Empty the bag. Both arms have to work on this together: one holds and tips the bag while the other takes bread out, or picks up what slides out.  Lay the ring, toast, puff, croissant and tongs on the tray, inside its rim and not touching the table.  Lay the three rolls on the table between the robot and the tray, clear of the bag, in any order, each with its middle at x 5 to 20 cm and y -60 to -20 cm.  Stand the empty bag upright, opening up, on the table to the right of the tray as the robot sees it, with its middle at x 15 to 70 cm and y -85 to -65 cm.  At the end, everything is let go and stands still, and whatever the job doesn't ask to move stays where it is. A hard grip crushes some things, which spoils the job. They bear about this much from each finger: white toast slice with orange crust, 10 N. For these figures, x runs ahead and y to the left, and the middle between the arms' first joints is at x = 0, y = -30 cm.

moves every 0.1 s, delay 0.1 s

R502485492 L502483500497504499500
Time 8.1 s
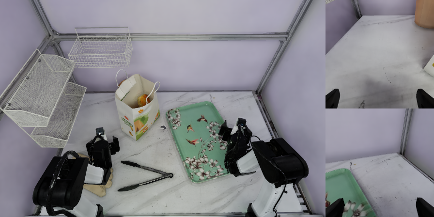C551 R590694386531513594595499469092 L426704372469538587595513528093

R505470485 L505467500494507498500
R514451472496498501500 L508440502492512496500
R521440465492496502500 L511427504489515495500
R533457460480492503500 L513434498481518495500
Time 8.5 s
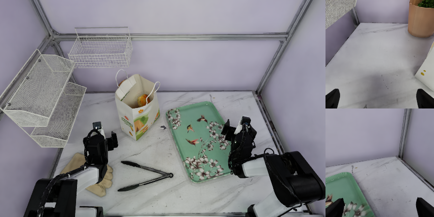C551 R592681381530512595595500470092 L427689374475538589597510523093

R536486459466488503500 L516448491475520495500
R533511464456483504495 L518456488471522495500
R527522463452479506495 L520455487472522494500
R521523459453477509495 L524453498473522493488
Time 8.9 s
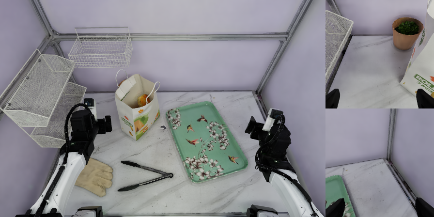C551 R610664370528528592596497472089 L429662377491549587600507506093

R516516456456476510500 L528457509473522492488
R510511460461476511500 L529476522474519491477
R506509461465477511500 L529493529476515491483
R494509470476482509500 L529509533479511492474
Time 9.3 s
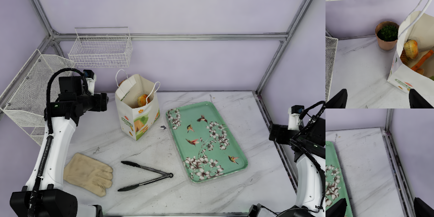C551 R624664359514564576599495486086 L435643387509565576599500488069

R485508478486486508500 L529513537482508493482
R480506486493490506500 L526510536486506494477
R485500493497494504500 L522506534489504494486
R491496497499496503500 L515502517493502495493
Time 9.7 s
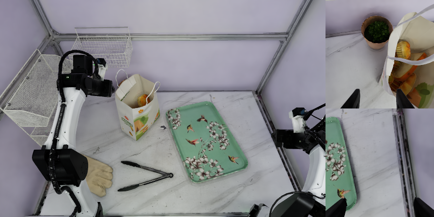C551 R624667354502576565600499497086 L443647402519575563598493480038

R493495499500497502500 L510501502495501496500
R496494500 L507500491496501497500
R498495501 L505495493498501497500
R499498501 L505493496
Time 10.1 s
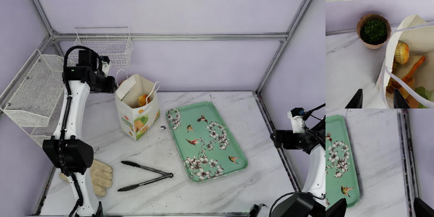C551 R622667353499576565600501500086 L444649405521579558597489480034

L504493498
L503498500
L502503500
L501503501
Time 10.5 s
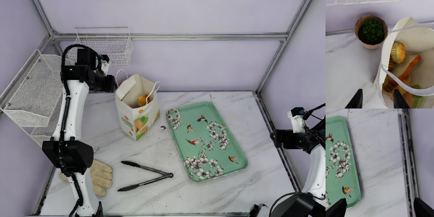C551 R622666353498576565600501501086 L445647404523578559597487479034

L500503501
L500503501
L500502501
L500502501
L500502501
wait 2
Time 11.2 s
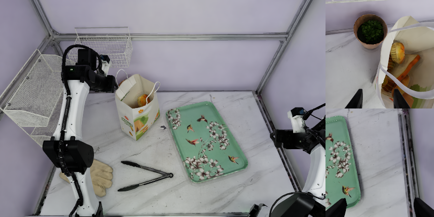C551 R622666353498576565600502501086 L446647404523578558597487479034

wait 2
L504513509501502501500
L508526518501503501500
L511536525501504501500
L512536530503503501500
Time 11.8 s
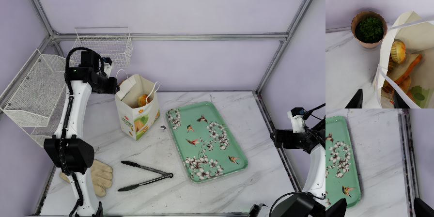C551 R622666353498576565600502501086 L447653406524579556597486478034

L509527528505502501500
L506519524505501501500
L502506517505500501500
L499499512505500501500
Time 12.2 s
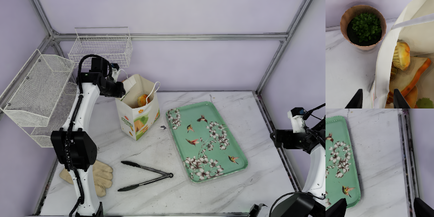C551 R622666353498576565600502501086 L451664412525580555596486476034

L498498507504500501500
L498498505503500501500
L497499504502499501466
L497499503502499501466
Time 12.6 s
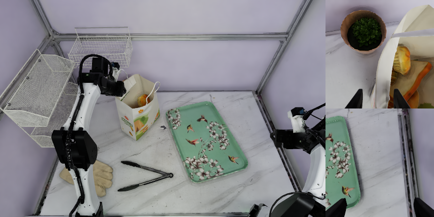C551 R622666353499576565600501501086 L451663414526578557596487475024

L497500502501499501486
L497501501501499501495
L497501501501499501495
L497501501500500501495
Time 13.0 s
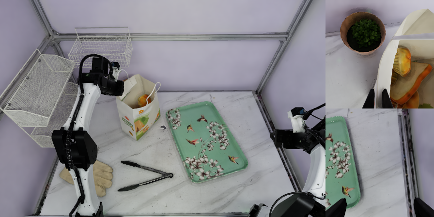C551 R622666353499576565600501501086 L452663414526578557596486475006

L497500501
L498500501
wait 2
L498489499502500500495
L498477498504500500495
L496461490508500498495
L494445482511500497495
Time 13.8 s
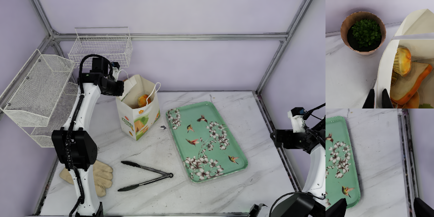C551 R622666353499576565600501501086 L452663414526578557596486475006

L492436467513500495495
L490427453516500493495
L491423444518501492495
L494423446520502491495
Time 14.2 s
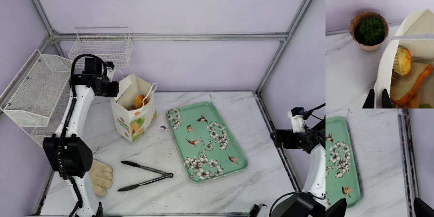C551 R622666353499576565600501501086 L446655405523576560597488477006

L505427448521505493495
L514433448521508496495
L536441447520513505495
L554446446521516513495
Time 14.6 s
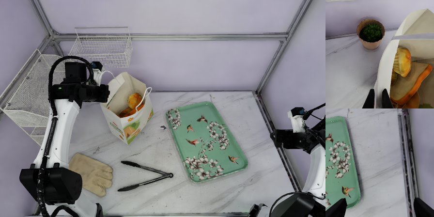C551 R622666353499576565600501501086 L443642391524569569597490477006

L568451447522518520495
L567457447521517523495
L556461457522515524495
L547466467523514524495
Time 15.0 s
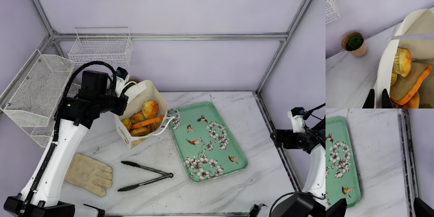C551 R622666353499576565600501501086 L468631371529562573586516452006

L542471477524514522495
L541472484525515521495
L541469492527517518495
L543465498529519515495
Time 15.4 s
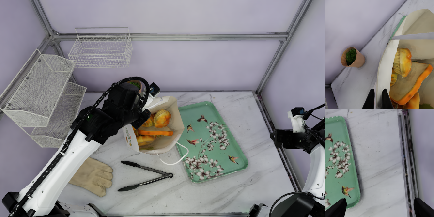C551 R622666353499576565600501501086 L486630361531560574564545438006

L545466504529521514495
L549470507528523514495
L551472507528524513495
L553471506528525512495
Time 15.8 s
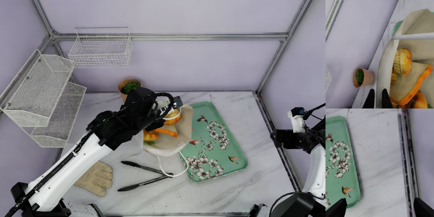C551 R622666353499576565600501501086 L501629360539552576536567435006

L554471503528527511495
L556470501529529509495
L558470498530530506495
L559470496530531504495
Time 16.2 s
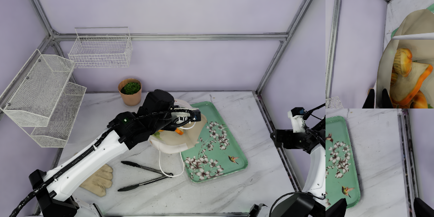C551 R622666353499576565600501501086 L517632361550549572504581442006

L561473494531531501495
L561475492532532499495
L561477490532532496495
L560476488533533493495
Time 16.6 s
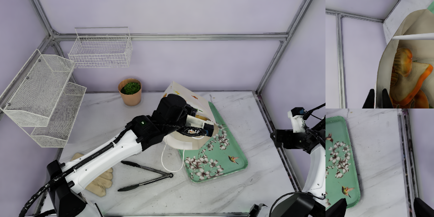C551 R622666353499576565600501501086 L533638361565543562479589460006

L561474486534533489495
L560472484534534487495
L560470483535534485495
L558468481535535484495
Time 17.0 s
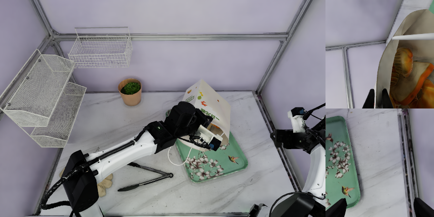C551 R622666353499576565600501501086 L550648359580536547467593484006

L551474482533531483495
L544480482530527482495
L532482485526520481495
L521485488522514481495
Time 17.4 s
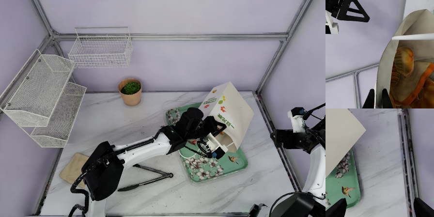C551 R622666353499576565600501501086 L564660357591528529468594508006

L514486491519509481495
L512485494517506481495
L512485496516505481495
L512486496516505481495
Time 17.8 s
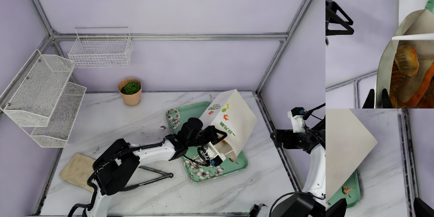C551 R622666353499576565600501501086 L568673356594523526472595516006

L509479495513505484495
L506474493511505486495
L504468492509505489495
L504467492508505489495
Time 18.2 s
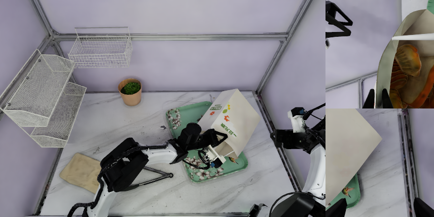C551 R622666353499576565600501501086 L569676357595516526478595522006

L504467492508505490495
L504467492507505490495
L503467493507504490495
L503468495507503490495
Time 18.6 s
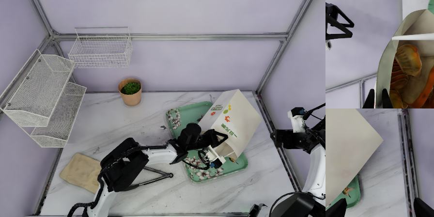C551 R622666353499576565600501501086 L570676356596515525479595523006

L502471497507501491495
L501475499505500493495
L499481501504499495495
L499486502502499497495
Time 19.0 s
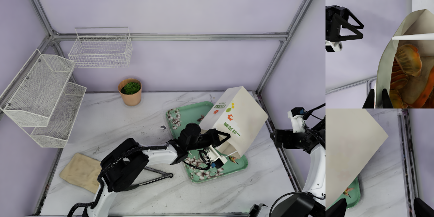C551 R622666353499576565600501501086 L571672355597508522486595528006

L499489502
L499491502
L499492501
L499492501
L499492501
L499493501
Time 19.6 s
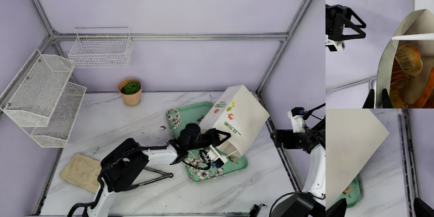C551 R622666353499576565600501501086 L571670355597507522487595529006

L499494502
L499498502
L500500502
L500501502
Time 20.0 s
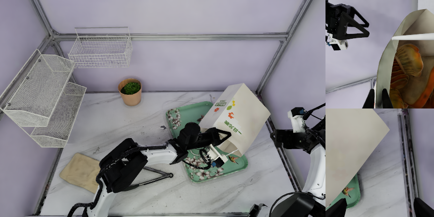C551 R622666353499576565600501501086 L571668355597505522488595529006

hold
hold
hold
hold
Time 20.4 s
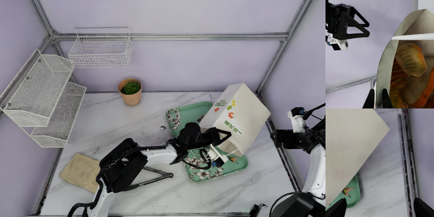C551 R622666353499576565600501501086 L571668355597505522488595529006

L500503500
L500503500
L500503500
L500503500
L496506496503500498495
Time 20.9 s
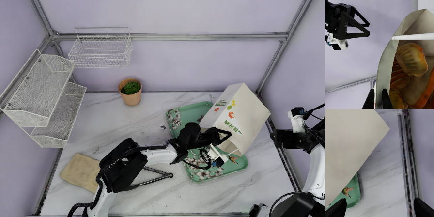C551 R622666353499576565600501501086 L571668355597505523488595529006

L492510492507500495495
L488514489510500492495
L485518487512500491495
L485518486513500490495
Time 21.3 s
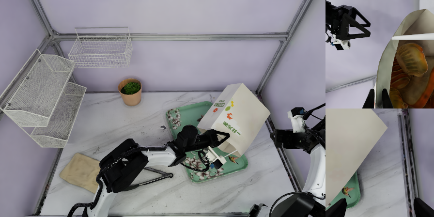C551 R622666353499576565600501501086 L569669354597502523491594532006

L486519486514500489495
L488520492511500491495
L490522498508501494495
L490522502506501497495
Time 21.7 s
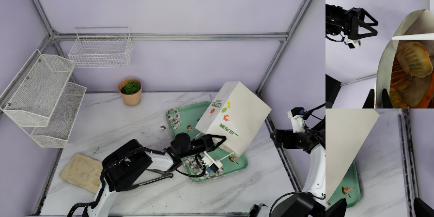C551 R622666353499576565600501501086 L565669351597487523501590544006

L490521504505501498495
L489525506504501499495
L489529507503501500495
L491534506
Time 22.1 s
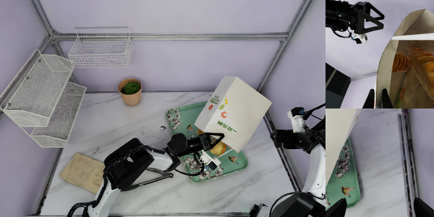C551 R622666353499576565600501501086 L563666353595478522508586551006

L493537506500502503495
L494540506498502504495
L495545508497502505495
L495548511496502506495
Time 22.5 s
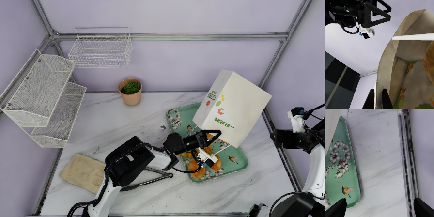C551 R622666353499576565600501501086 L559663355593470520513580558006

L496549512495502507495
L496547512495502507495
L496547511495502507495
L497547511495502506495
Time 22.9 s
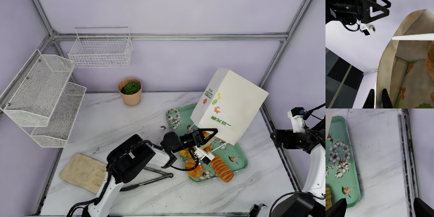C551 R622666353499576565600501501086 L557664358592466518516577562006

L497549511494502506495
L497547513493502507495
L497542512493502506495
L496537513494502505495
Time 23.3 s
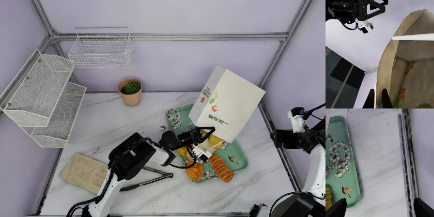C551 R622666353499576565600501501086 L555665361592466518516575564006

L496536513494502505495
L496539513493503506495
L497541514492503506495
L498542514491503506495
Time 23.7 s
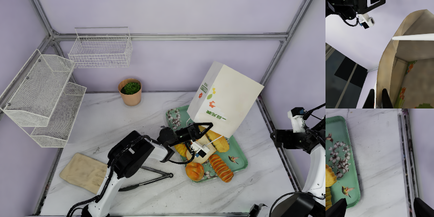C551 R622666353499576565600501501086 L553663365591463516517572567006

L498543515490503506495
L497543514490503506495
L497543515490502506495
L497542515490502506495
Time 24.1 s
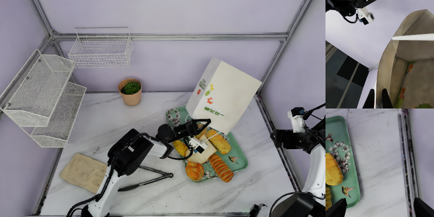C551 R622666353499576565600501501086 L551662369591461515518571568006

L498542516490503506495
L498542516490503506495
L498544516490503506495
L498543514490503506495
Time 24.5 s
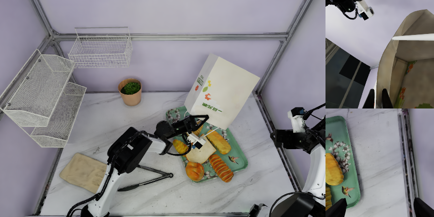C551 R622666353499576565600501501086 L549660373590460515520569570006

L499540513490503506495
L499537511490502505495
L499535511490502505495
L499534512490502505495
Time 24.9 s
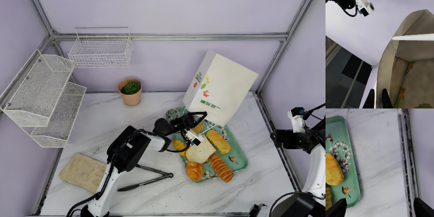C551 R622666353499576565600501501086 L548658375590458514520567571006

L498533513491502504495
L498532513491502504495
L498532513491502504495
L499533513490503505495
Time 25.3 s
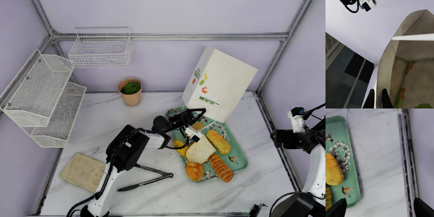C551 R622666353499576565600501501086 L546654377589456513522565573006

L499533513490503504495
L499532514490502504495
L499533514490502504495
L501538512490502505495
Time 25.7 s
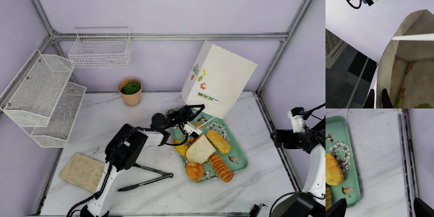C551 R622666353499576565600501501086 L544650379588454511524562574006

L503541511489502506495
L504544510488502506495
L505545509488502506495
L505545509488502506495
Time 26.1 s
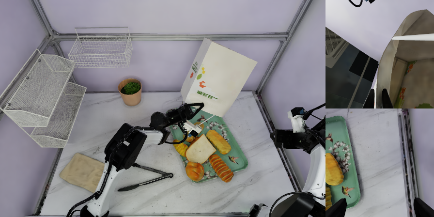C551 R622666353499576565600501501086 L544649380588453510524561575006

L505545510488502506495
L504542509489502506495
L503532507491501505495
L501518504494501503495
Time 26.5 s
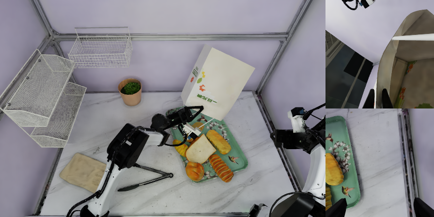C551 R622666353499576565600501501086 L545657381589456512523567571006

L501509501496500502495
L501506500497500502495
L501506501
L501503501
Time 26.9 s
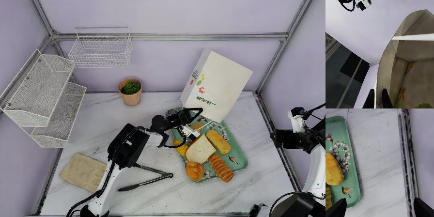C551 R622666353499576565600501501086 L544660381590458513523569569006

L501500501
L502500501
L501500501
L502500501
hold
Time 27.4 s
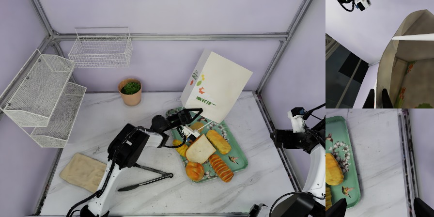C551 R622666353499576565600501501086 L544660381590458513522570568006

hold
hold
L500497500
L500497500
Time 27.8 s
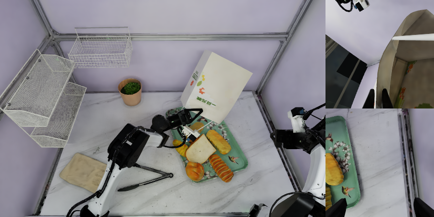C551 R622666353499576565600501501086 L545661382590460514522571567006

L499497500
L499497499
L499497500
R483507495494497499500 L497482497
R466514490487495498500 L495467495
R444523482478491496500 L484446488495497499495
R433527473473490494500 L474428483490493498495
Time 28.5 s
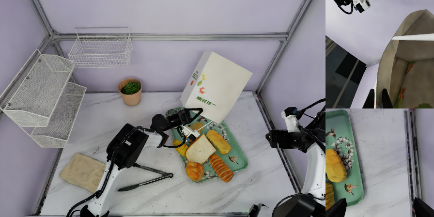C551 R615669353496580560600500506086 L544659381591461515520572566006

R430530467469491493500 L464435480481488497495
R433532463467493492500 L459450483473484496495
R437534463466495491500 L458475489466482497495
R440535464465496490500 L461491493461482498495
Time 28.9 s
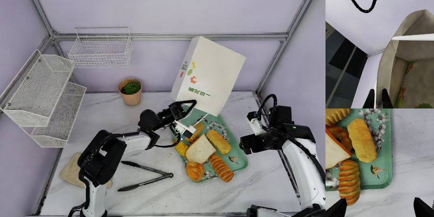C551 R591676349491592539597499525086 L534638374588461526517578560006

R450528469470498490500 L461496496460482498495
R458518475475499490500 L459496497459482497495
R479504485486502493500 L455496500459482496495
R495497491493504495500 L454500502458482495495
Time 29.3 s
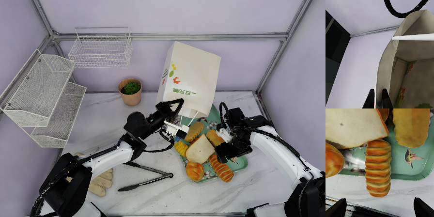C551 R568688340496600503593502537086 L518629368579474556509595530006

R505493493497505496500 L453507506457483495495
R506493495498503497500 L451509510457484494495
R505492496498502497500 L447504515458484491495
R504492496 L444496516460484489495
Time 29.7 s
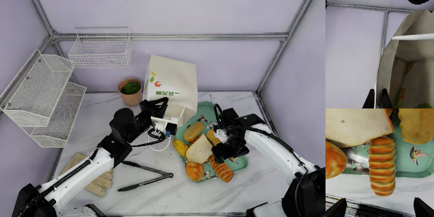C551 R567689339498600500594502534086 L504627368567496574511599496006

R504494497 L443493516461485486495
R503498497 L444494515461487485495
R502500497 L444499516461488484495
L448504516461490483495
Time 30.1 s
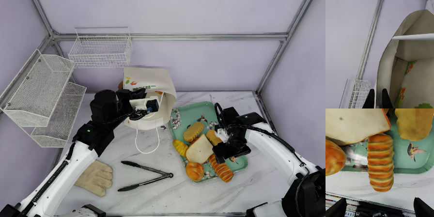C551 R568687338500600499594500533086 L482621375551516585527591467006

L449515521460491482495
L450523523460492481495
L448529527461491480495
L447531528462491479495
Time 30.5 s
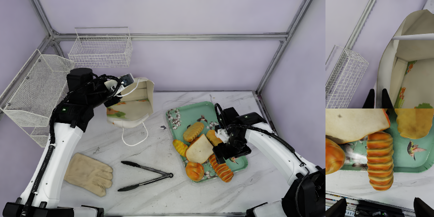C551 R568687338501600498594500533086 L460621384539538584547570446006

L455530525467493481495
L462528521471494482495
L484520508480499486495
L499510499488502489495
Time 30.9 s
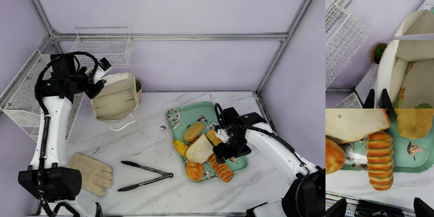C551 R568687338501600498594500533086 L443628394534556576562547438006

L509504494494504492495
L510498497498504493495
L509495500500503495495
L508494501501503495495
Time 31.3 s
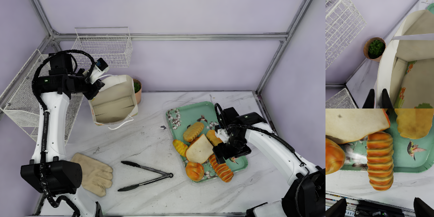C551 R568687338501600498594500533086 L440632394536561570566536434006

L506495501501503496495
L504498502500502497495
L502500502
L501502502
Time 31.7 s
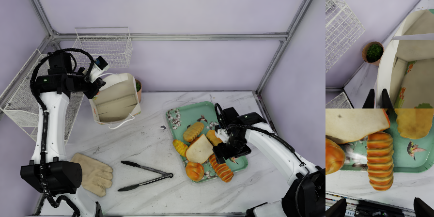C551 R568687338501600498594500533086 L442630394540559570566535433006

L499504501
L499503501
L499502500
L500502500
hold
hold
L499502500
L499502500
L499502500
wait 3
R500516502500499501500
R499532504
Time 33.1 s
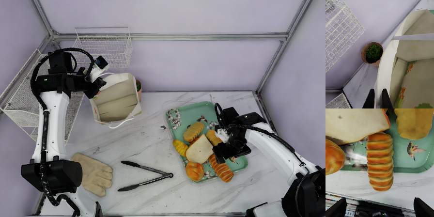C551 R568687338500600499594500533086 L442630394541559570566534433006

R500554504
R501569504499498500500
R501565506
R499556508503499502500
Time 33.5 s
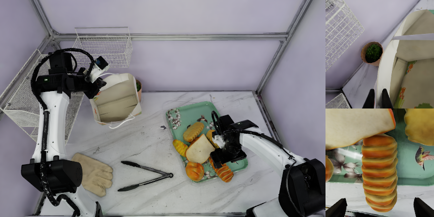C551 R568703338502600496594500534086 L442630394541559569566533432006

R498541510505500502500
R498532507504500502500
R499520504503500502500
R500512501
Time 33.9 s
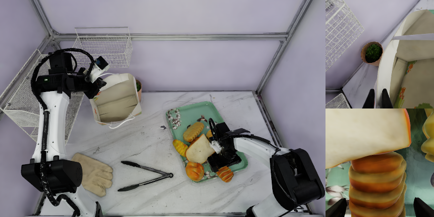C551 R568714340501600498594500535086 L442631394541559569566533432006

R501507497
R502506494
R503506492498500500494
R503506491497500500494
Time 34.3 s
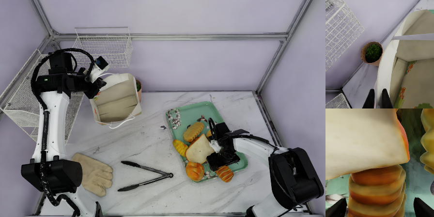C551 R567716342500600501594499535085 L442631394541559569566533432006

R503505492497500500488
R501502496498500500488
R500501497499500500488
R500501498499500500488
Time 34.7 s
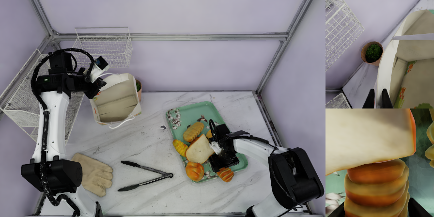C551 R568717340500600500594500535069 L442631394541560569566534433006

R500501498499500500488
R500500499499500500488
R500500499499500500488
R500500499499500500488
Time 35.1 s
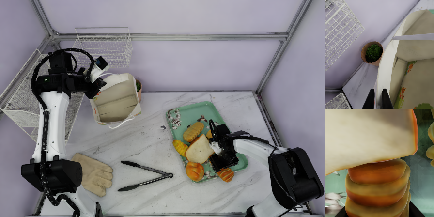C551 R568717340500600499594500535059 L442631394541560569566534433006

R500500499500500500494
R500500499500500500494
R500500499500500500494
R500500499500500500504
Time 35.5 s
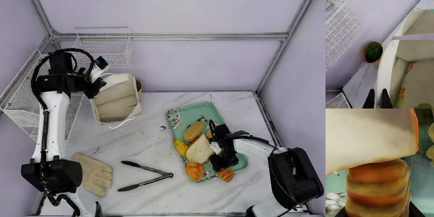C551 R568717340500600499594500535059 L442631394541560569566534433006

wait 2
R503488493
R505476486
R505454487
R504437492
R501430494501494501500
R499430493502489502500
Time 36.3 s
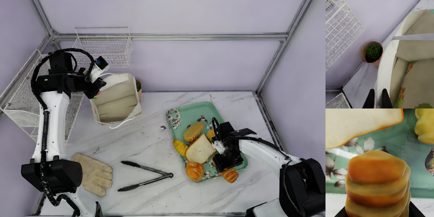C551 R569709336500600498594501535059 L442631394541560569566534433006

R499452480501479503500
R498472473501472503500
R496489470501467504500
R495499471502464505500
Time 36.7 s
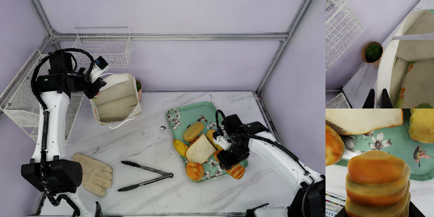C551 R569692333496600502586502551059 L442631394541560569566534433006

R493503473503462506500
R491503476504461507500
R490502478506461507500
R489502479506461508500
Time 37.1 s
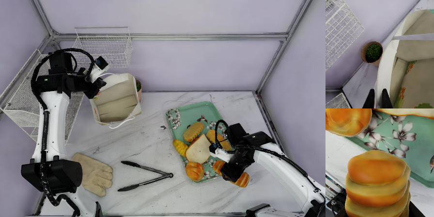C551 R568694324491600499563506577059 L442631394541560569566534433006

R489503480506461508500
R489503481507461508500
R488508480507461508500
R488512480507461509500
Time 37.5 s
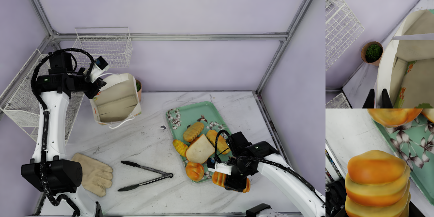C551 R567696317486599498535507593059 L442631394541560569566534433006

R489524483506465508500
R489535488506469508500
R490541496505479506500
R490541504506487506500
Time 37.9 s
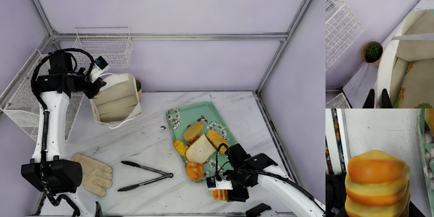C551 R566704308482598493501507600059 L442631394541560569566534433006

R489532512507493506500
R489525514508496505500
R490512514507498505500
R491504513506498504500
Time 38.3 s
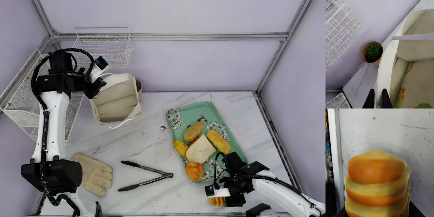C551 R565718307481598492492506599059 L442631394541560569566534433006

R492498511505499504518
R493498508504499503518
R494498505503499503512
R495498504502499502500
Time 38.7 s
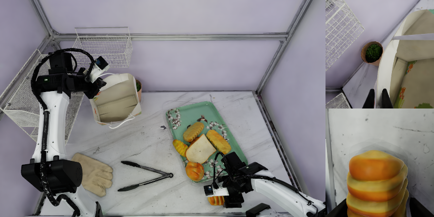C551 R565718309480598495491503600076 L442631394541560569566534433006

R496498503
R497498502
R498498502
R498498502
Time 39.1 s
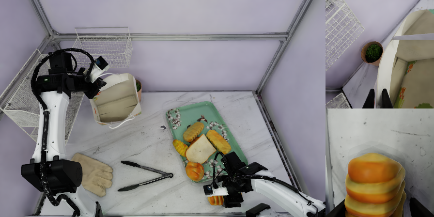C551 R564718309479598496490502600076 L442631394541560569566534433006

R499498502
R499498502
R499498502
R499498502
R499498502
R499498502
R499499502
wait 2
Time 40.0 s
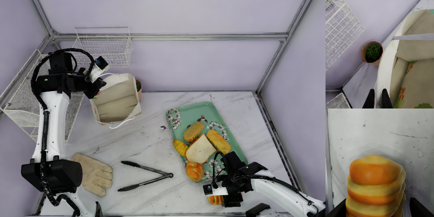C551 R563718309478597496490501599076 L442631394541560569566534433006

hold
R500481500
R500463500
R502443509499506499500
R507435513496511497500
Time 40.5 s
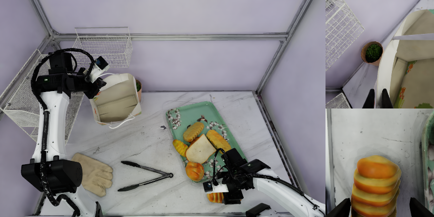C551 R562710312476597500490497599076 L442631394541560569566534433006

R513453523491521494500
R518474533489530492500
R520493540487535490500
R519500547489537490500
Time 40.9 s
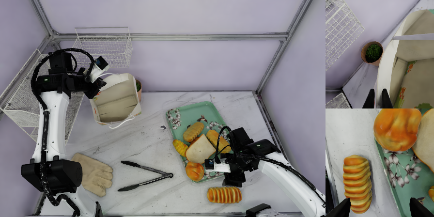C551 R562693323475597505505496600076 L442631394541560569566534433006

R518498554493539490505
R518494557495540490505
R518495558495540490500
R519497557494541490500
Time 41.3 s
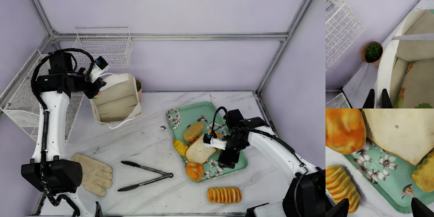C551 R565692343484599502543505590080 L442631394541560569566534433006

R520498555493541489500
R520497553493541489500
R520498547493539490500
R520498541493537490500
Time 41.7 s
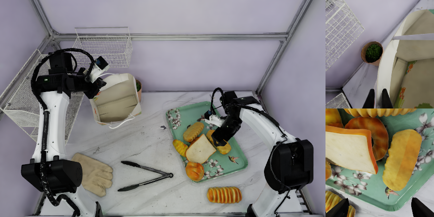C551 R567690365491600504573504568080 L442631394541560569566534433006

R519501520493526492500
R516503504494517493500
R514505491494509494500
R512504491495506495500
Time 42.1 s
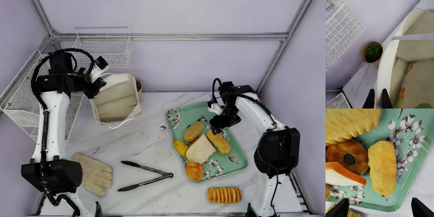C551 R569689374496600502587503549080 L442631394541560569566534433006

R511504494496504496500
R511504496497503496500
R510504497498502497500
R507503498498502498500
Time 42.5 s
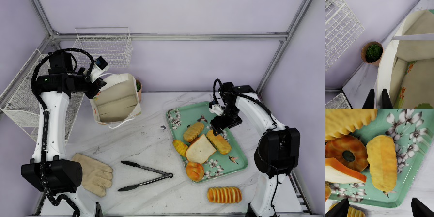C551 R570689373498600500589502546080 L442631394541560569566534433006

R504503499
R501503498
R500503499
hold
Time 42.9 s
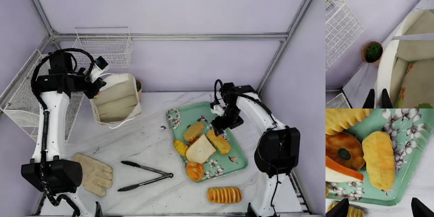C551 R572689372499600498589501545080 L442631394541560569566534433006

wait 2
R500513501499498502500
R500526502497496505500
R501540503496495507500
R499547505496493510500
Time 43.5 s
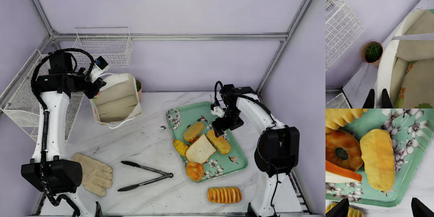C551 R573693372499600496589503545080 L442631394541560569566534433006

R496541507498493510496
R493532509500493510500
R492517509502494508500
R492508506502496506500
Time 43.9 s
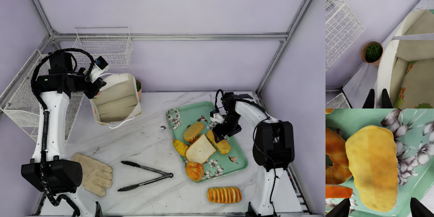C551 R575705372494599490588510547077 L442631394541560569566534433006

R493503503502497505500
R494502501501498504500
R494502500501498504500
R495501500501498504500
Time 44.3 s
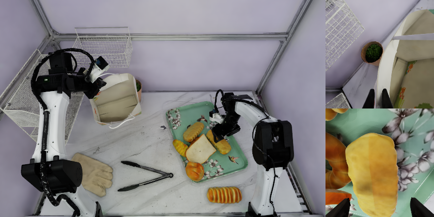C551 R574707373491599491586512549077 L442631394541560569566534433006

R495500500500498503500
R497499501
R498498501
R499499501
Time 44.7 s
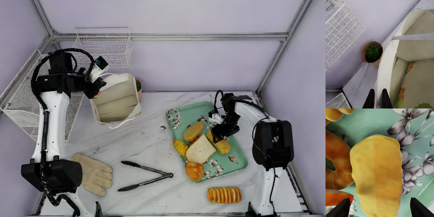C551 R573708373489599491585514551077 L442631394541560569566534433006

hold
hold
hold
hold
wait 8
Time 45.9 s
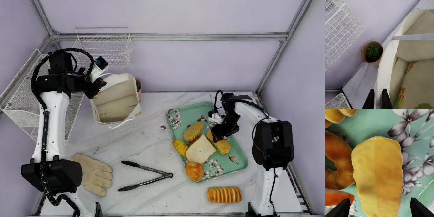C551 R573708373488599491585515551077 L442631394541560569566534433006

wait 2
R500503499
R500506498
R499507498
R499510498
R499513497
R499514495
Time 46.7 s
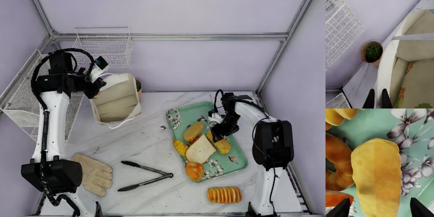C551 R572708374488599492585514551077 L442631394541560569566534433006

R498516494
R498516495
R498515496
R499515496
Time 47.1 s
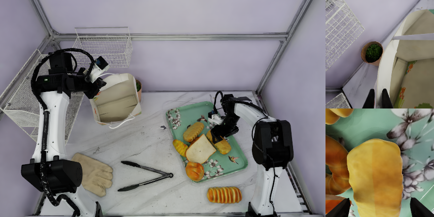C551 R573710374488599492585514551077 L442631394541560569566534433006

R498516495
R498515495
R498516495
R497515495
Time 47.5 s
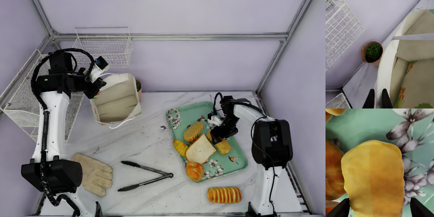C551 R573713374488599492585514551077 L442631394541560569566534433006

R497515495
R497512495
R497510495
R497508494
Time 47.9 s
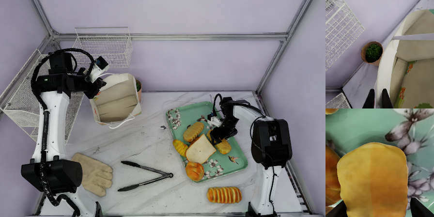C551 R573715374488599492585514551077 L442631394541560569566534433006

R497508494
R498507494
R497507494
R498506495
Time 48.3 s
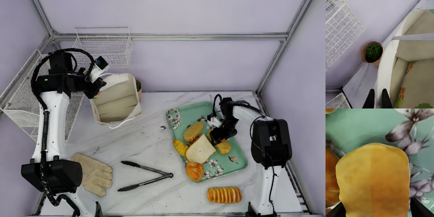C551 R572716373488599492585514551077 L442631394541560569566534433006

R499503497
hold
hold
hold
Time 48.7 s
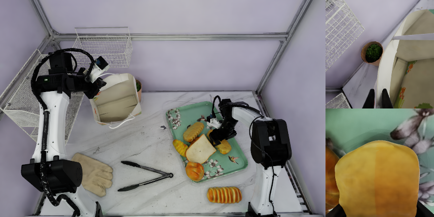C551 R572717372488599491585514551077 L442631394541560569566534433006

hold
R500500500500501500494
R500500500500501500494
R500500500500501500488
R500500500500501500488
R500499500500500500488
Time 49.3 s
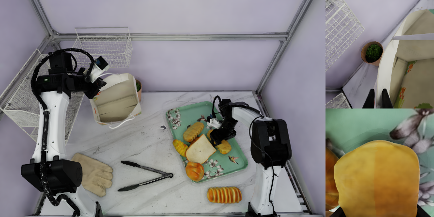C551 R572717372488599491585514550065 L442631394541560569566534433006

R500499500500500500488
R500500500500500500488
R500499500500500500488
R500500500500500500494
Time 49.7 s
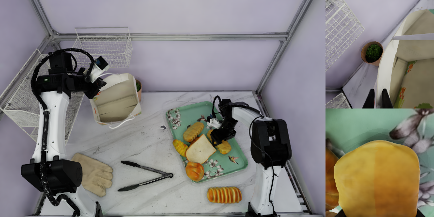C551 R572717372488599491586514550059 L442631394541560569566534433006

R503486502500500500494
R506472503500500500494
R508450503502500500504
R509432504505500500500
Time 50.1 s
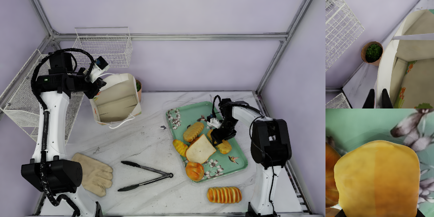C551 R572715372488599490586515550059 L442631394541560569566534433006

R510418497506498500500
R508409490508497500500
R492427467507488499500
R476451445505481498500
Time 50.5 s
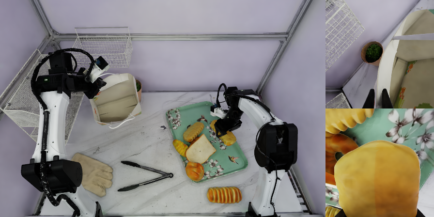C551 R573698374488599495585513550059 L442631394541560569566534433006

R462477428502474496500
R454493425501470496500
R456499431503470496500
R458501438506472496500
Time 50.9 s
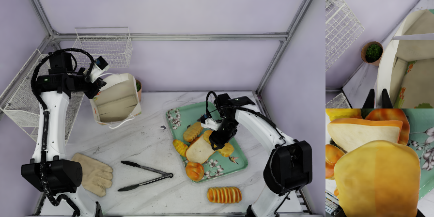C551 R559688351491599493569511572059 L442631394541560569566534433006

R457500442508473497500
R456500443508473498500
R456500443508475498500
R456501443508476498500
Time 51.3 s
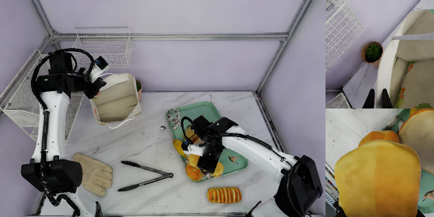C551 R544691328498600492540508591059 L442631394541560569566534433006

R459509448507479499500
R462517453507482500500
R473531471506489501500
R480543486505494501500
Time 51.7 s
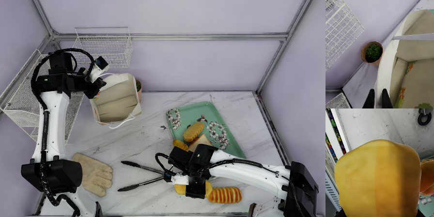C551 R530695307502600495512505599059 L442631394541560569566534433006

R488550499504499501500
R490550507505501503500
R488539509505501505500
R486529509505500506500
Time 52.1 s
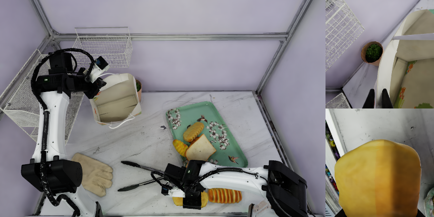C551 R530711304506600495509505599059 L442631394541560569566534433006

R486515509505500506500
R489506507504500505500
R492501506504500503518
R495500505503500502518
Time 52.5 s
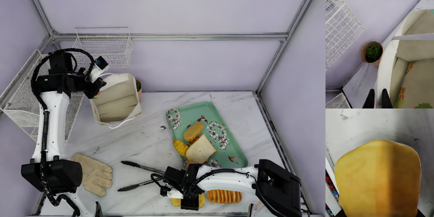C551 R528717305502600497509503600062 L442631394541560569566534433006

R497500504503500501512
R498500504
R499500503
hold
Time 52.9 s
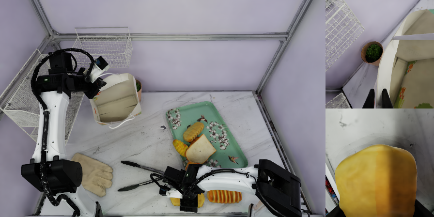C551 R527717305501600498509502600076 L442631394541560569566534433006

hold
hold
hold
hold
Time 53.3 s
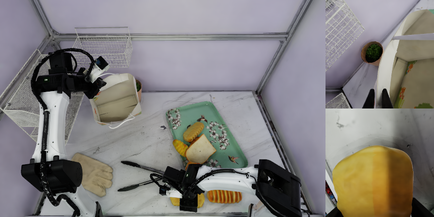C551 R527717306501600500509500600076 L442631394541560569566534433006

R500484499
R500469499
R495446502
R489427506501499503500
R473433517501498506505
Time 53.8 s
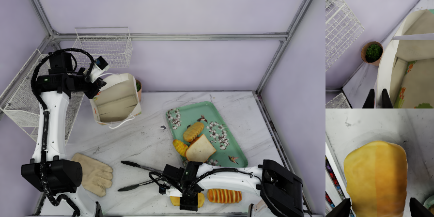C551 R525710306502600499509501600076 L442631394541560569566534433006

R464449524499496505505
R455472531498495504507
R449489536498494503505
R446495535497493505507
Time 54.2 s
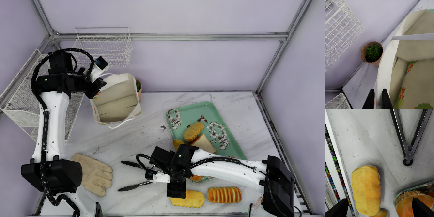C551 R510695315494600503507498600083 L442631394541560569566534433006

R443492535497493508505
R448489531498493509506
R455489527498494509500
R475492514497495505500
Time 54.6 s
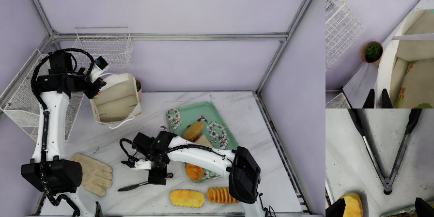C551 R492695327488599502502498600090 L442631394541560569566534433006

R489493505497497503500
R499494500497498501500
R500493500497498502500
R498493501498499503500
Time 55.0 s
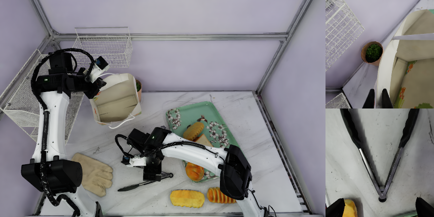C551 R488695330487599501500499600091 L442631394541560569566534433006

R497493502498499503500
R497493502499499503500
R498494502
R499498500
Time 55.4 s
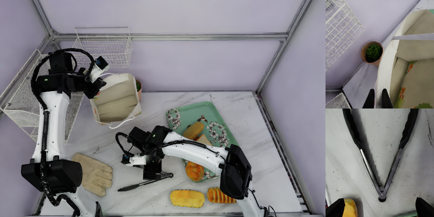C551 R488694330485599500499500600091 L442631394541560569566534433006

hold
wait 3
R498513502
R496527503
R494546503
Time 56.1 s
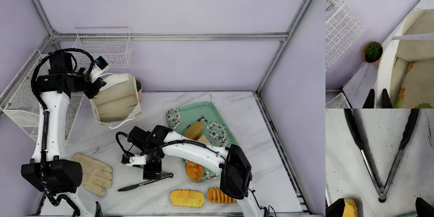C551 R488694330484599499498500600091 L442631394541560569566534433006

R492561503
R490562504
R488556504
R489541503
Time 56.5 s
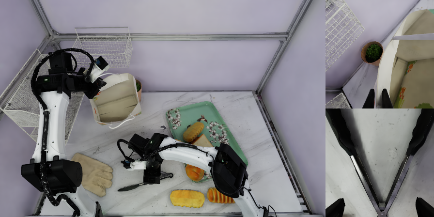C551 R487709330487599498498502600091 L442631394541560569566534433006

R490531501
R493521500
R496516498
R499514497
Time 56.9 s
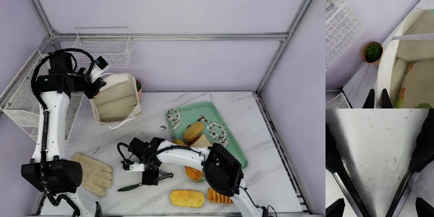C551 R484716332484599500498500600091 L442631394541560569566534433006

R501513496
R503513496498500498491
R503513496498500498491
R503512496498501498482
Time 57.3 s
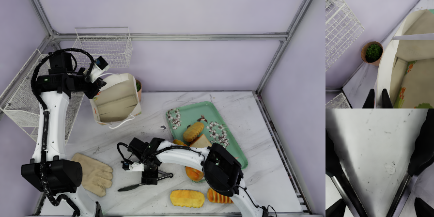C551 R484716332483599500498500600086 L442631394541560569566534433006

R502508498499501498482
R501503500500501499482
R501502501501501499482
R501502500501500499482
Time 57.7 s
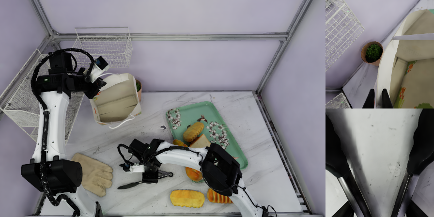C551 R484718331484599498499502600060 L442631394541560569566534433006

R502502500500500499482
R502501499500500499482
R502501499500500499482
R502500498500500499482
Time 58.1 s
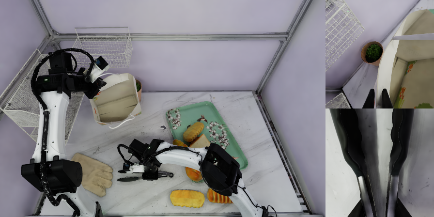C551 R484719332484599499499501600034 L442631394541560569566534433006

R502500499500500499482
R502500499500500499484
R501499499500500499486
R501500499500500500491
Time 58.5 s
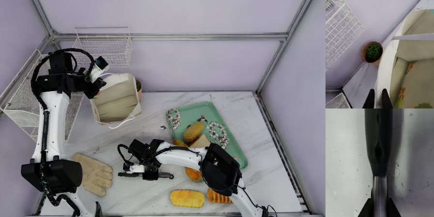C551 R484719332484599499499501600019 L442631394541560569566534433006

R500500499500500500491
R500500499500500500491
R501499499
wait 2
R500482500
R500465500
R500438500
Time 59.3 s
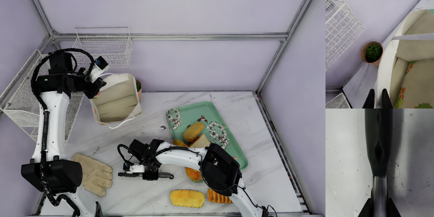C551 R485719331485599499499501600019 L442631394541560569566534433006

R497412502
R506402513502504504490
R522403520502508504490
R550429531501515501490
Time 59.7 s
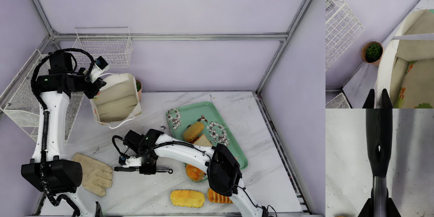C551 R483701332486599498500502600019 L442631394541560569566534433006

R568450545501521501490
R576466553502524502490
R574476555503525503490
R567480554504524504490
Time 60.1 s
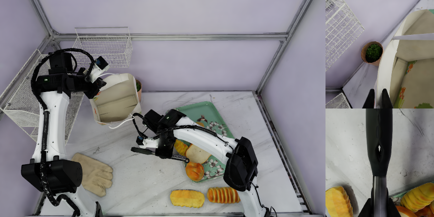C551 R504690345489599499521504598019 L442631394541560569566534433006

R563481554505523505490
R561481556506523505490
R562481557507523505490
R562482557508523505490
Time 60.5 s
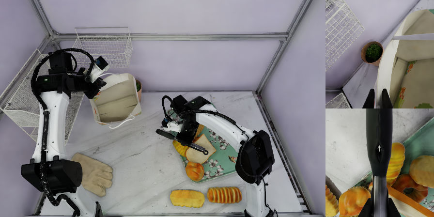C551 R527690360491600500547505588019 L442631394541560569566534433006

R563483556508522504490
R563485557508522504490
R563487559508522503490
R562492562507522502490
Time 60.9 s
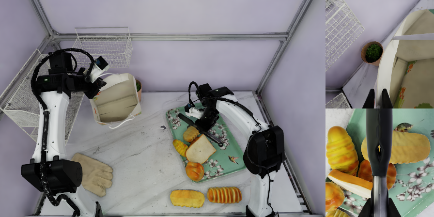C551 R547690373490599503566504575019 L442631394541560569566534433006

R563497560505523501490
R554511549504519501490
R545523538504516501490
R526534523504509501490
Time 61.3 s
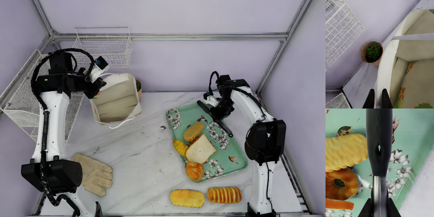C551 R569694392491599508584503555019 L442631394541560569566534433006

R512541518505504501490
R503545515506501501490
R501544518508501501490
R501534520509501501490
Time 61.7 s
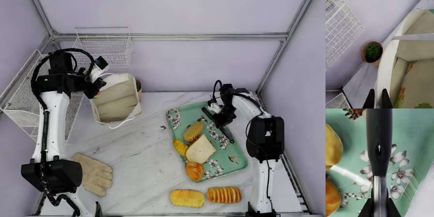C551 R574710391492600505587504550019 L442631394541560569566534433006

R500524522509501501490
R500509522509500501490
R500501521509500501490
R500499518507500501523
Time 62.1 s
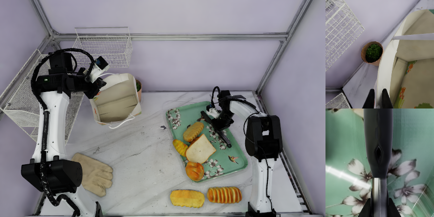C551 R574718392492600506587503550019 L442631394541560569566534433006

R501498515506500501523
R501497513506500501517
R501497513505500501500
R501497511504500501500
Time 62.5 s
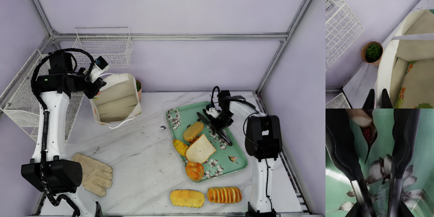C551 R574719394492599509587502550041 L442631394541560569566534433006

R501497506
R500496505502500501520
R500496505502500501520
R500497504502500500511
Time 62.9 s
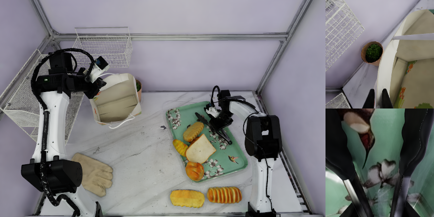C551 R574719395492599511587501550056 L442631394541560569566534433006

R500497503
R500497502
R500497501
R500498501500500500522
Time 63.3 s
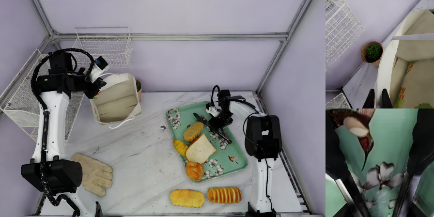C551 R573719396492599512587501550062 L442631394541560569566534433006

R500498500500500500522
R500499499500500500512
R501500497
R501501497
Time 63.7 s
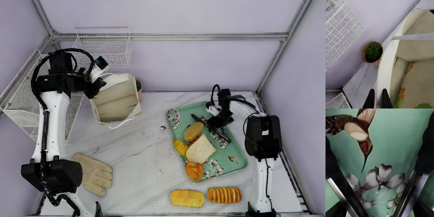C551 R573718397492599513587501550083 L442631394541560569566534433006

R501501497
R501501497
R501501497
R500501497
R501501497
R500501497
R500501497
R500501497
R501501498
R500500499
hold
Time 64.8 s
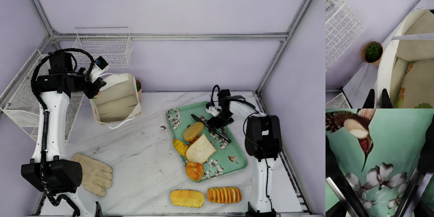C551 R573718396492599513587501550083 L442631394541560569566534433006

hold
R502481498
R503464496
R499440493500506501500
R494418494502511501500
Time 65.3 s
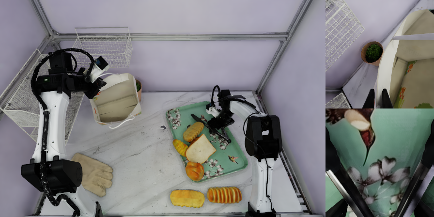C551 R574717394492599509587503549083 L442631394541560569566534433006

R484422493502521501500
R476439489500529501500
R469465483496535501500
R467481482494538501500
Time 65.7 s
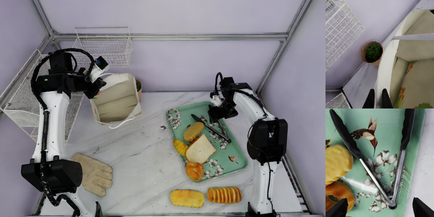C551 R570697394492599513595503533083 L442631394541560569566534433006

R469484486495540501500
R472483491497542501500
R472483494498542501500
R471487493497542501500
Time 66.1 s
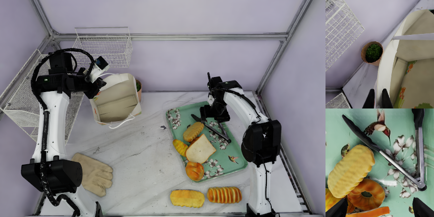C551 R559692389494599509600507498083 L442631394541560569566534433006

R470491492495542500500
R470496492494542500500
R474499492494540499500
R477499491494537499500
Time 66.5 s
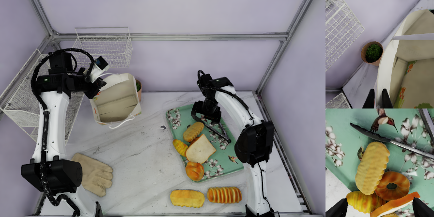C551 R548688387494600507592509461083 L442631394541560569566534433006

R487500494496527498500
R494501497498517498500
R500503499499510497500
R501503501500505497500
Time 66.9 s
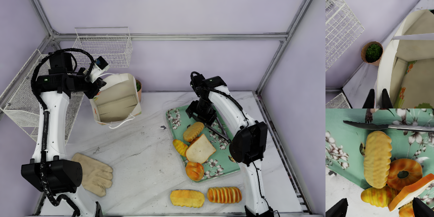C551 R543687384495600504580507440083 L442631394541560569566534433006

R501503502500503497500
R501503503500502497500
R500503503
R499502502
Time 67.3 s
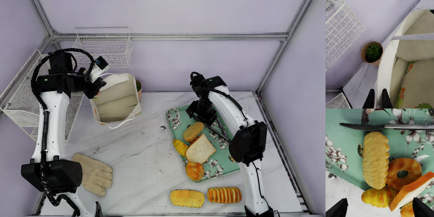C551 R544687385496600504577506437083 L442631394541560569566534433006

hold
hold
hold
hold
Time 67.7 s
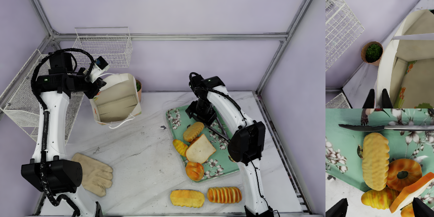C551 R544688385498600504577504437083 L442631394541560569566534433006

hold
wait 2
R501515507499500500500
R503530515497501499500
R504550523496501499500
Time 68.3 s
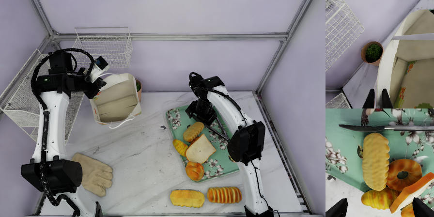C551 R543689385498600503577504437083 L442631394541560569566534433006

R505563529495502498500
R507560524
R506550519
R503533511503500502500
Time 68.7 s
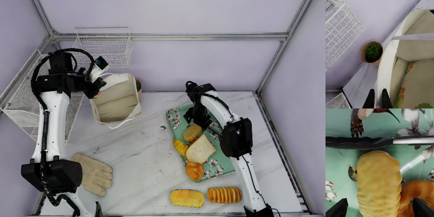C551 R544709390501600495576496435083 L442631394541560569566534433006

R501525509504499502500
R501514508504499502500
R501506507503500502500
R502500506503500502500
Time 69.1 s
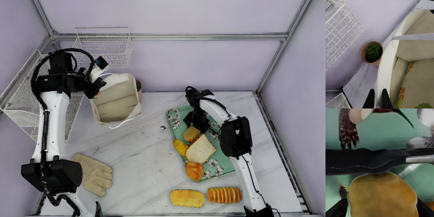C551 R544717392501600496576497435083 L442631394541560569566534433006

R503500504
R503500502501500501494
R504500501500500501494
R504499500500500501488
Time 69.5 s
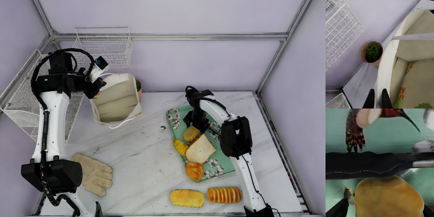C551 R544717393500600498576498435080 L442631394541560569566534433006

R503498500500500501488
R501497500500500501488
R498495501501500501488
R497495500501500501488
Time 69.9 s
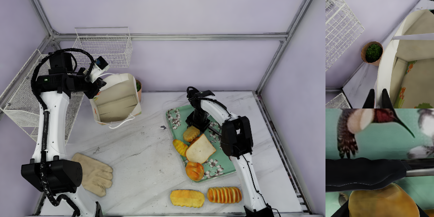C551 R546719393501600497576498435063 L442631394541560569566534433006

R497495500501500501488
R497495500501500501488
R497495500501500501488
R498495500501500501488
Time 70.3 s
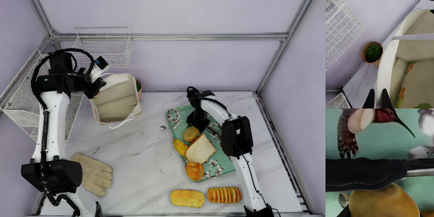C551 R546719393500600497576498435055 L442631394541560569566534433006

R498495501501500501494
R499496500501500500494
R499497500501500500494
R500499500500500500504
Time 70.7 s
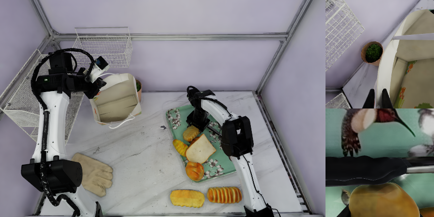C551 R545717393500600498576499435055 L442631394541560569566534433006

hold
hold
hold
R499487501
R498474501
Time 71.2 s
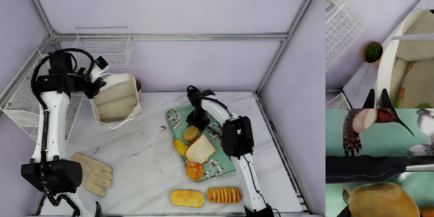C551 R545717393500600498576499435055 L442631394541560569566534433006

R497461502
R499459500
R503460489499500499500
R506466479498500499500
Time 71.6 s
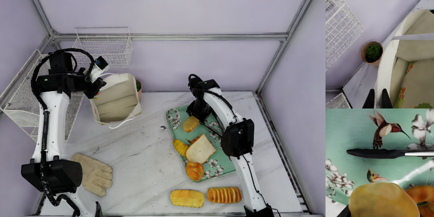C551 R543699398496600508576508435055 L442631394541560569566534433006

R507466465501500500500
R503447465510500504500
R484451455512500504500
R465465453511501504500
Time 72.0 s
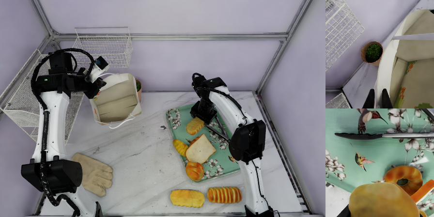C551 R547691387497600504576504435055 L442631394541560569566534433006

R451493447504501501500
R449516444497503498500
R453523444495505496500
R457518444496507496500
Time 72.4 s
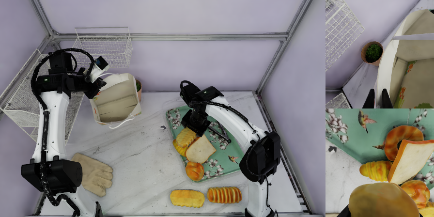C551 R531682364494599508579510439055 L442631394541560569566534433006

R458511442498508497500
R458508441498508497500
R459511440497508497500
R460515440496508496500
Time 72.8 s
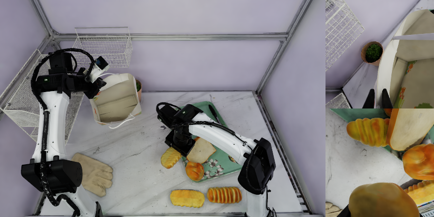C551 R514685343496600504579506439055 L442631394541560569566534433006

R468530448496508495500
R474544457495508495500
R485560475496508495500
R490567490497507496500
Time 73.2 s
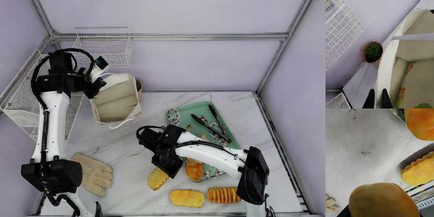C551 R504690325497600501578503438055 L442631394541560569566534433006

R493569500499505497500
R492567503500503498500
R492557504
R493548504
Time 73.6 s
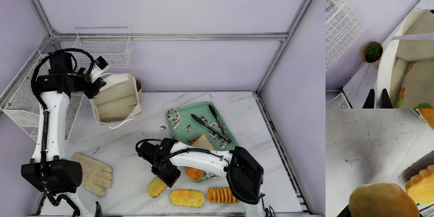C551 R504705323500600499576499435055 L442631394541560569566534433006

R494534503
R497524502
R499519501499501498518
R502518499498501497518
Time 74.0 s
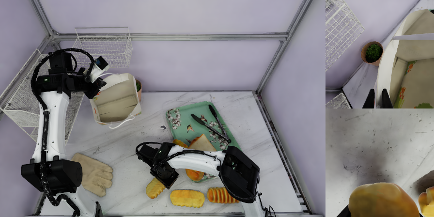C551 R501713324497600501575502434058 L442631394541560569566534433006

R504518498498501496512
R505518498498501495500
R505516498498501496500
R504511499499501497500
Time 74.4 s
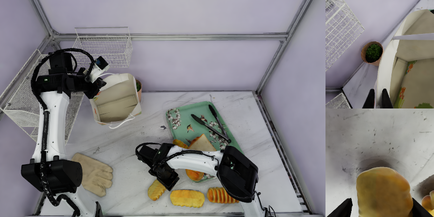C551 R501715324499600500575501434072 L442631394541560569566534433006

R502504500
hold
hold
hold
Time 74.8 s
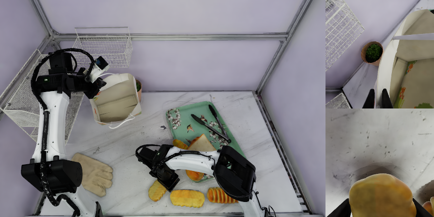C551 R502717323501600499575499434072 L442631394541560569566534433006

R500482501
R500464501
R502441506500495500500
R505423511501489501500
R515430519500479500500
R526444525500471499500
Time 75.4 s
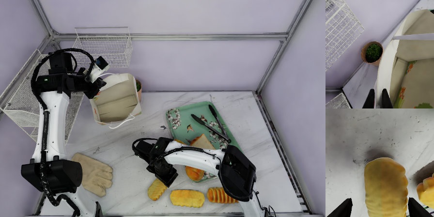C551 R500705326500600499578500437072 L442631394541560569566534433006

R532463529500465497500
R531475529500460497500
R526477529500458499500
R522479531501457500500
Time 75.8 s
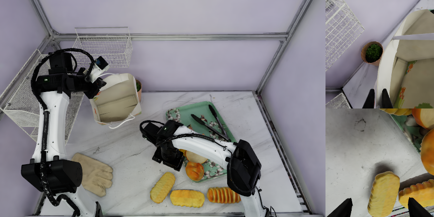C551 R507697335501600498590498457072 L442631394541560569566534433006

R521481533501456501505
R520484533501456500505
R521487533500456499500
R520490533500456499500
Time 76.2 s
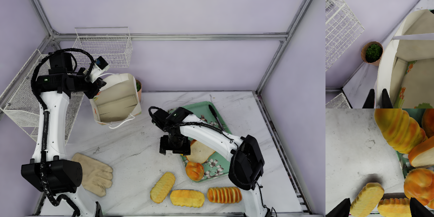C551 R514691347500600499600500498076 L442631394541560569566534433006

R521490532500456499500
R521489532500456499500
R519489529500459499500
R517490527500461499500
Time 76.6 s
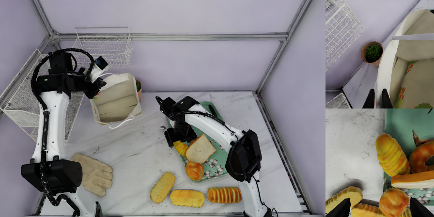C551 R520690358500600499594501535076 L442631394541560569566534433006

R513492515500472498500
R508494506500481498500
R505495499499489499500
R502494499500493500500
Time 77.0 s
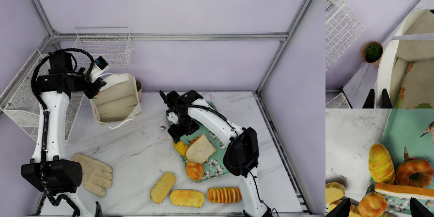C551 R523689363501600498582500557076 L442631394541560569566534433006

R501494500500496500500
R501494501
R501495501
R501498501
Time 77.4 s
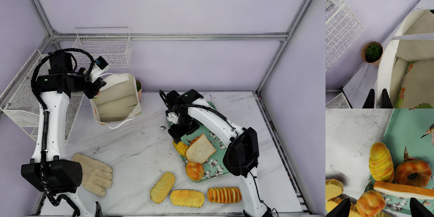C551 R523688363501600498580500560076 L442631394541560569566534433006

hold
hold
hold
hold
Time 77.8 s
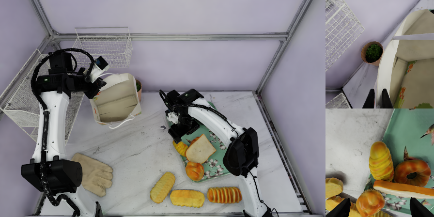C551 R524688363501600498579500561076 L442631394541560569566534433006

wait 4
R499515501500498500500
R499530501500495500500
R499550501500493500500
R497560503501491501500
R494553507504493503500
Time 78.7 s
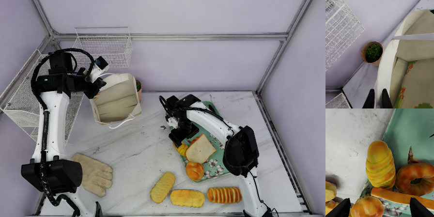C551 R525698362504600494577501563076 L442631394541560569566534433006

R492545510505495504500
R492536509505497504500
R494531507504498503500
R496521504502499502500
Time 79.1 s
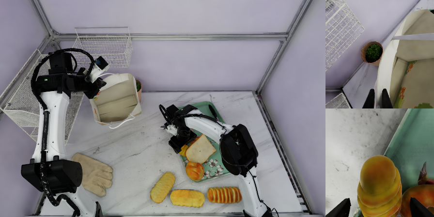C551 R524711363502600497575500567076 L442631394541560569566534433006

R497512503
R498507501
R499505499
R500505498500499501495
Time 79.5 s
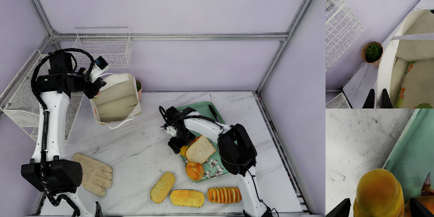C551 R523714364501600498574500567076 L442631394541560569566534433006

R500505498500499501495
R501504497500499500490
R500501498500499500490
R499499499500500501490
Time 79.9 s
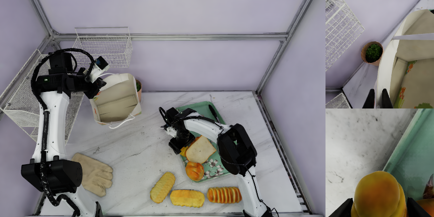C551 R524716364501600498574500567067 L442631394541560569566534433006

R499499499500500501490
R500499499500500500490
R500498499500500500490
R500498499500500500490
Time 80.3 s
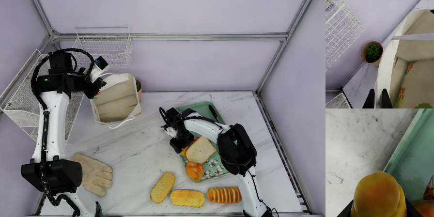C551 R524716364501600499574500567054 L442631394541560569566534433006

R500498499500500500490
R500498499500500500490
R500498499500500500495
R500498500500500500495
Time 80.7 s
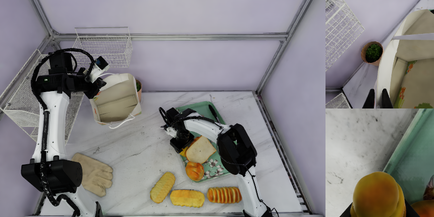C551 R524716364501600499574500567050 L442631394541560569566534433006

R500498500500500500495
R500498500500500500505
hold
hold
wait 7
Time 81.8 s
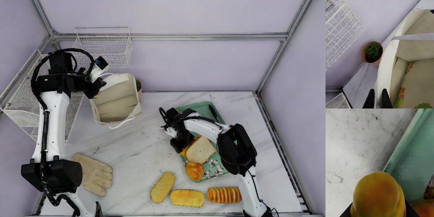C551 R524716364502600498574500567050 L442631394541560569566534433006

hold
R499498501
R499498501
R499498501
R499498501
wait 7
R492497509
R485495518
R479495528
R480507529498501498500
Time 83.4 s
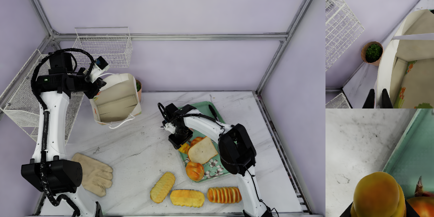C551 R520710369498600503574500567050 L442631394541560569566534433006

R500514529496506497500
R517511532497511498500
R534506538500515500500
R541503545503518502500
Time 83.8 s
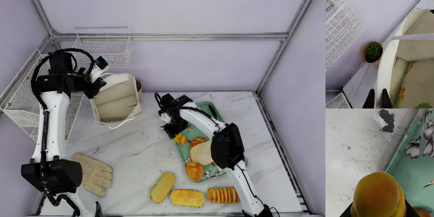C551 R517706381495600507577499564050 L442631394541560569566534433006

R536517539502515501500
R527528533501510501500
R515536525500505500500
R508541521
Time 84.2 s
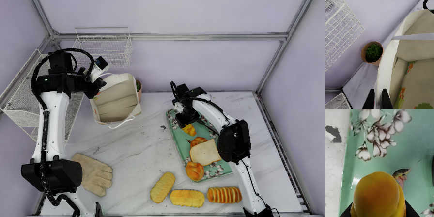C551 R530705392494599511586499551050 L442631394541560569566534433006

R503535514
R500527510
R501519508500500500520
R501518507500500500520
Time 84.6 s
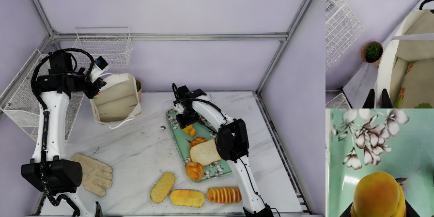C551 R531710395495599511586499551054 L442631394541560569566534433006

R501518506500500500513
R501518506
R502518504
R502517501
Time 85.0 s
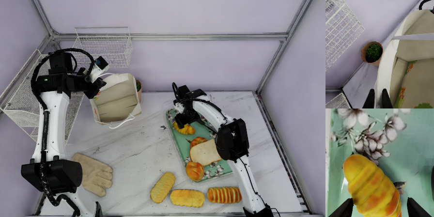C551 R530711396494599512586499551069 L442631394541560569566534433006

R502512499
R502509498
R503508498
R503507498
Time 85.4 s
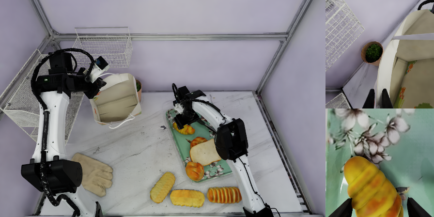C551 R530713397493599512586500551069 L442631394541560569566534433006

R503504498
R501497499
R500495499
R500495499
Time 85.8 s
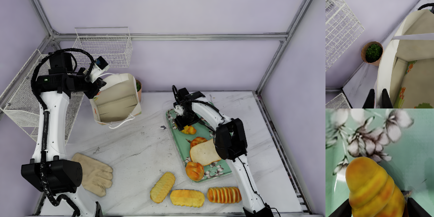C551 R531716396494599510586500551069 L442631394541560569566534433006

R500495499
R500495499
R499494499
R499494500
R499494500
R499494500
R499494500
R499494500
R499494500
R499494500
R499494501
R498494501
R498495501
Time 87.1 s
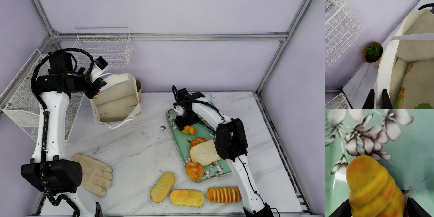C551 R531716396495599510586499551069 L442631394541560569566534433006

R498496501
R498497501
R499498501
hold
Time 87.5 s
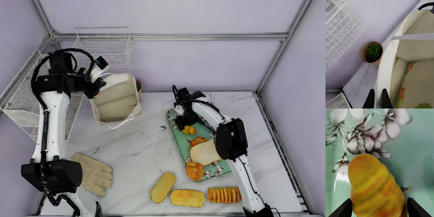C551 R531715396495599510586499551069 L442631394541560569566534433006

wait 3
R501485498
R502468495502500501500
R504446486504501502500
R506429479506501503500
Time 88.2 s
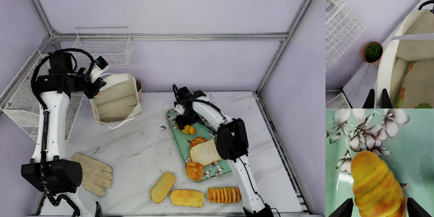C551 R531711395494599511586499551069 L442631394541560569566534433006

R508438458502504501505
R509460439497507499505
R508488424491509496508
R506504420488511495506
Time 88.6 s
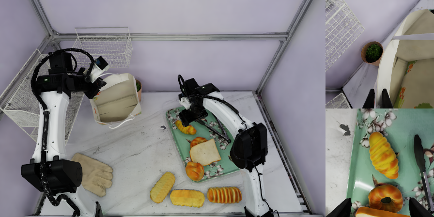C551 R534689386491598518587499549074 L442631394541560569566534433006

R507507423489512495508
R508505425490514495505
R509501425491514496508
R509499425492515496506
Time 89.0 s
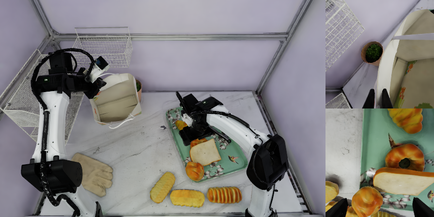C551 R535687356495600507591501541084 L442631394541560569566534433006

R509501433492514495506
R508503442492513495500
R507507465493510495500
R506510481494508495500
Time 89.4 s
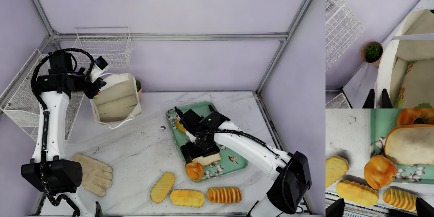C551 R536683336497600504594502533091 L442631394541560569566534433006

R504511493495505496500
R504511495495503496500
R504511496495502496500
R504511495495502496500
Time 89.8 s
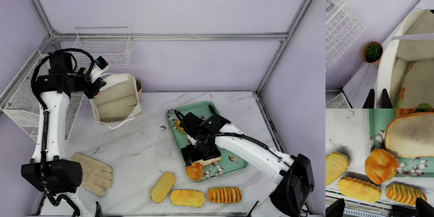C551 R536683334497600503596502529091 L442631394541560569566534433006

R503511496496502496500
R502510497496501497500
R501507499497500498500
R500504500
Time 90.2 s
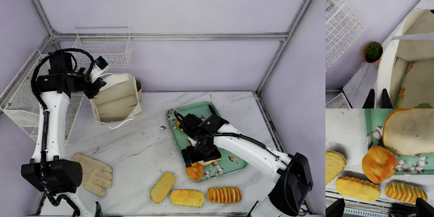C551 R537685333500600500596500527091 L442631394541560569566534433006

hold
hold
hold
R497502499499491498495
R494504498499482497495
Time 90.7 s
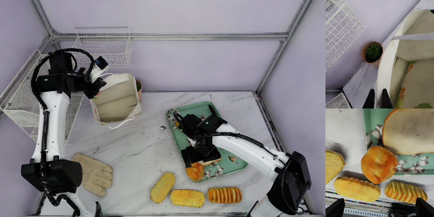C551 R537686333501600499596499528090 L442631394541560569566534433006

R490506497498470495490
R486505497498461496490
R485503499499456495490
R485502501499454495490
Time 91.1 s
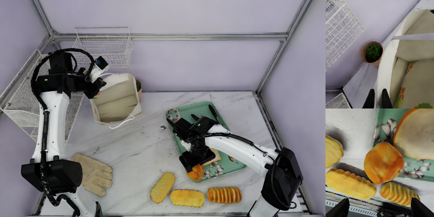C551 R534690331506600494585498552078 L442631394541560569566534433006

R486502502500453495490
R487503502499452494490
R488503502499452494490
R488503502499451494490
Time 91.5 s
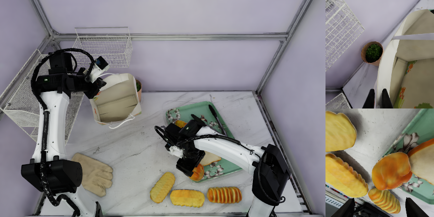C551 R530693329513599495554497584063 L442631394541560569566534433006

R488503501499451494490
R488503501499451494490
R487503502499451494490
R486504503499452494490
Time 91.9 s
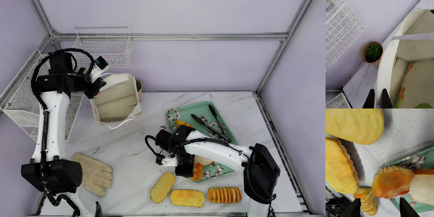C551 R526696328520598498511500599048 L442631394541560569566534433006

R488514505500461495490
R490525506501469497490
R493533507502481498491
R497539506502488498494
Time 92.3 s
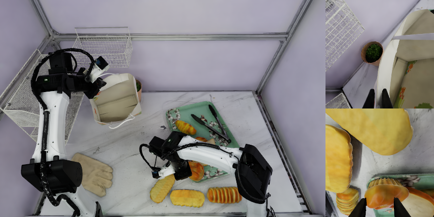C551 R523701327523597503475503597034 L442631394541560569566534433006

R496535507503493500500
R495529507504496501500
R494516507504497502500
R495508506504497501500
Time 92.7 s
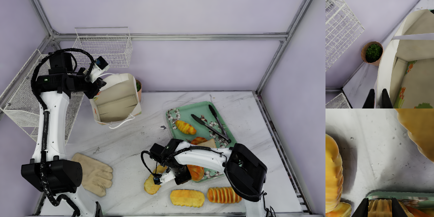C551 R524712327525597504470504595030 L442631394541560569566534433006

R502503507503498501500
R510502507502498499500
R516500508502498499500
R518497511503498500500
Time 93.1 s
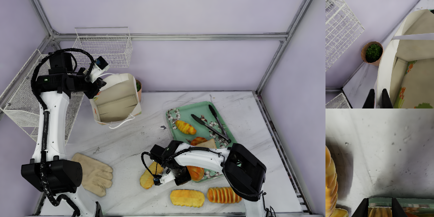C551 R524714328524597504468504595030 L442631394541560569566534433006

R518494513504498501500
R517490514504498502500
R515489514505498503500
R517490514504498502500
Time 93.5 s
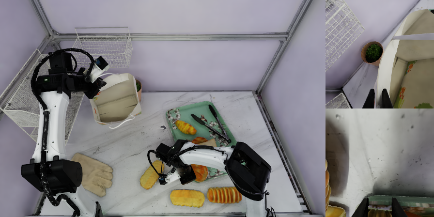C551 R530715329525597503468505595030 L442631394541560569566534433006

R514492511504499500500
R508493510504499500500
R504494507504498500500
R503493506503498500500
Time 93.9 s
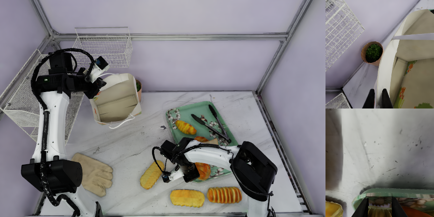C551 R533715331524597504468504595030 L442631394541560569566534433006

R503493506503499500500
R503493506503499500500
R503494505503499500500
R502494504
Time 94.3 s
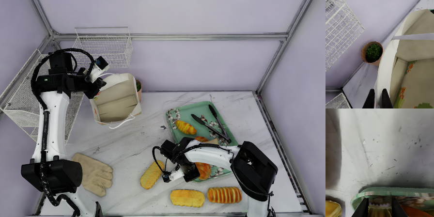C551 R533714331524597505467503594030 L442631394541560569566534433006

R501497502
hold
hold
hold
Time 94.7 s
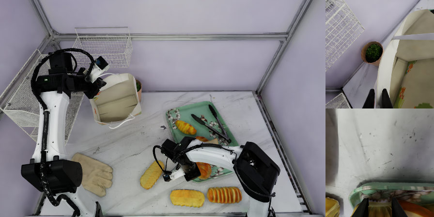C551 R533713332524597507466501594030 L442631394541560569566534433006

R496483498
R493465497
R480443496499496502506
R469428495498491503506
R457442491495481504516
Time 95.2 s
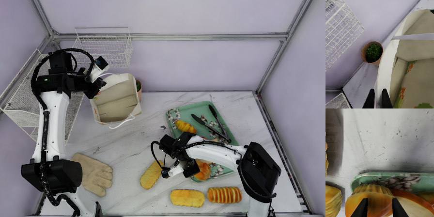C551 R531706333523597507466501594032 L442631394541560569566534433006

R453463486491473503513
R453490485487467501520
R450506486485464500514
R446509488486463502520
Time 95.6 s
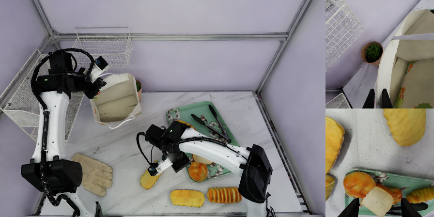C551 R514688335512599512443497582057 L442631394541560569566534433006

R442505488487462505514
R444503488488464506517
R449503487488466505511
R468506486490476502506
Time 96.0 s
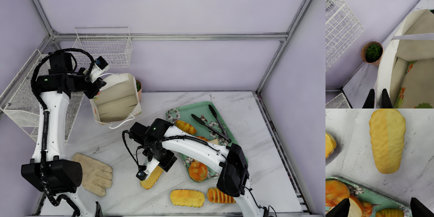C551 R496688336503600508419498558081 L442631394541560569566534433006

R485508485491485499500
R497508484492492497500
R497507487494495498500
R494508490495497499500
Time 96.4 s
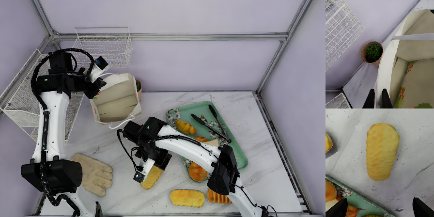C551 R492688335501600504411499546083 L442631394541560569566534433006

R494509490495498499500
R494507492496499500500
R496504494497499500500
R498501497
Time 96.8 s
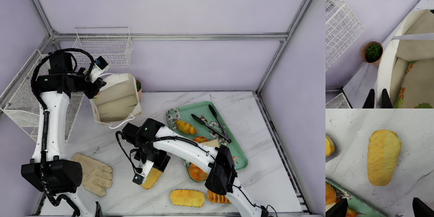C551 R491690333502600500410502544083 L442631394541560569566534433006

hold
hold
hold
hold
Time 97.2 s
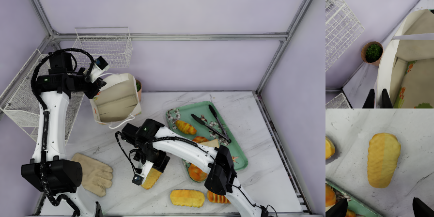C551 R490690332501600499410502543083 L442631394541560569566534433006

R499515500500503500500
R498529499501506500500
R497549498501509500500
R493554500502510502500
R488546504504509506500
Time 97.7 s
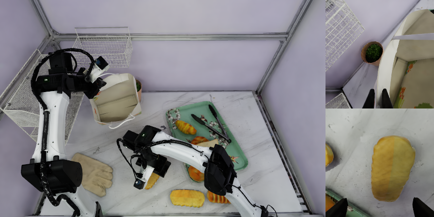C551 R492702330508600496412509546083 L442631394541560569566534433006

R486538507505507508500
R487530507505505507500
R491525505503503505500
R493515504503502504500
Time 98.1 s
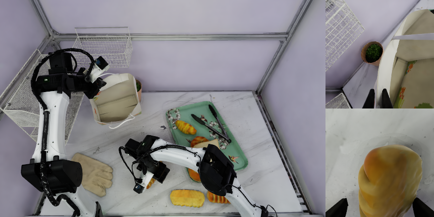C551 R491714330505600497414506551083 L442631394541560569566534433006

R496511503502502502500
R498508501
R499506501
R500506501501502501494
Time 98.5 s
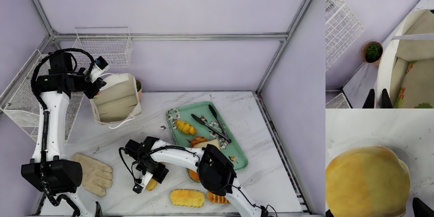C551 R489716331502600499414502551083 L442631394541560569566534433006

R500506501501502500494
R501505500501501500488
R500502501501501500488
R500501501501500500488
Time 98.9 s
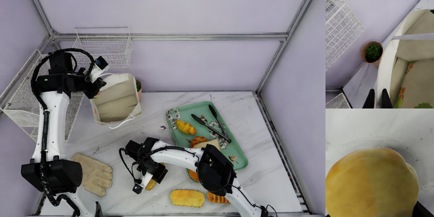C551 R489717331502600499415502552072 L442631394541560569566534433006

R500499501501500500488
R501499501500500500488
R501499501500500500488
R501499501500500500488
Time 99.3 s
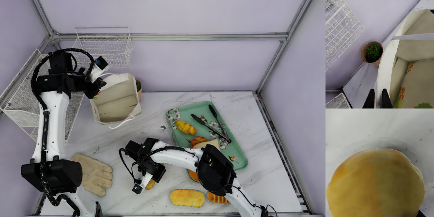C551 R489718331501600499415501553059 L442631394541560569566534433006

R502499500500500500488
R502499500500500500494
R502499500500500500494
R501498500500500499494
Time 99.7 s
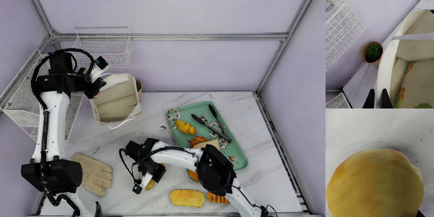C551 R489718331501600500415501553059 L442631394541560569566534433006

R502498500500500499504
R501498501
R501498500
R501498500
R501498501
R500498501
R499498501
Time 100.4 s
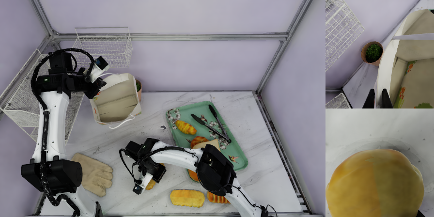C551 R490718331502600499415502553059 L442631394541560569566534433006

R499498501
R498499501
R497499501
R497499501
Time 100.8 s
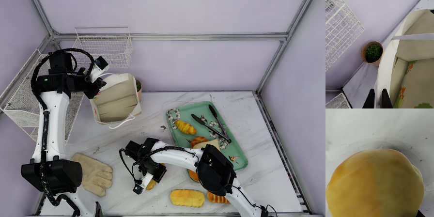C551 R490718331503600499415503553059 L442631394541560569566534433006

R498500501
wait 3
R500488499
R500475497
R509461482500502501500
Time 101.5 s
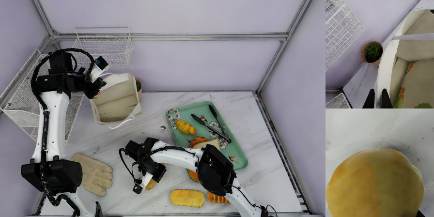C551 R490717331503600499415503553059 L442631394541560569566534433006

R518451466500503501500
R525466456500504501500
R525483455500504501500
R517512472500504500500
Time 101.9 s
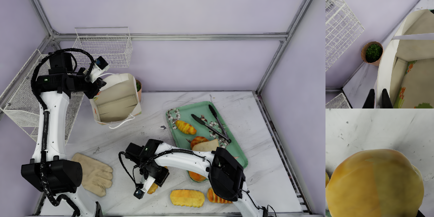C551 R494707322502600500416502553059 L442631394541560569566534433006

R506532488500504501500
R498533499501504503500
R495529502501503504500
R495520502501502503500
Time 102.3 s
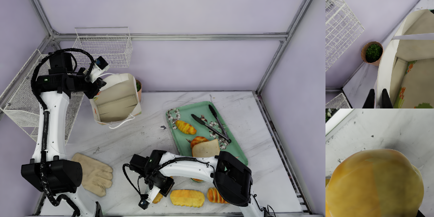C551 R498713316504600499417503555059 L442631394541560569566534433006

R497513501
R499509500500501501518
R501507499500501500518
R503507498499501499512
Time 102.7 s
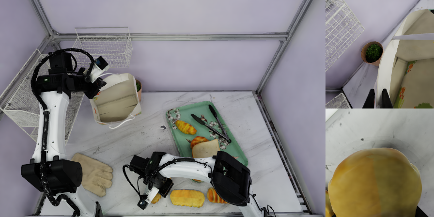C551 R496716317501600500417500556069 L442631394541560569566534433006

R504507498
R503506499
R502505499
R501503499
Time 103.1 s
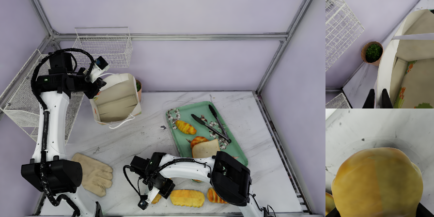C551 R497717317501600500417501556075 L442631394541560569566534433006

R501502499
hold
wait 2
R500481500
R500462500
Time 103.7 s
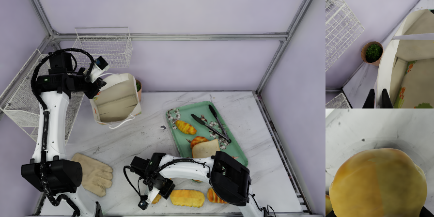C551 R497718317502600500417502556075 L442631394541560569566534433006

R503435502500504503500
R506414504501507506500
R519411508502516512500
R529415512502524517500
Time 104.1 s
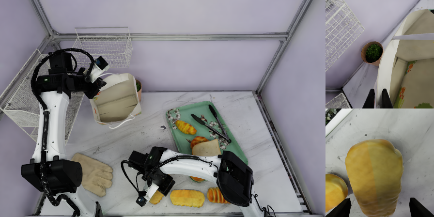C551 R497705318500600500420500559075 L442631394541560569566534433006

R536431514501529520500
R537447513500531521500
R533457513500531521500
R526458515502531524500
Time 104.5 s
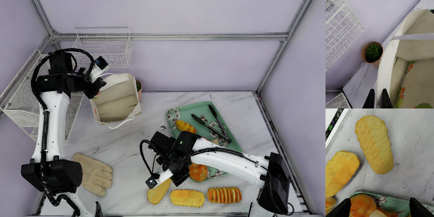C551 R509685322484599505441486580075 L442631394541560569566534433006

R522455518504532526500
R521453519504532527500
R521452519505532528500
R521453520505532528500
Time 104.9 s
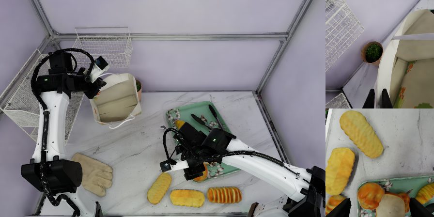C551 R520675327469594516474476593075 L442631394541560569566534433006

R522453520505532527500
R522451521505531528500
R522451522505531528500
R523451522506531528500
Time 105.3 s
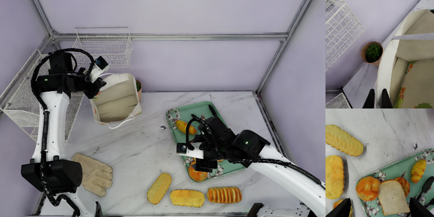C551 R531664332458585532512471595075 L442631394541560569566534433006

R523450522506531528500
R524449522507531528500
R525449522507532528500
R526448522508532528500
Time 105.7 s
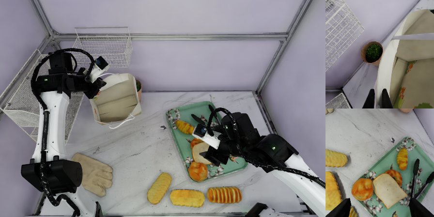C551 R541654338455575549548475584075 L442631394541560569566534433006

R526446524509532528500 L514498493501497500495
R527443527511533527500 L529497485501495501495
R518436532514531529494 L548494474502490501495
R509428537518529531494 L557484468504487501495
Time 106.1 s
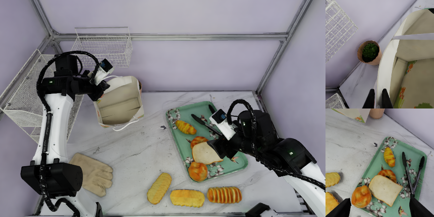C551 R549647343459566562576487564074 L449633391540562568566533432006

R485426540523518528488 L556480467506482501495
R465429542526507525488 L551481471506478500495
R453437539527499520488 L547488474504476500495
R450439534528495517488 L546492476503474500495
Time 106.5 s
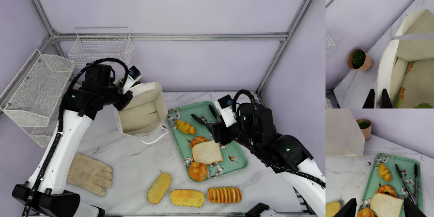C551 R544638353458553574586497551059 L474628377535560572567537436006

R468442523525497514489 L540493478503473500495
R484446514521499513494 L536492479504473500495
R497452507517501510500 L522492487504475500495
R499457504515501509500 L514496492503478501495
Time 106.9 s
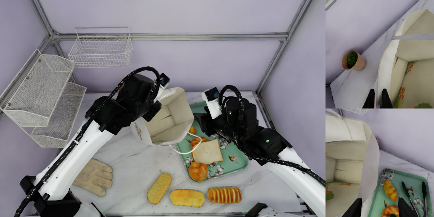C551 R535634360454543578585496553047 L493626366524559577574541446006

R494459500514498509500 L507496499502483498495
R494461499513498508500 L501496502502488498495
R497465499511499507500 L490497504502490500495
R500470499509500506500 L489497504502492501495
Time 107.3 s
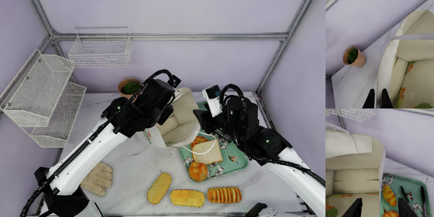C551 R534631361452537580585496553047 L499626363517558580579540454006

R501475499507500505500 L491497504502493501495
R501482500505500503500 L491497504502494501495
R500492501 L494498503502495501495
L496500503501497501495
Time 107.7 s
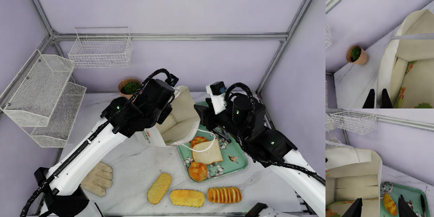C551 R534623361450528582585496553047 L497625364513557581581541458006

R500504501 L498501502
R500505501
R500505501
R500505501
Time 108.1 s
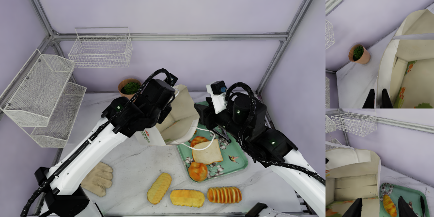C551 R534623361450528582585496553047 L496625364511556582582542460006

R500505501
R500505501
R500505501
R500504501
R500504501
R500504500
R500503500
R500503499
R500502500
hold
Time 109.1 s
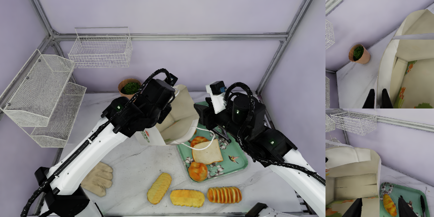C551 R534624361450529582585496553047 L496625365511556582582542461006

hold
hold
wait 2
R491508511502500502493
R482515522503501503493
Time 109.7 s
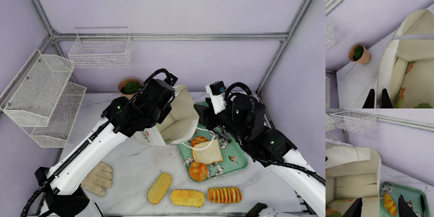C551 R534624361450529582585496553045 L496625365511556582582542461006

R475522533504501503492
R473525537504501503495
R478515531505501504500
R484504524506501505500
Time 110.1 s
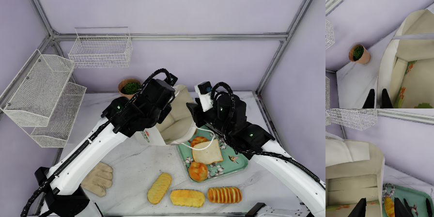C551 R527633370451531581585496553036 L496625365511556582582542461006

R492494513506501505500
R496492506505501505500
R499494503504501503500
R499496502503501503500
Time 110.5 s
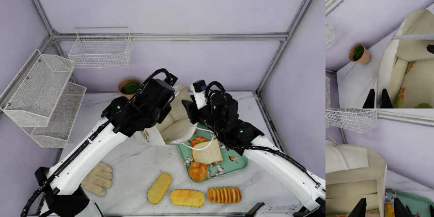C551 R524634374450527582585496553036 L496625365510556582582542461006

R500498502502501502464
R500499502502501502464
R500501501501501501485
R498501499 L502499500
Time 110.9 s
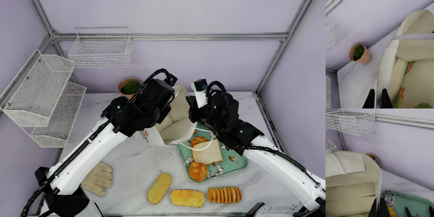C551 R524633375451525584586497551002 L495625365510557582581543460006

R498500499 L502499500
L502499500
L502499500
L502499500
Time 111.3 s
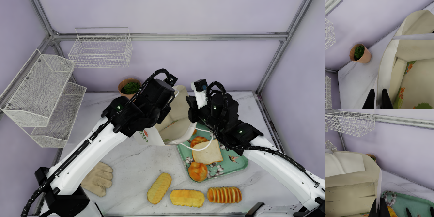C551 R524633375451524584586498551002 L495625365510557582581543461006

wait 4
L501499500500500499525
L501499500500500499525
L500499500500500500518
R503501502 L497500500
R504500503498501503499 L496501500
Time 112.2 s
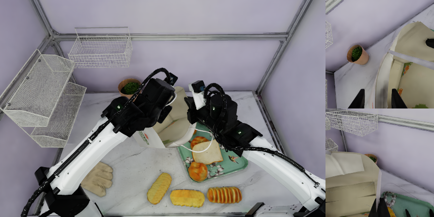C551 R523633374450524583585494553002 L497625365512556582583540460029

R504500502498501503499 L496501500
R503500502498501503499 L497489485504499502500
R503500502 L497476471509500501500
R503500502 L490464456511499494500
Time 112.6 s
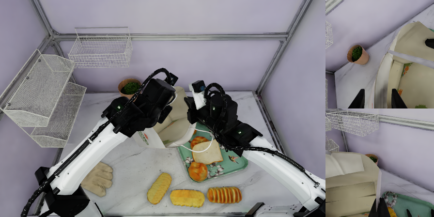C551 R523633374449524583585495553002 L498624363513556582582541460029

R502500501 L476453448511498485500
R515495498497508498499 L466459452505498476500
R527490494495514496499 L460471463499497471500
R545483488491523494499 L463487474495498473500
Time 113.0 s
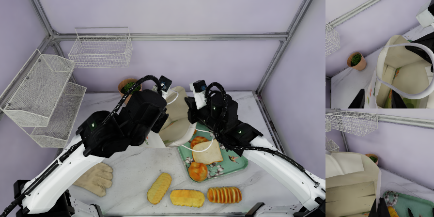C551 R524634374451526583586497552002 L494609348524543587587530461029

R559469482490529493499 L473497479492500474500
R571466481490533495499 L488503487493502483500
R576475481488535495499 L499504493495502490500
R580495484486536496499 L505506498496502496500
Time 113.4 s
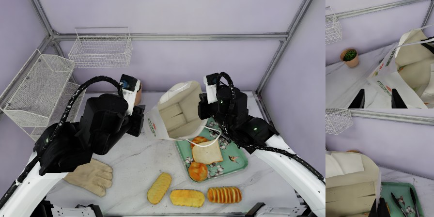C551 R536627373471534589595497532002 L483605342531540586593507463029

R582506489484538497499 L505508501497501499500
R584512492485538500499 L504507501
R582511493487538502499 L502506501
R580512495488537503499 L501505501
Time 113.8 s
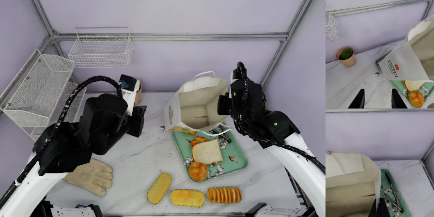C551 R562625370506545589600501493002 L484605342534541585592503462029

R577513496488536503499 L501504501
R575512496488536504499 L500502500
R573511494489535504499
R572510493489535505499
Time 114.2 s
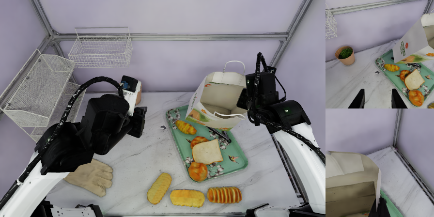C551 R586628372534555576590505456002 L485607342534542584592503462029

R572511492489534505499
R571510491488534505499
R570511490488534505499
R566516489486533504499
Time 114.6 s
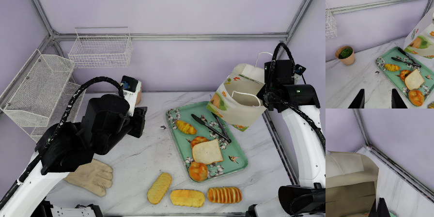C551 R609630374554564555567507426002 L485607342534542584592503462029

R563522488485533504499
R546534485484527503499
R531543483484521502499
R514546481485514500499
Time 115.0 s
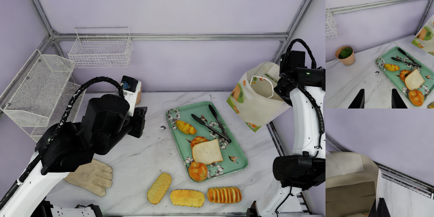C551 R629638375562572530540504408002 L485607342534542584592503462029

R507546484487510498499
R505544488489508497499
R504537491492506496499
R504525493495505495499
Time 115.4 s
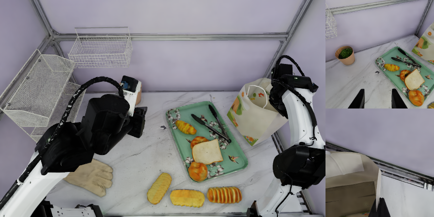C551 R630655372562577514531493405002 L485607342534542584592503462029

R503518493496504495499
R503507493497503495499
R503500492497502495499
R503496491496501495535
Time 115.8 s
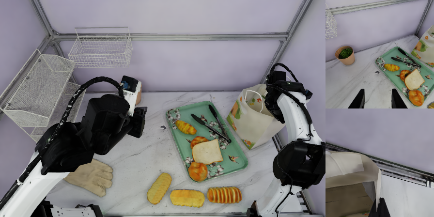C551 R631663372562577511528492404002 L485607342534542584592503462029

R502496490495501495535
R502496490495500495523
R501496489494500496500
R501497489494500497500
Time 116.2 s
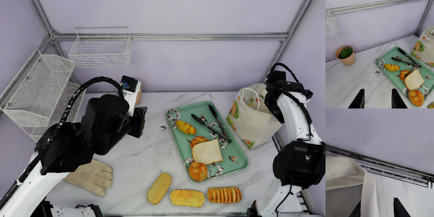C551 R631662372564576511526492404035 L485607342534542584592503462029

R500497491495500498500
R499498493496499498500
R498498496
R498498498
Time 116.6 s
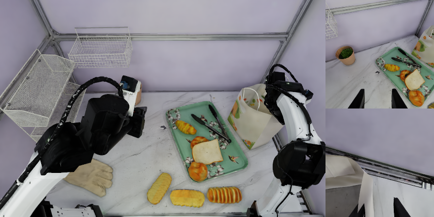C551 R632662370566575508526488404035 L485606342534542584592503462029

R499499499
hold
hold
hold
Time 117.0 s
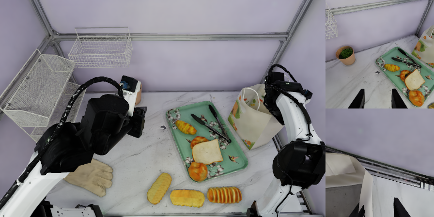C551 R631662370566575507526486405035 L485606342534542584592503462029

hold
hold
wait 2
R491488499
R482475497
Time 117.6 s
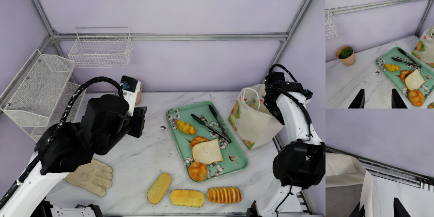C551 R631662370566575508527486405035 L485606342534542584592503462029

R472461484503495500500
R467455471504491500500
R471465449504485499500
R475471435505480498500
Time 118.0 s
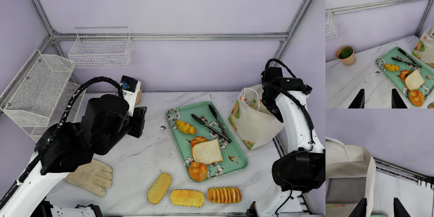C551 R622650365565574516534490406035 L485606342534542584592503462029

R478479431506475498500
R477480441509472499500
R476483454508471500500
R476487462506471500500
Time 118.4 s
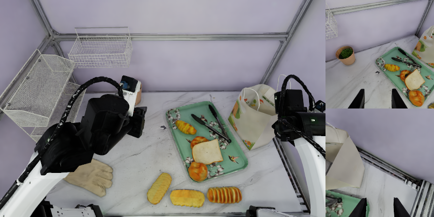C551 R616641338563569536553496415035 L485606342534542584592503462029

R479492476503475500500
R481497485501479501500
R485500498499485501500
R488506508497489502500
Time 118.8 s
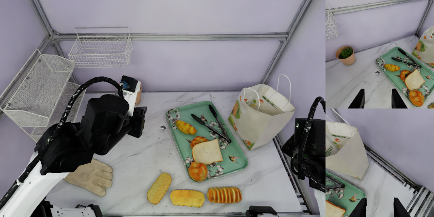C551 R612635324556563554569502427035 L485606342534542584592503462029

R490507512497493503500
R492505512498495503500
R493503512499496503500
R494502512499496503500
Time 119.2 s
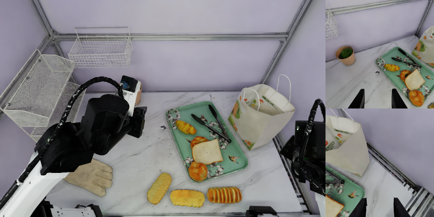C551 R611636323554564555572499431035 L485606342534542584592503462029

R494502511500497503500
R496500509501498502500
R498498506
R499496503
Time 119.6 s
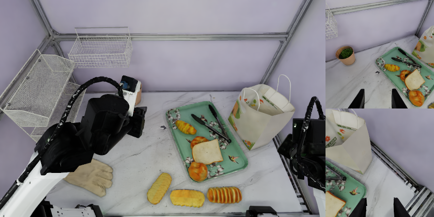C551 R609637325550566555574499433035 L485606342534542584592503462029

R500496502
R500497501
R501498500
R501498500
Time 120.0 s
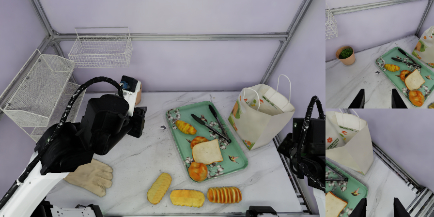C551 R609637326550566556575500433035 L485606342534542584592503462029

hold
hold
hold
hold
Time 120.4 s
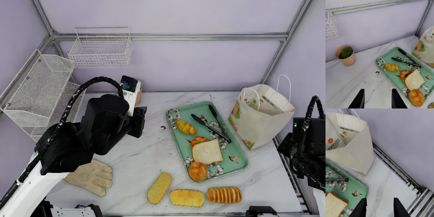C551 R609637326550565557575501434035 L485606342534542584592503462029

hold
hold
hold
hold
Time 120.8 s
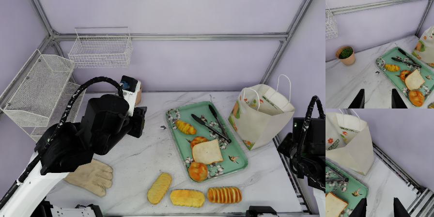C551 R609637326550565557575501434035 L485606342534542584592503462029

hold
hold
hold
hold
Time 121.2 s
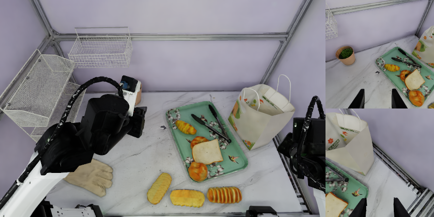C551 R609637326550565557575501434035 L485606342534542584592503462029

hold
hold
hold
hold
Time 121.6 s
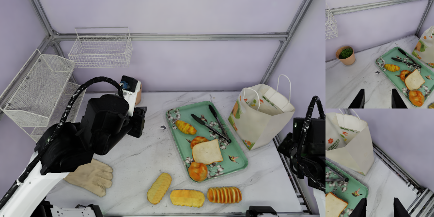C551 R609637326550565557575501434035 L485606342534542584592503462029

done
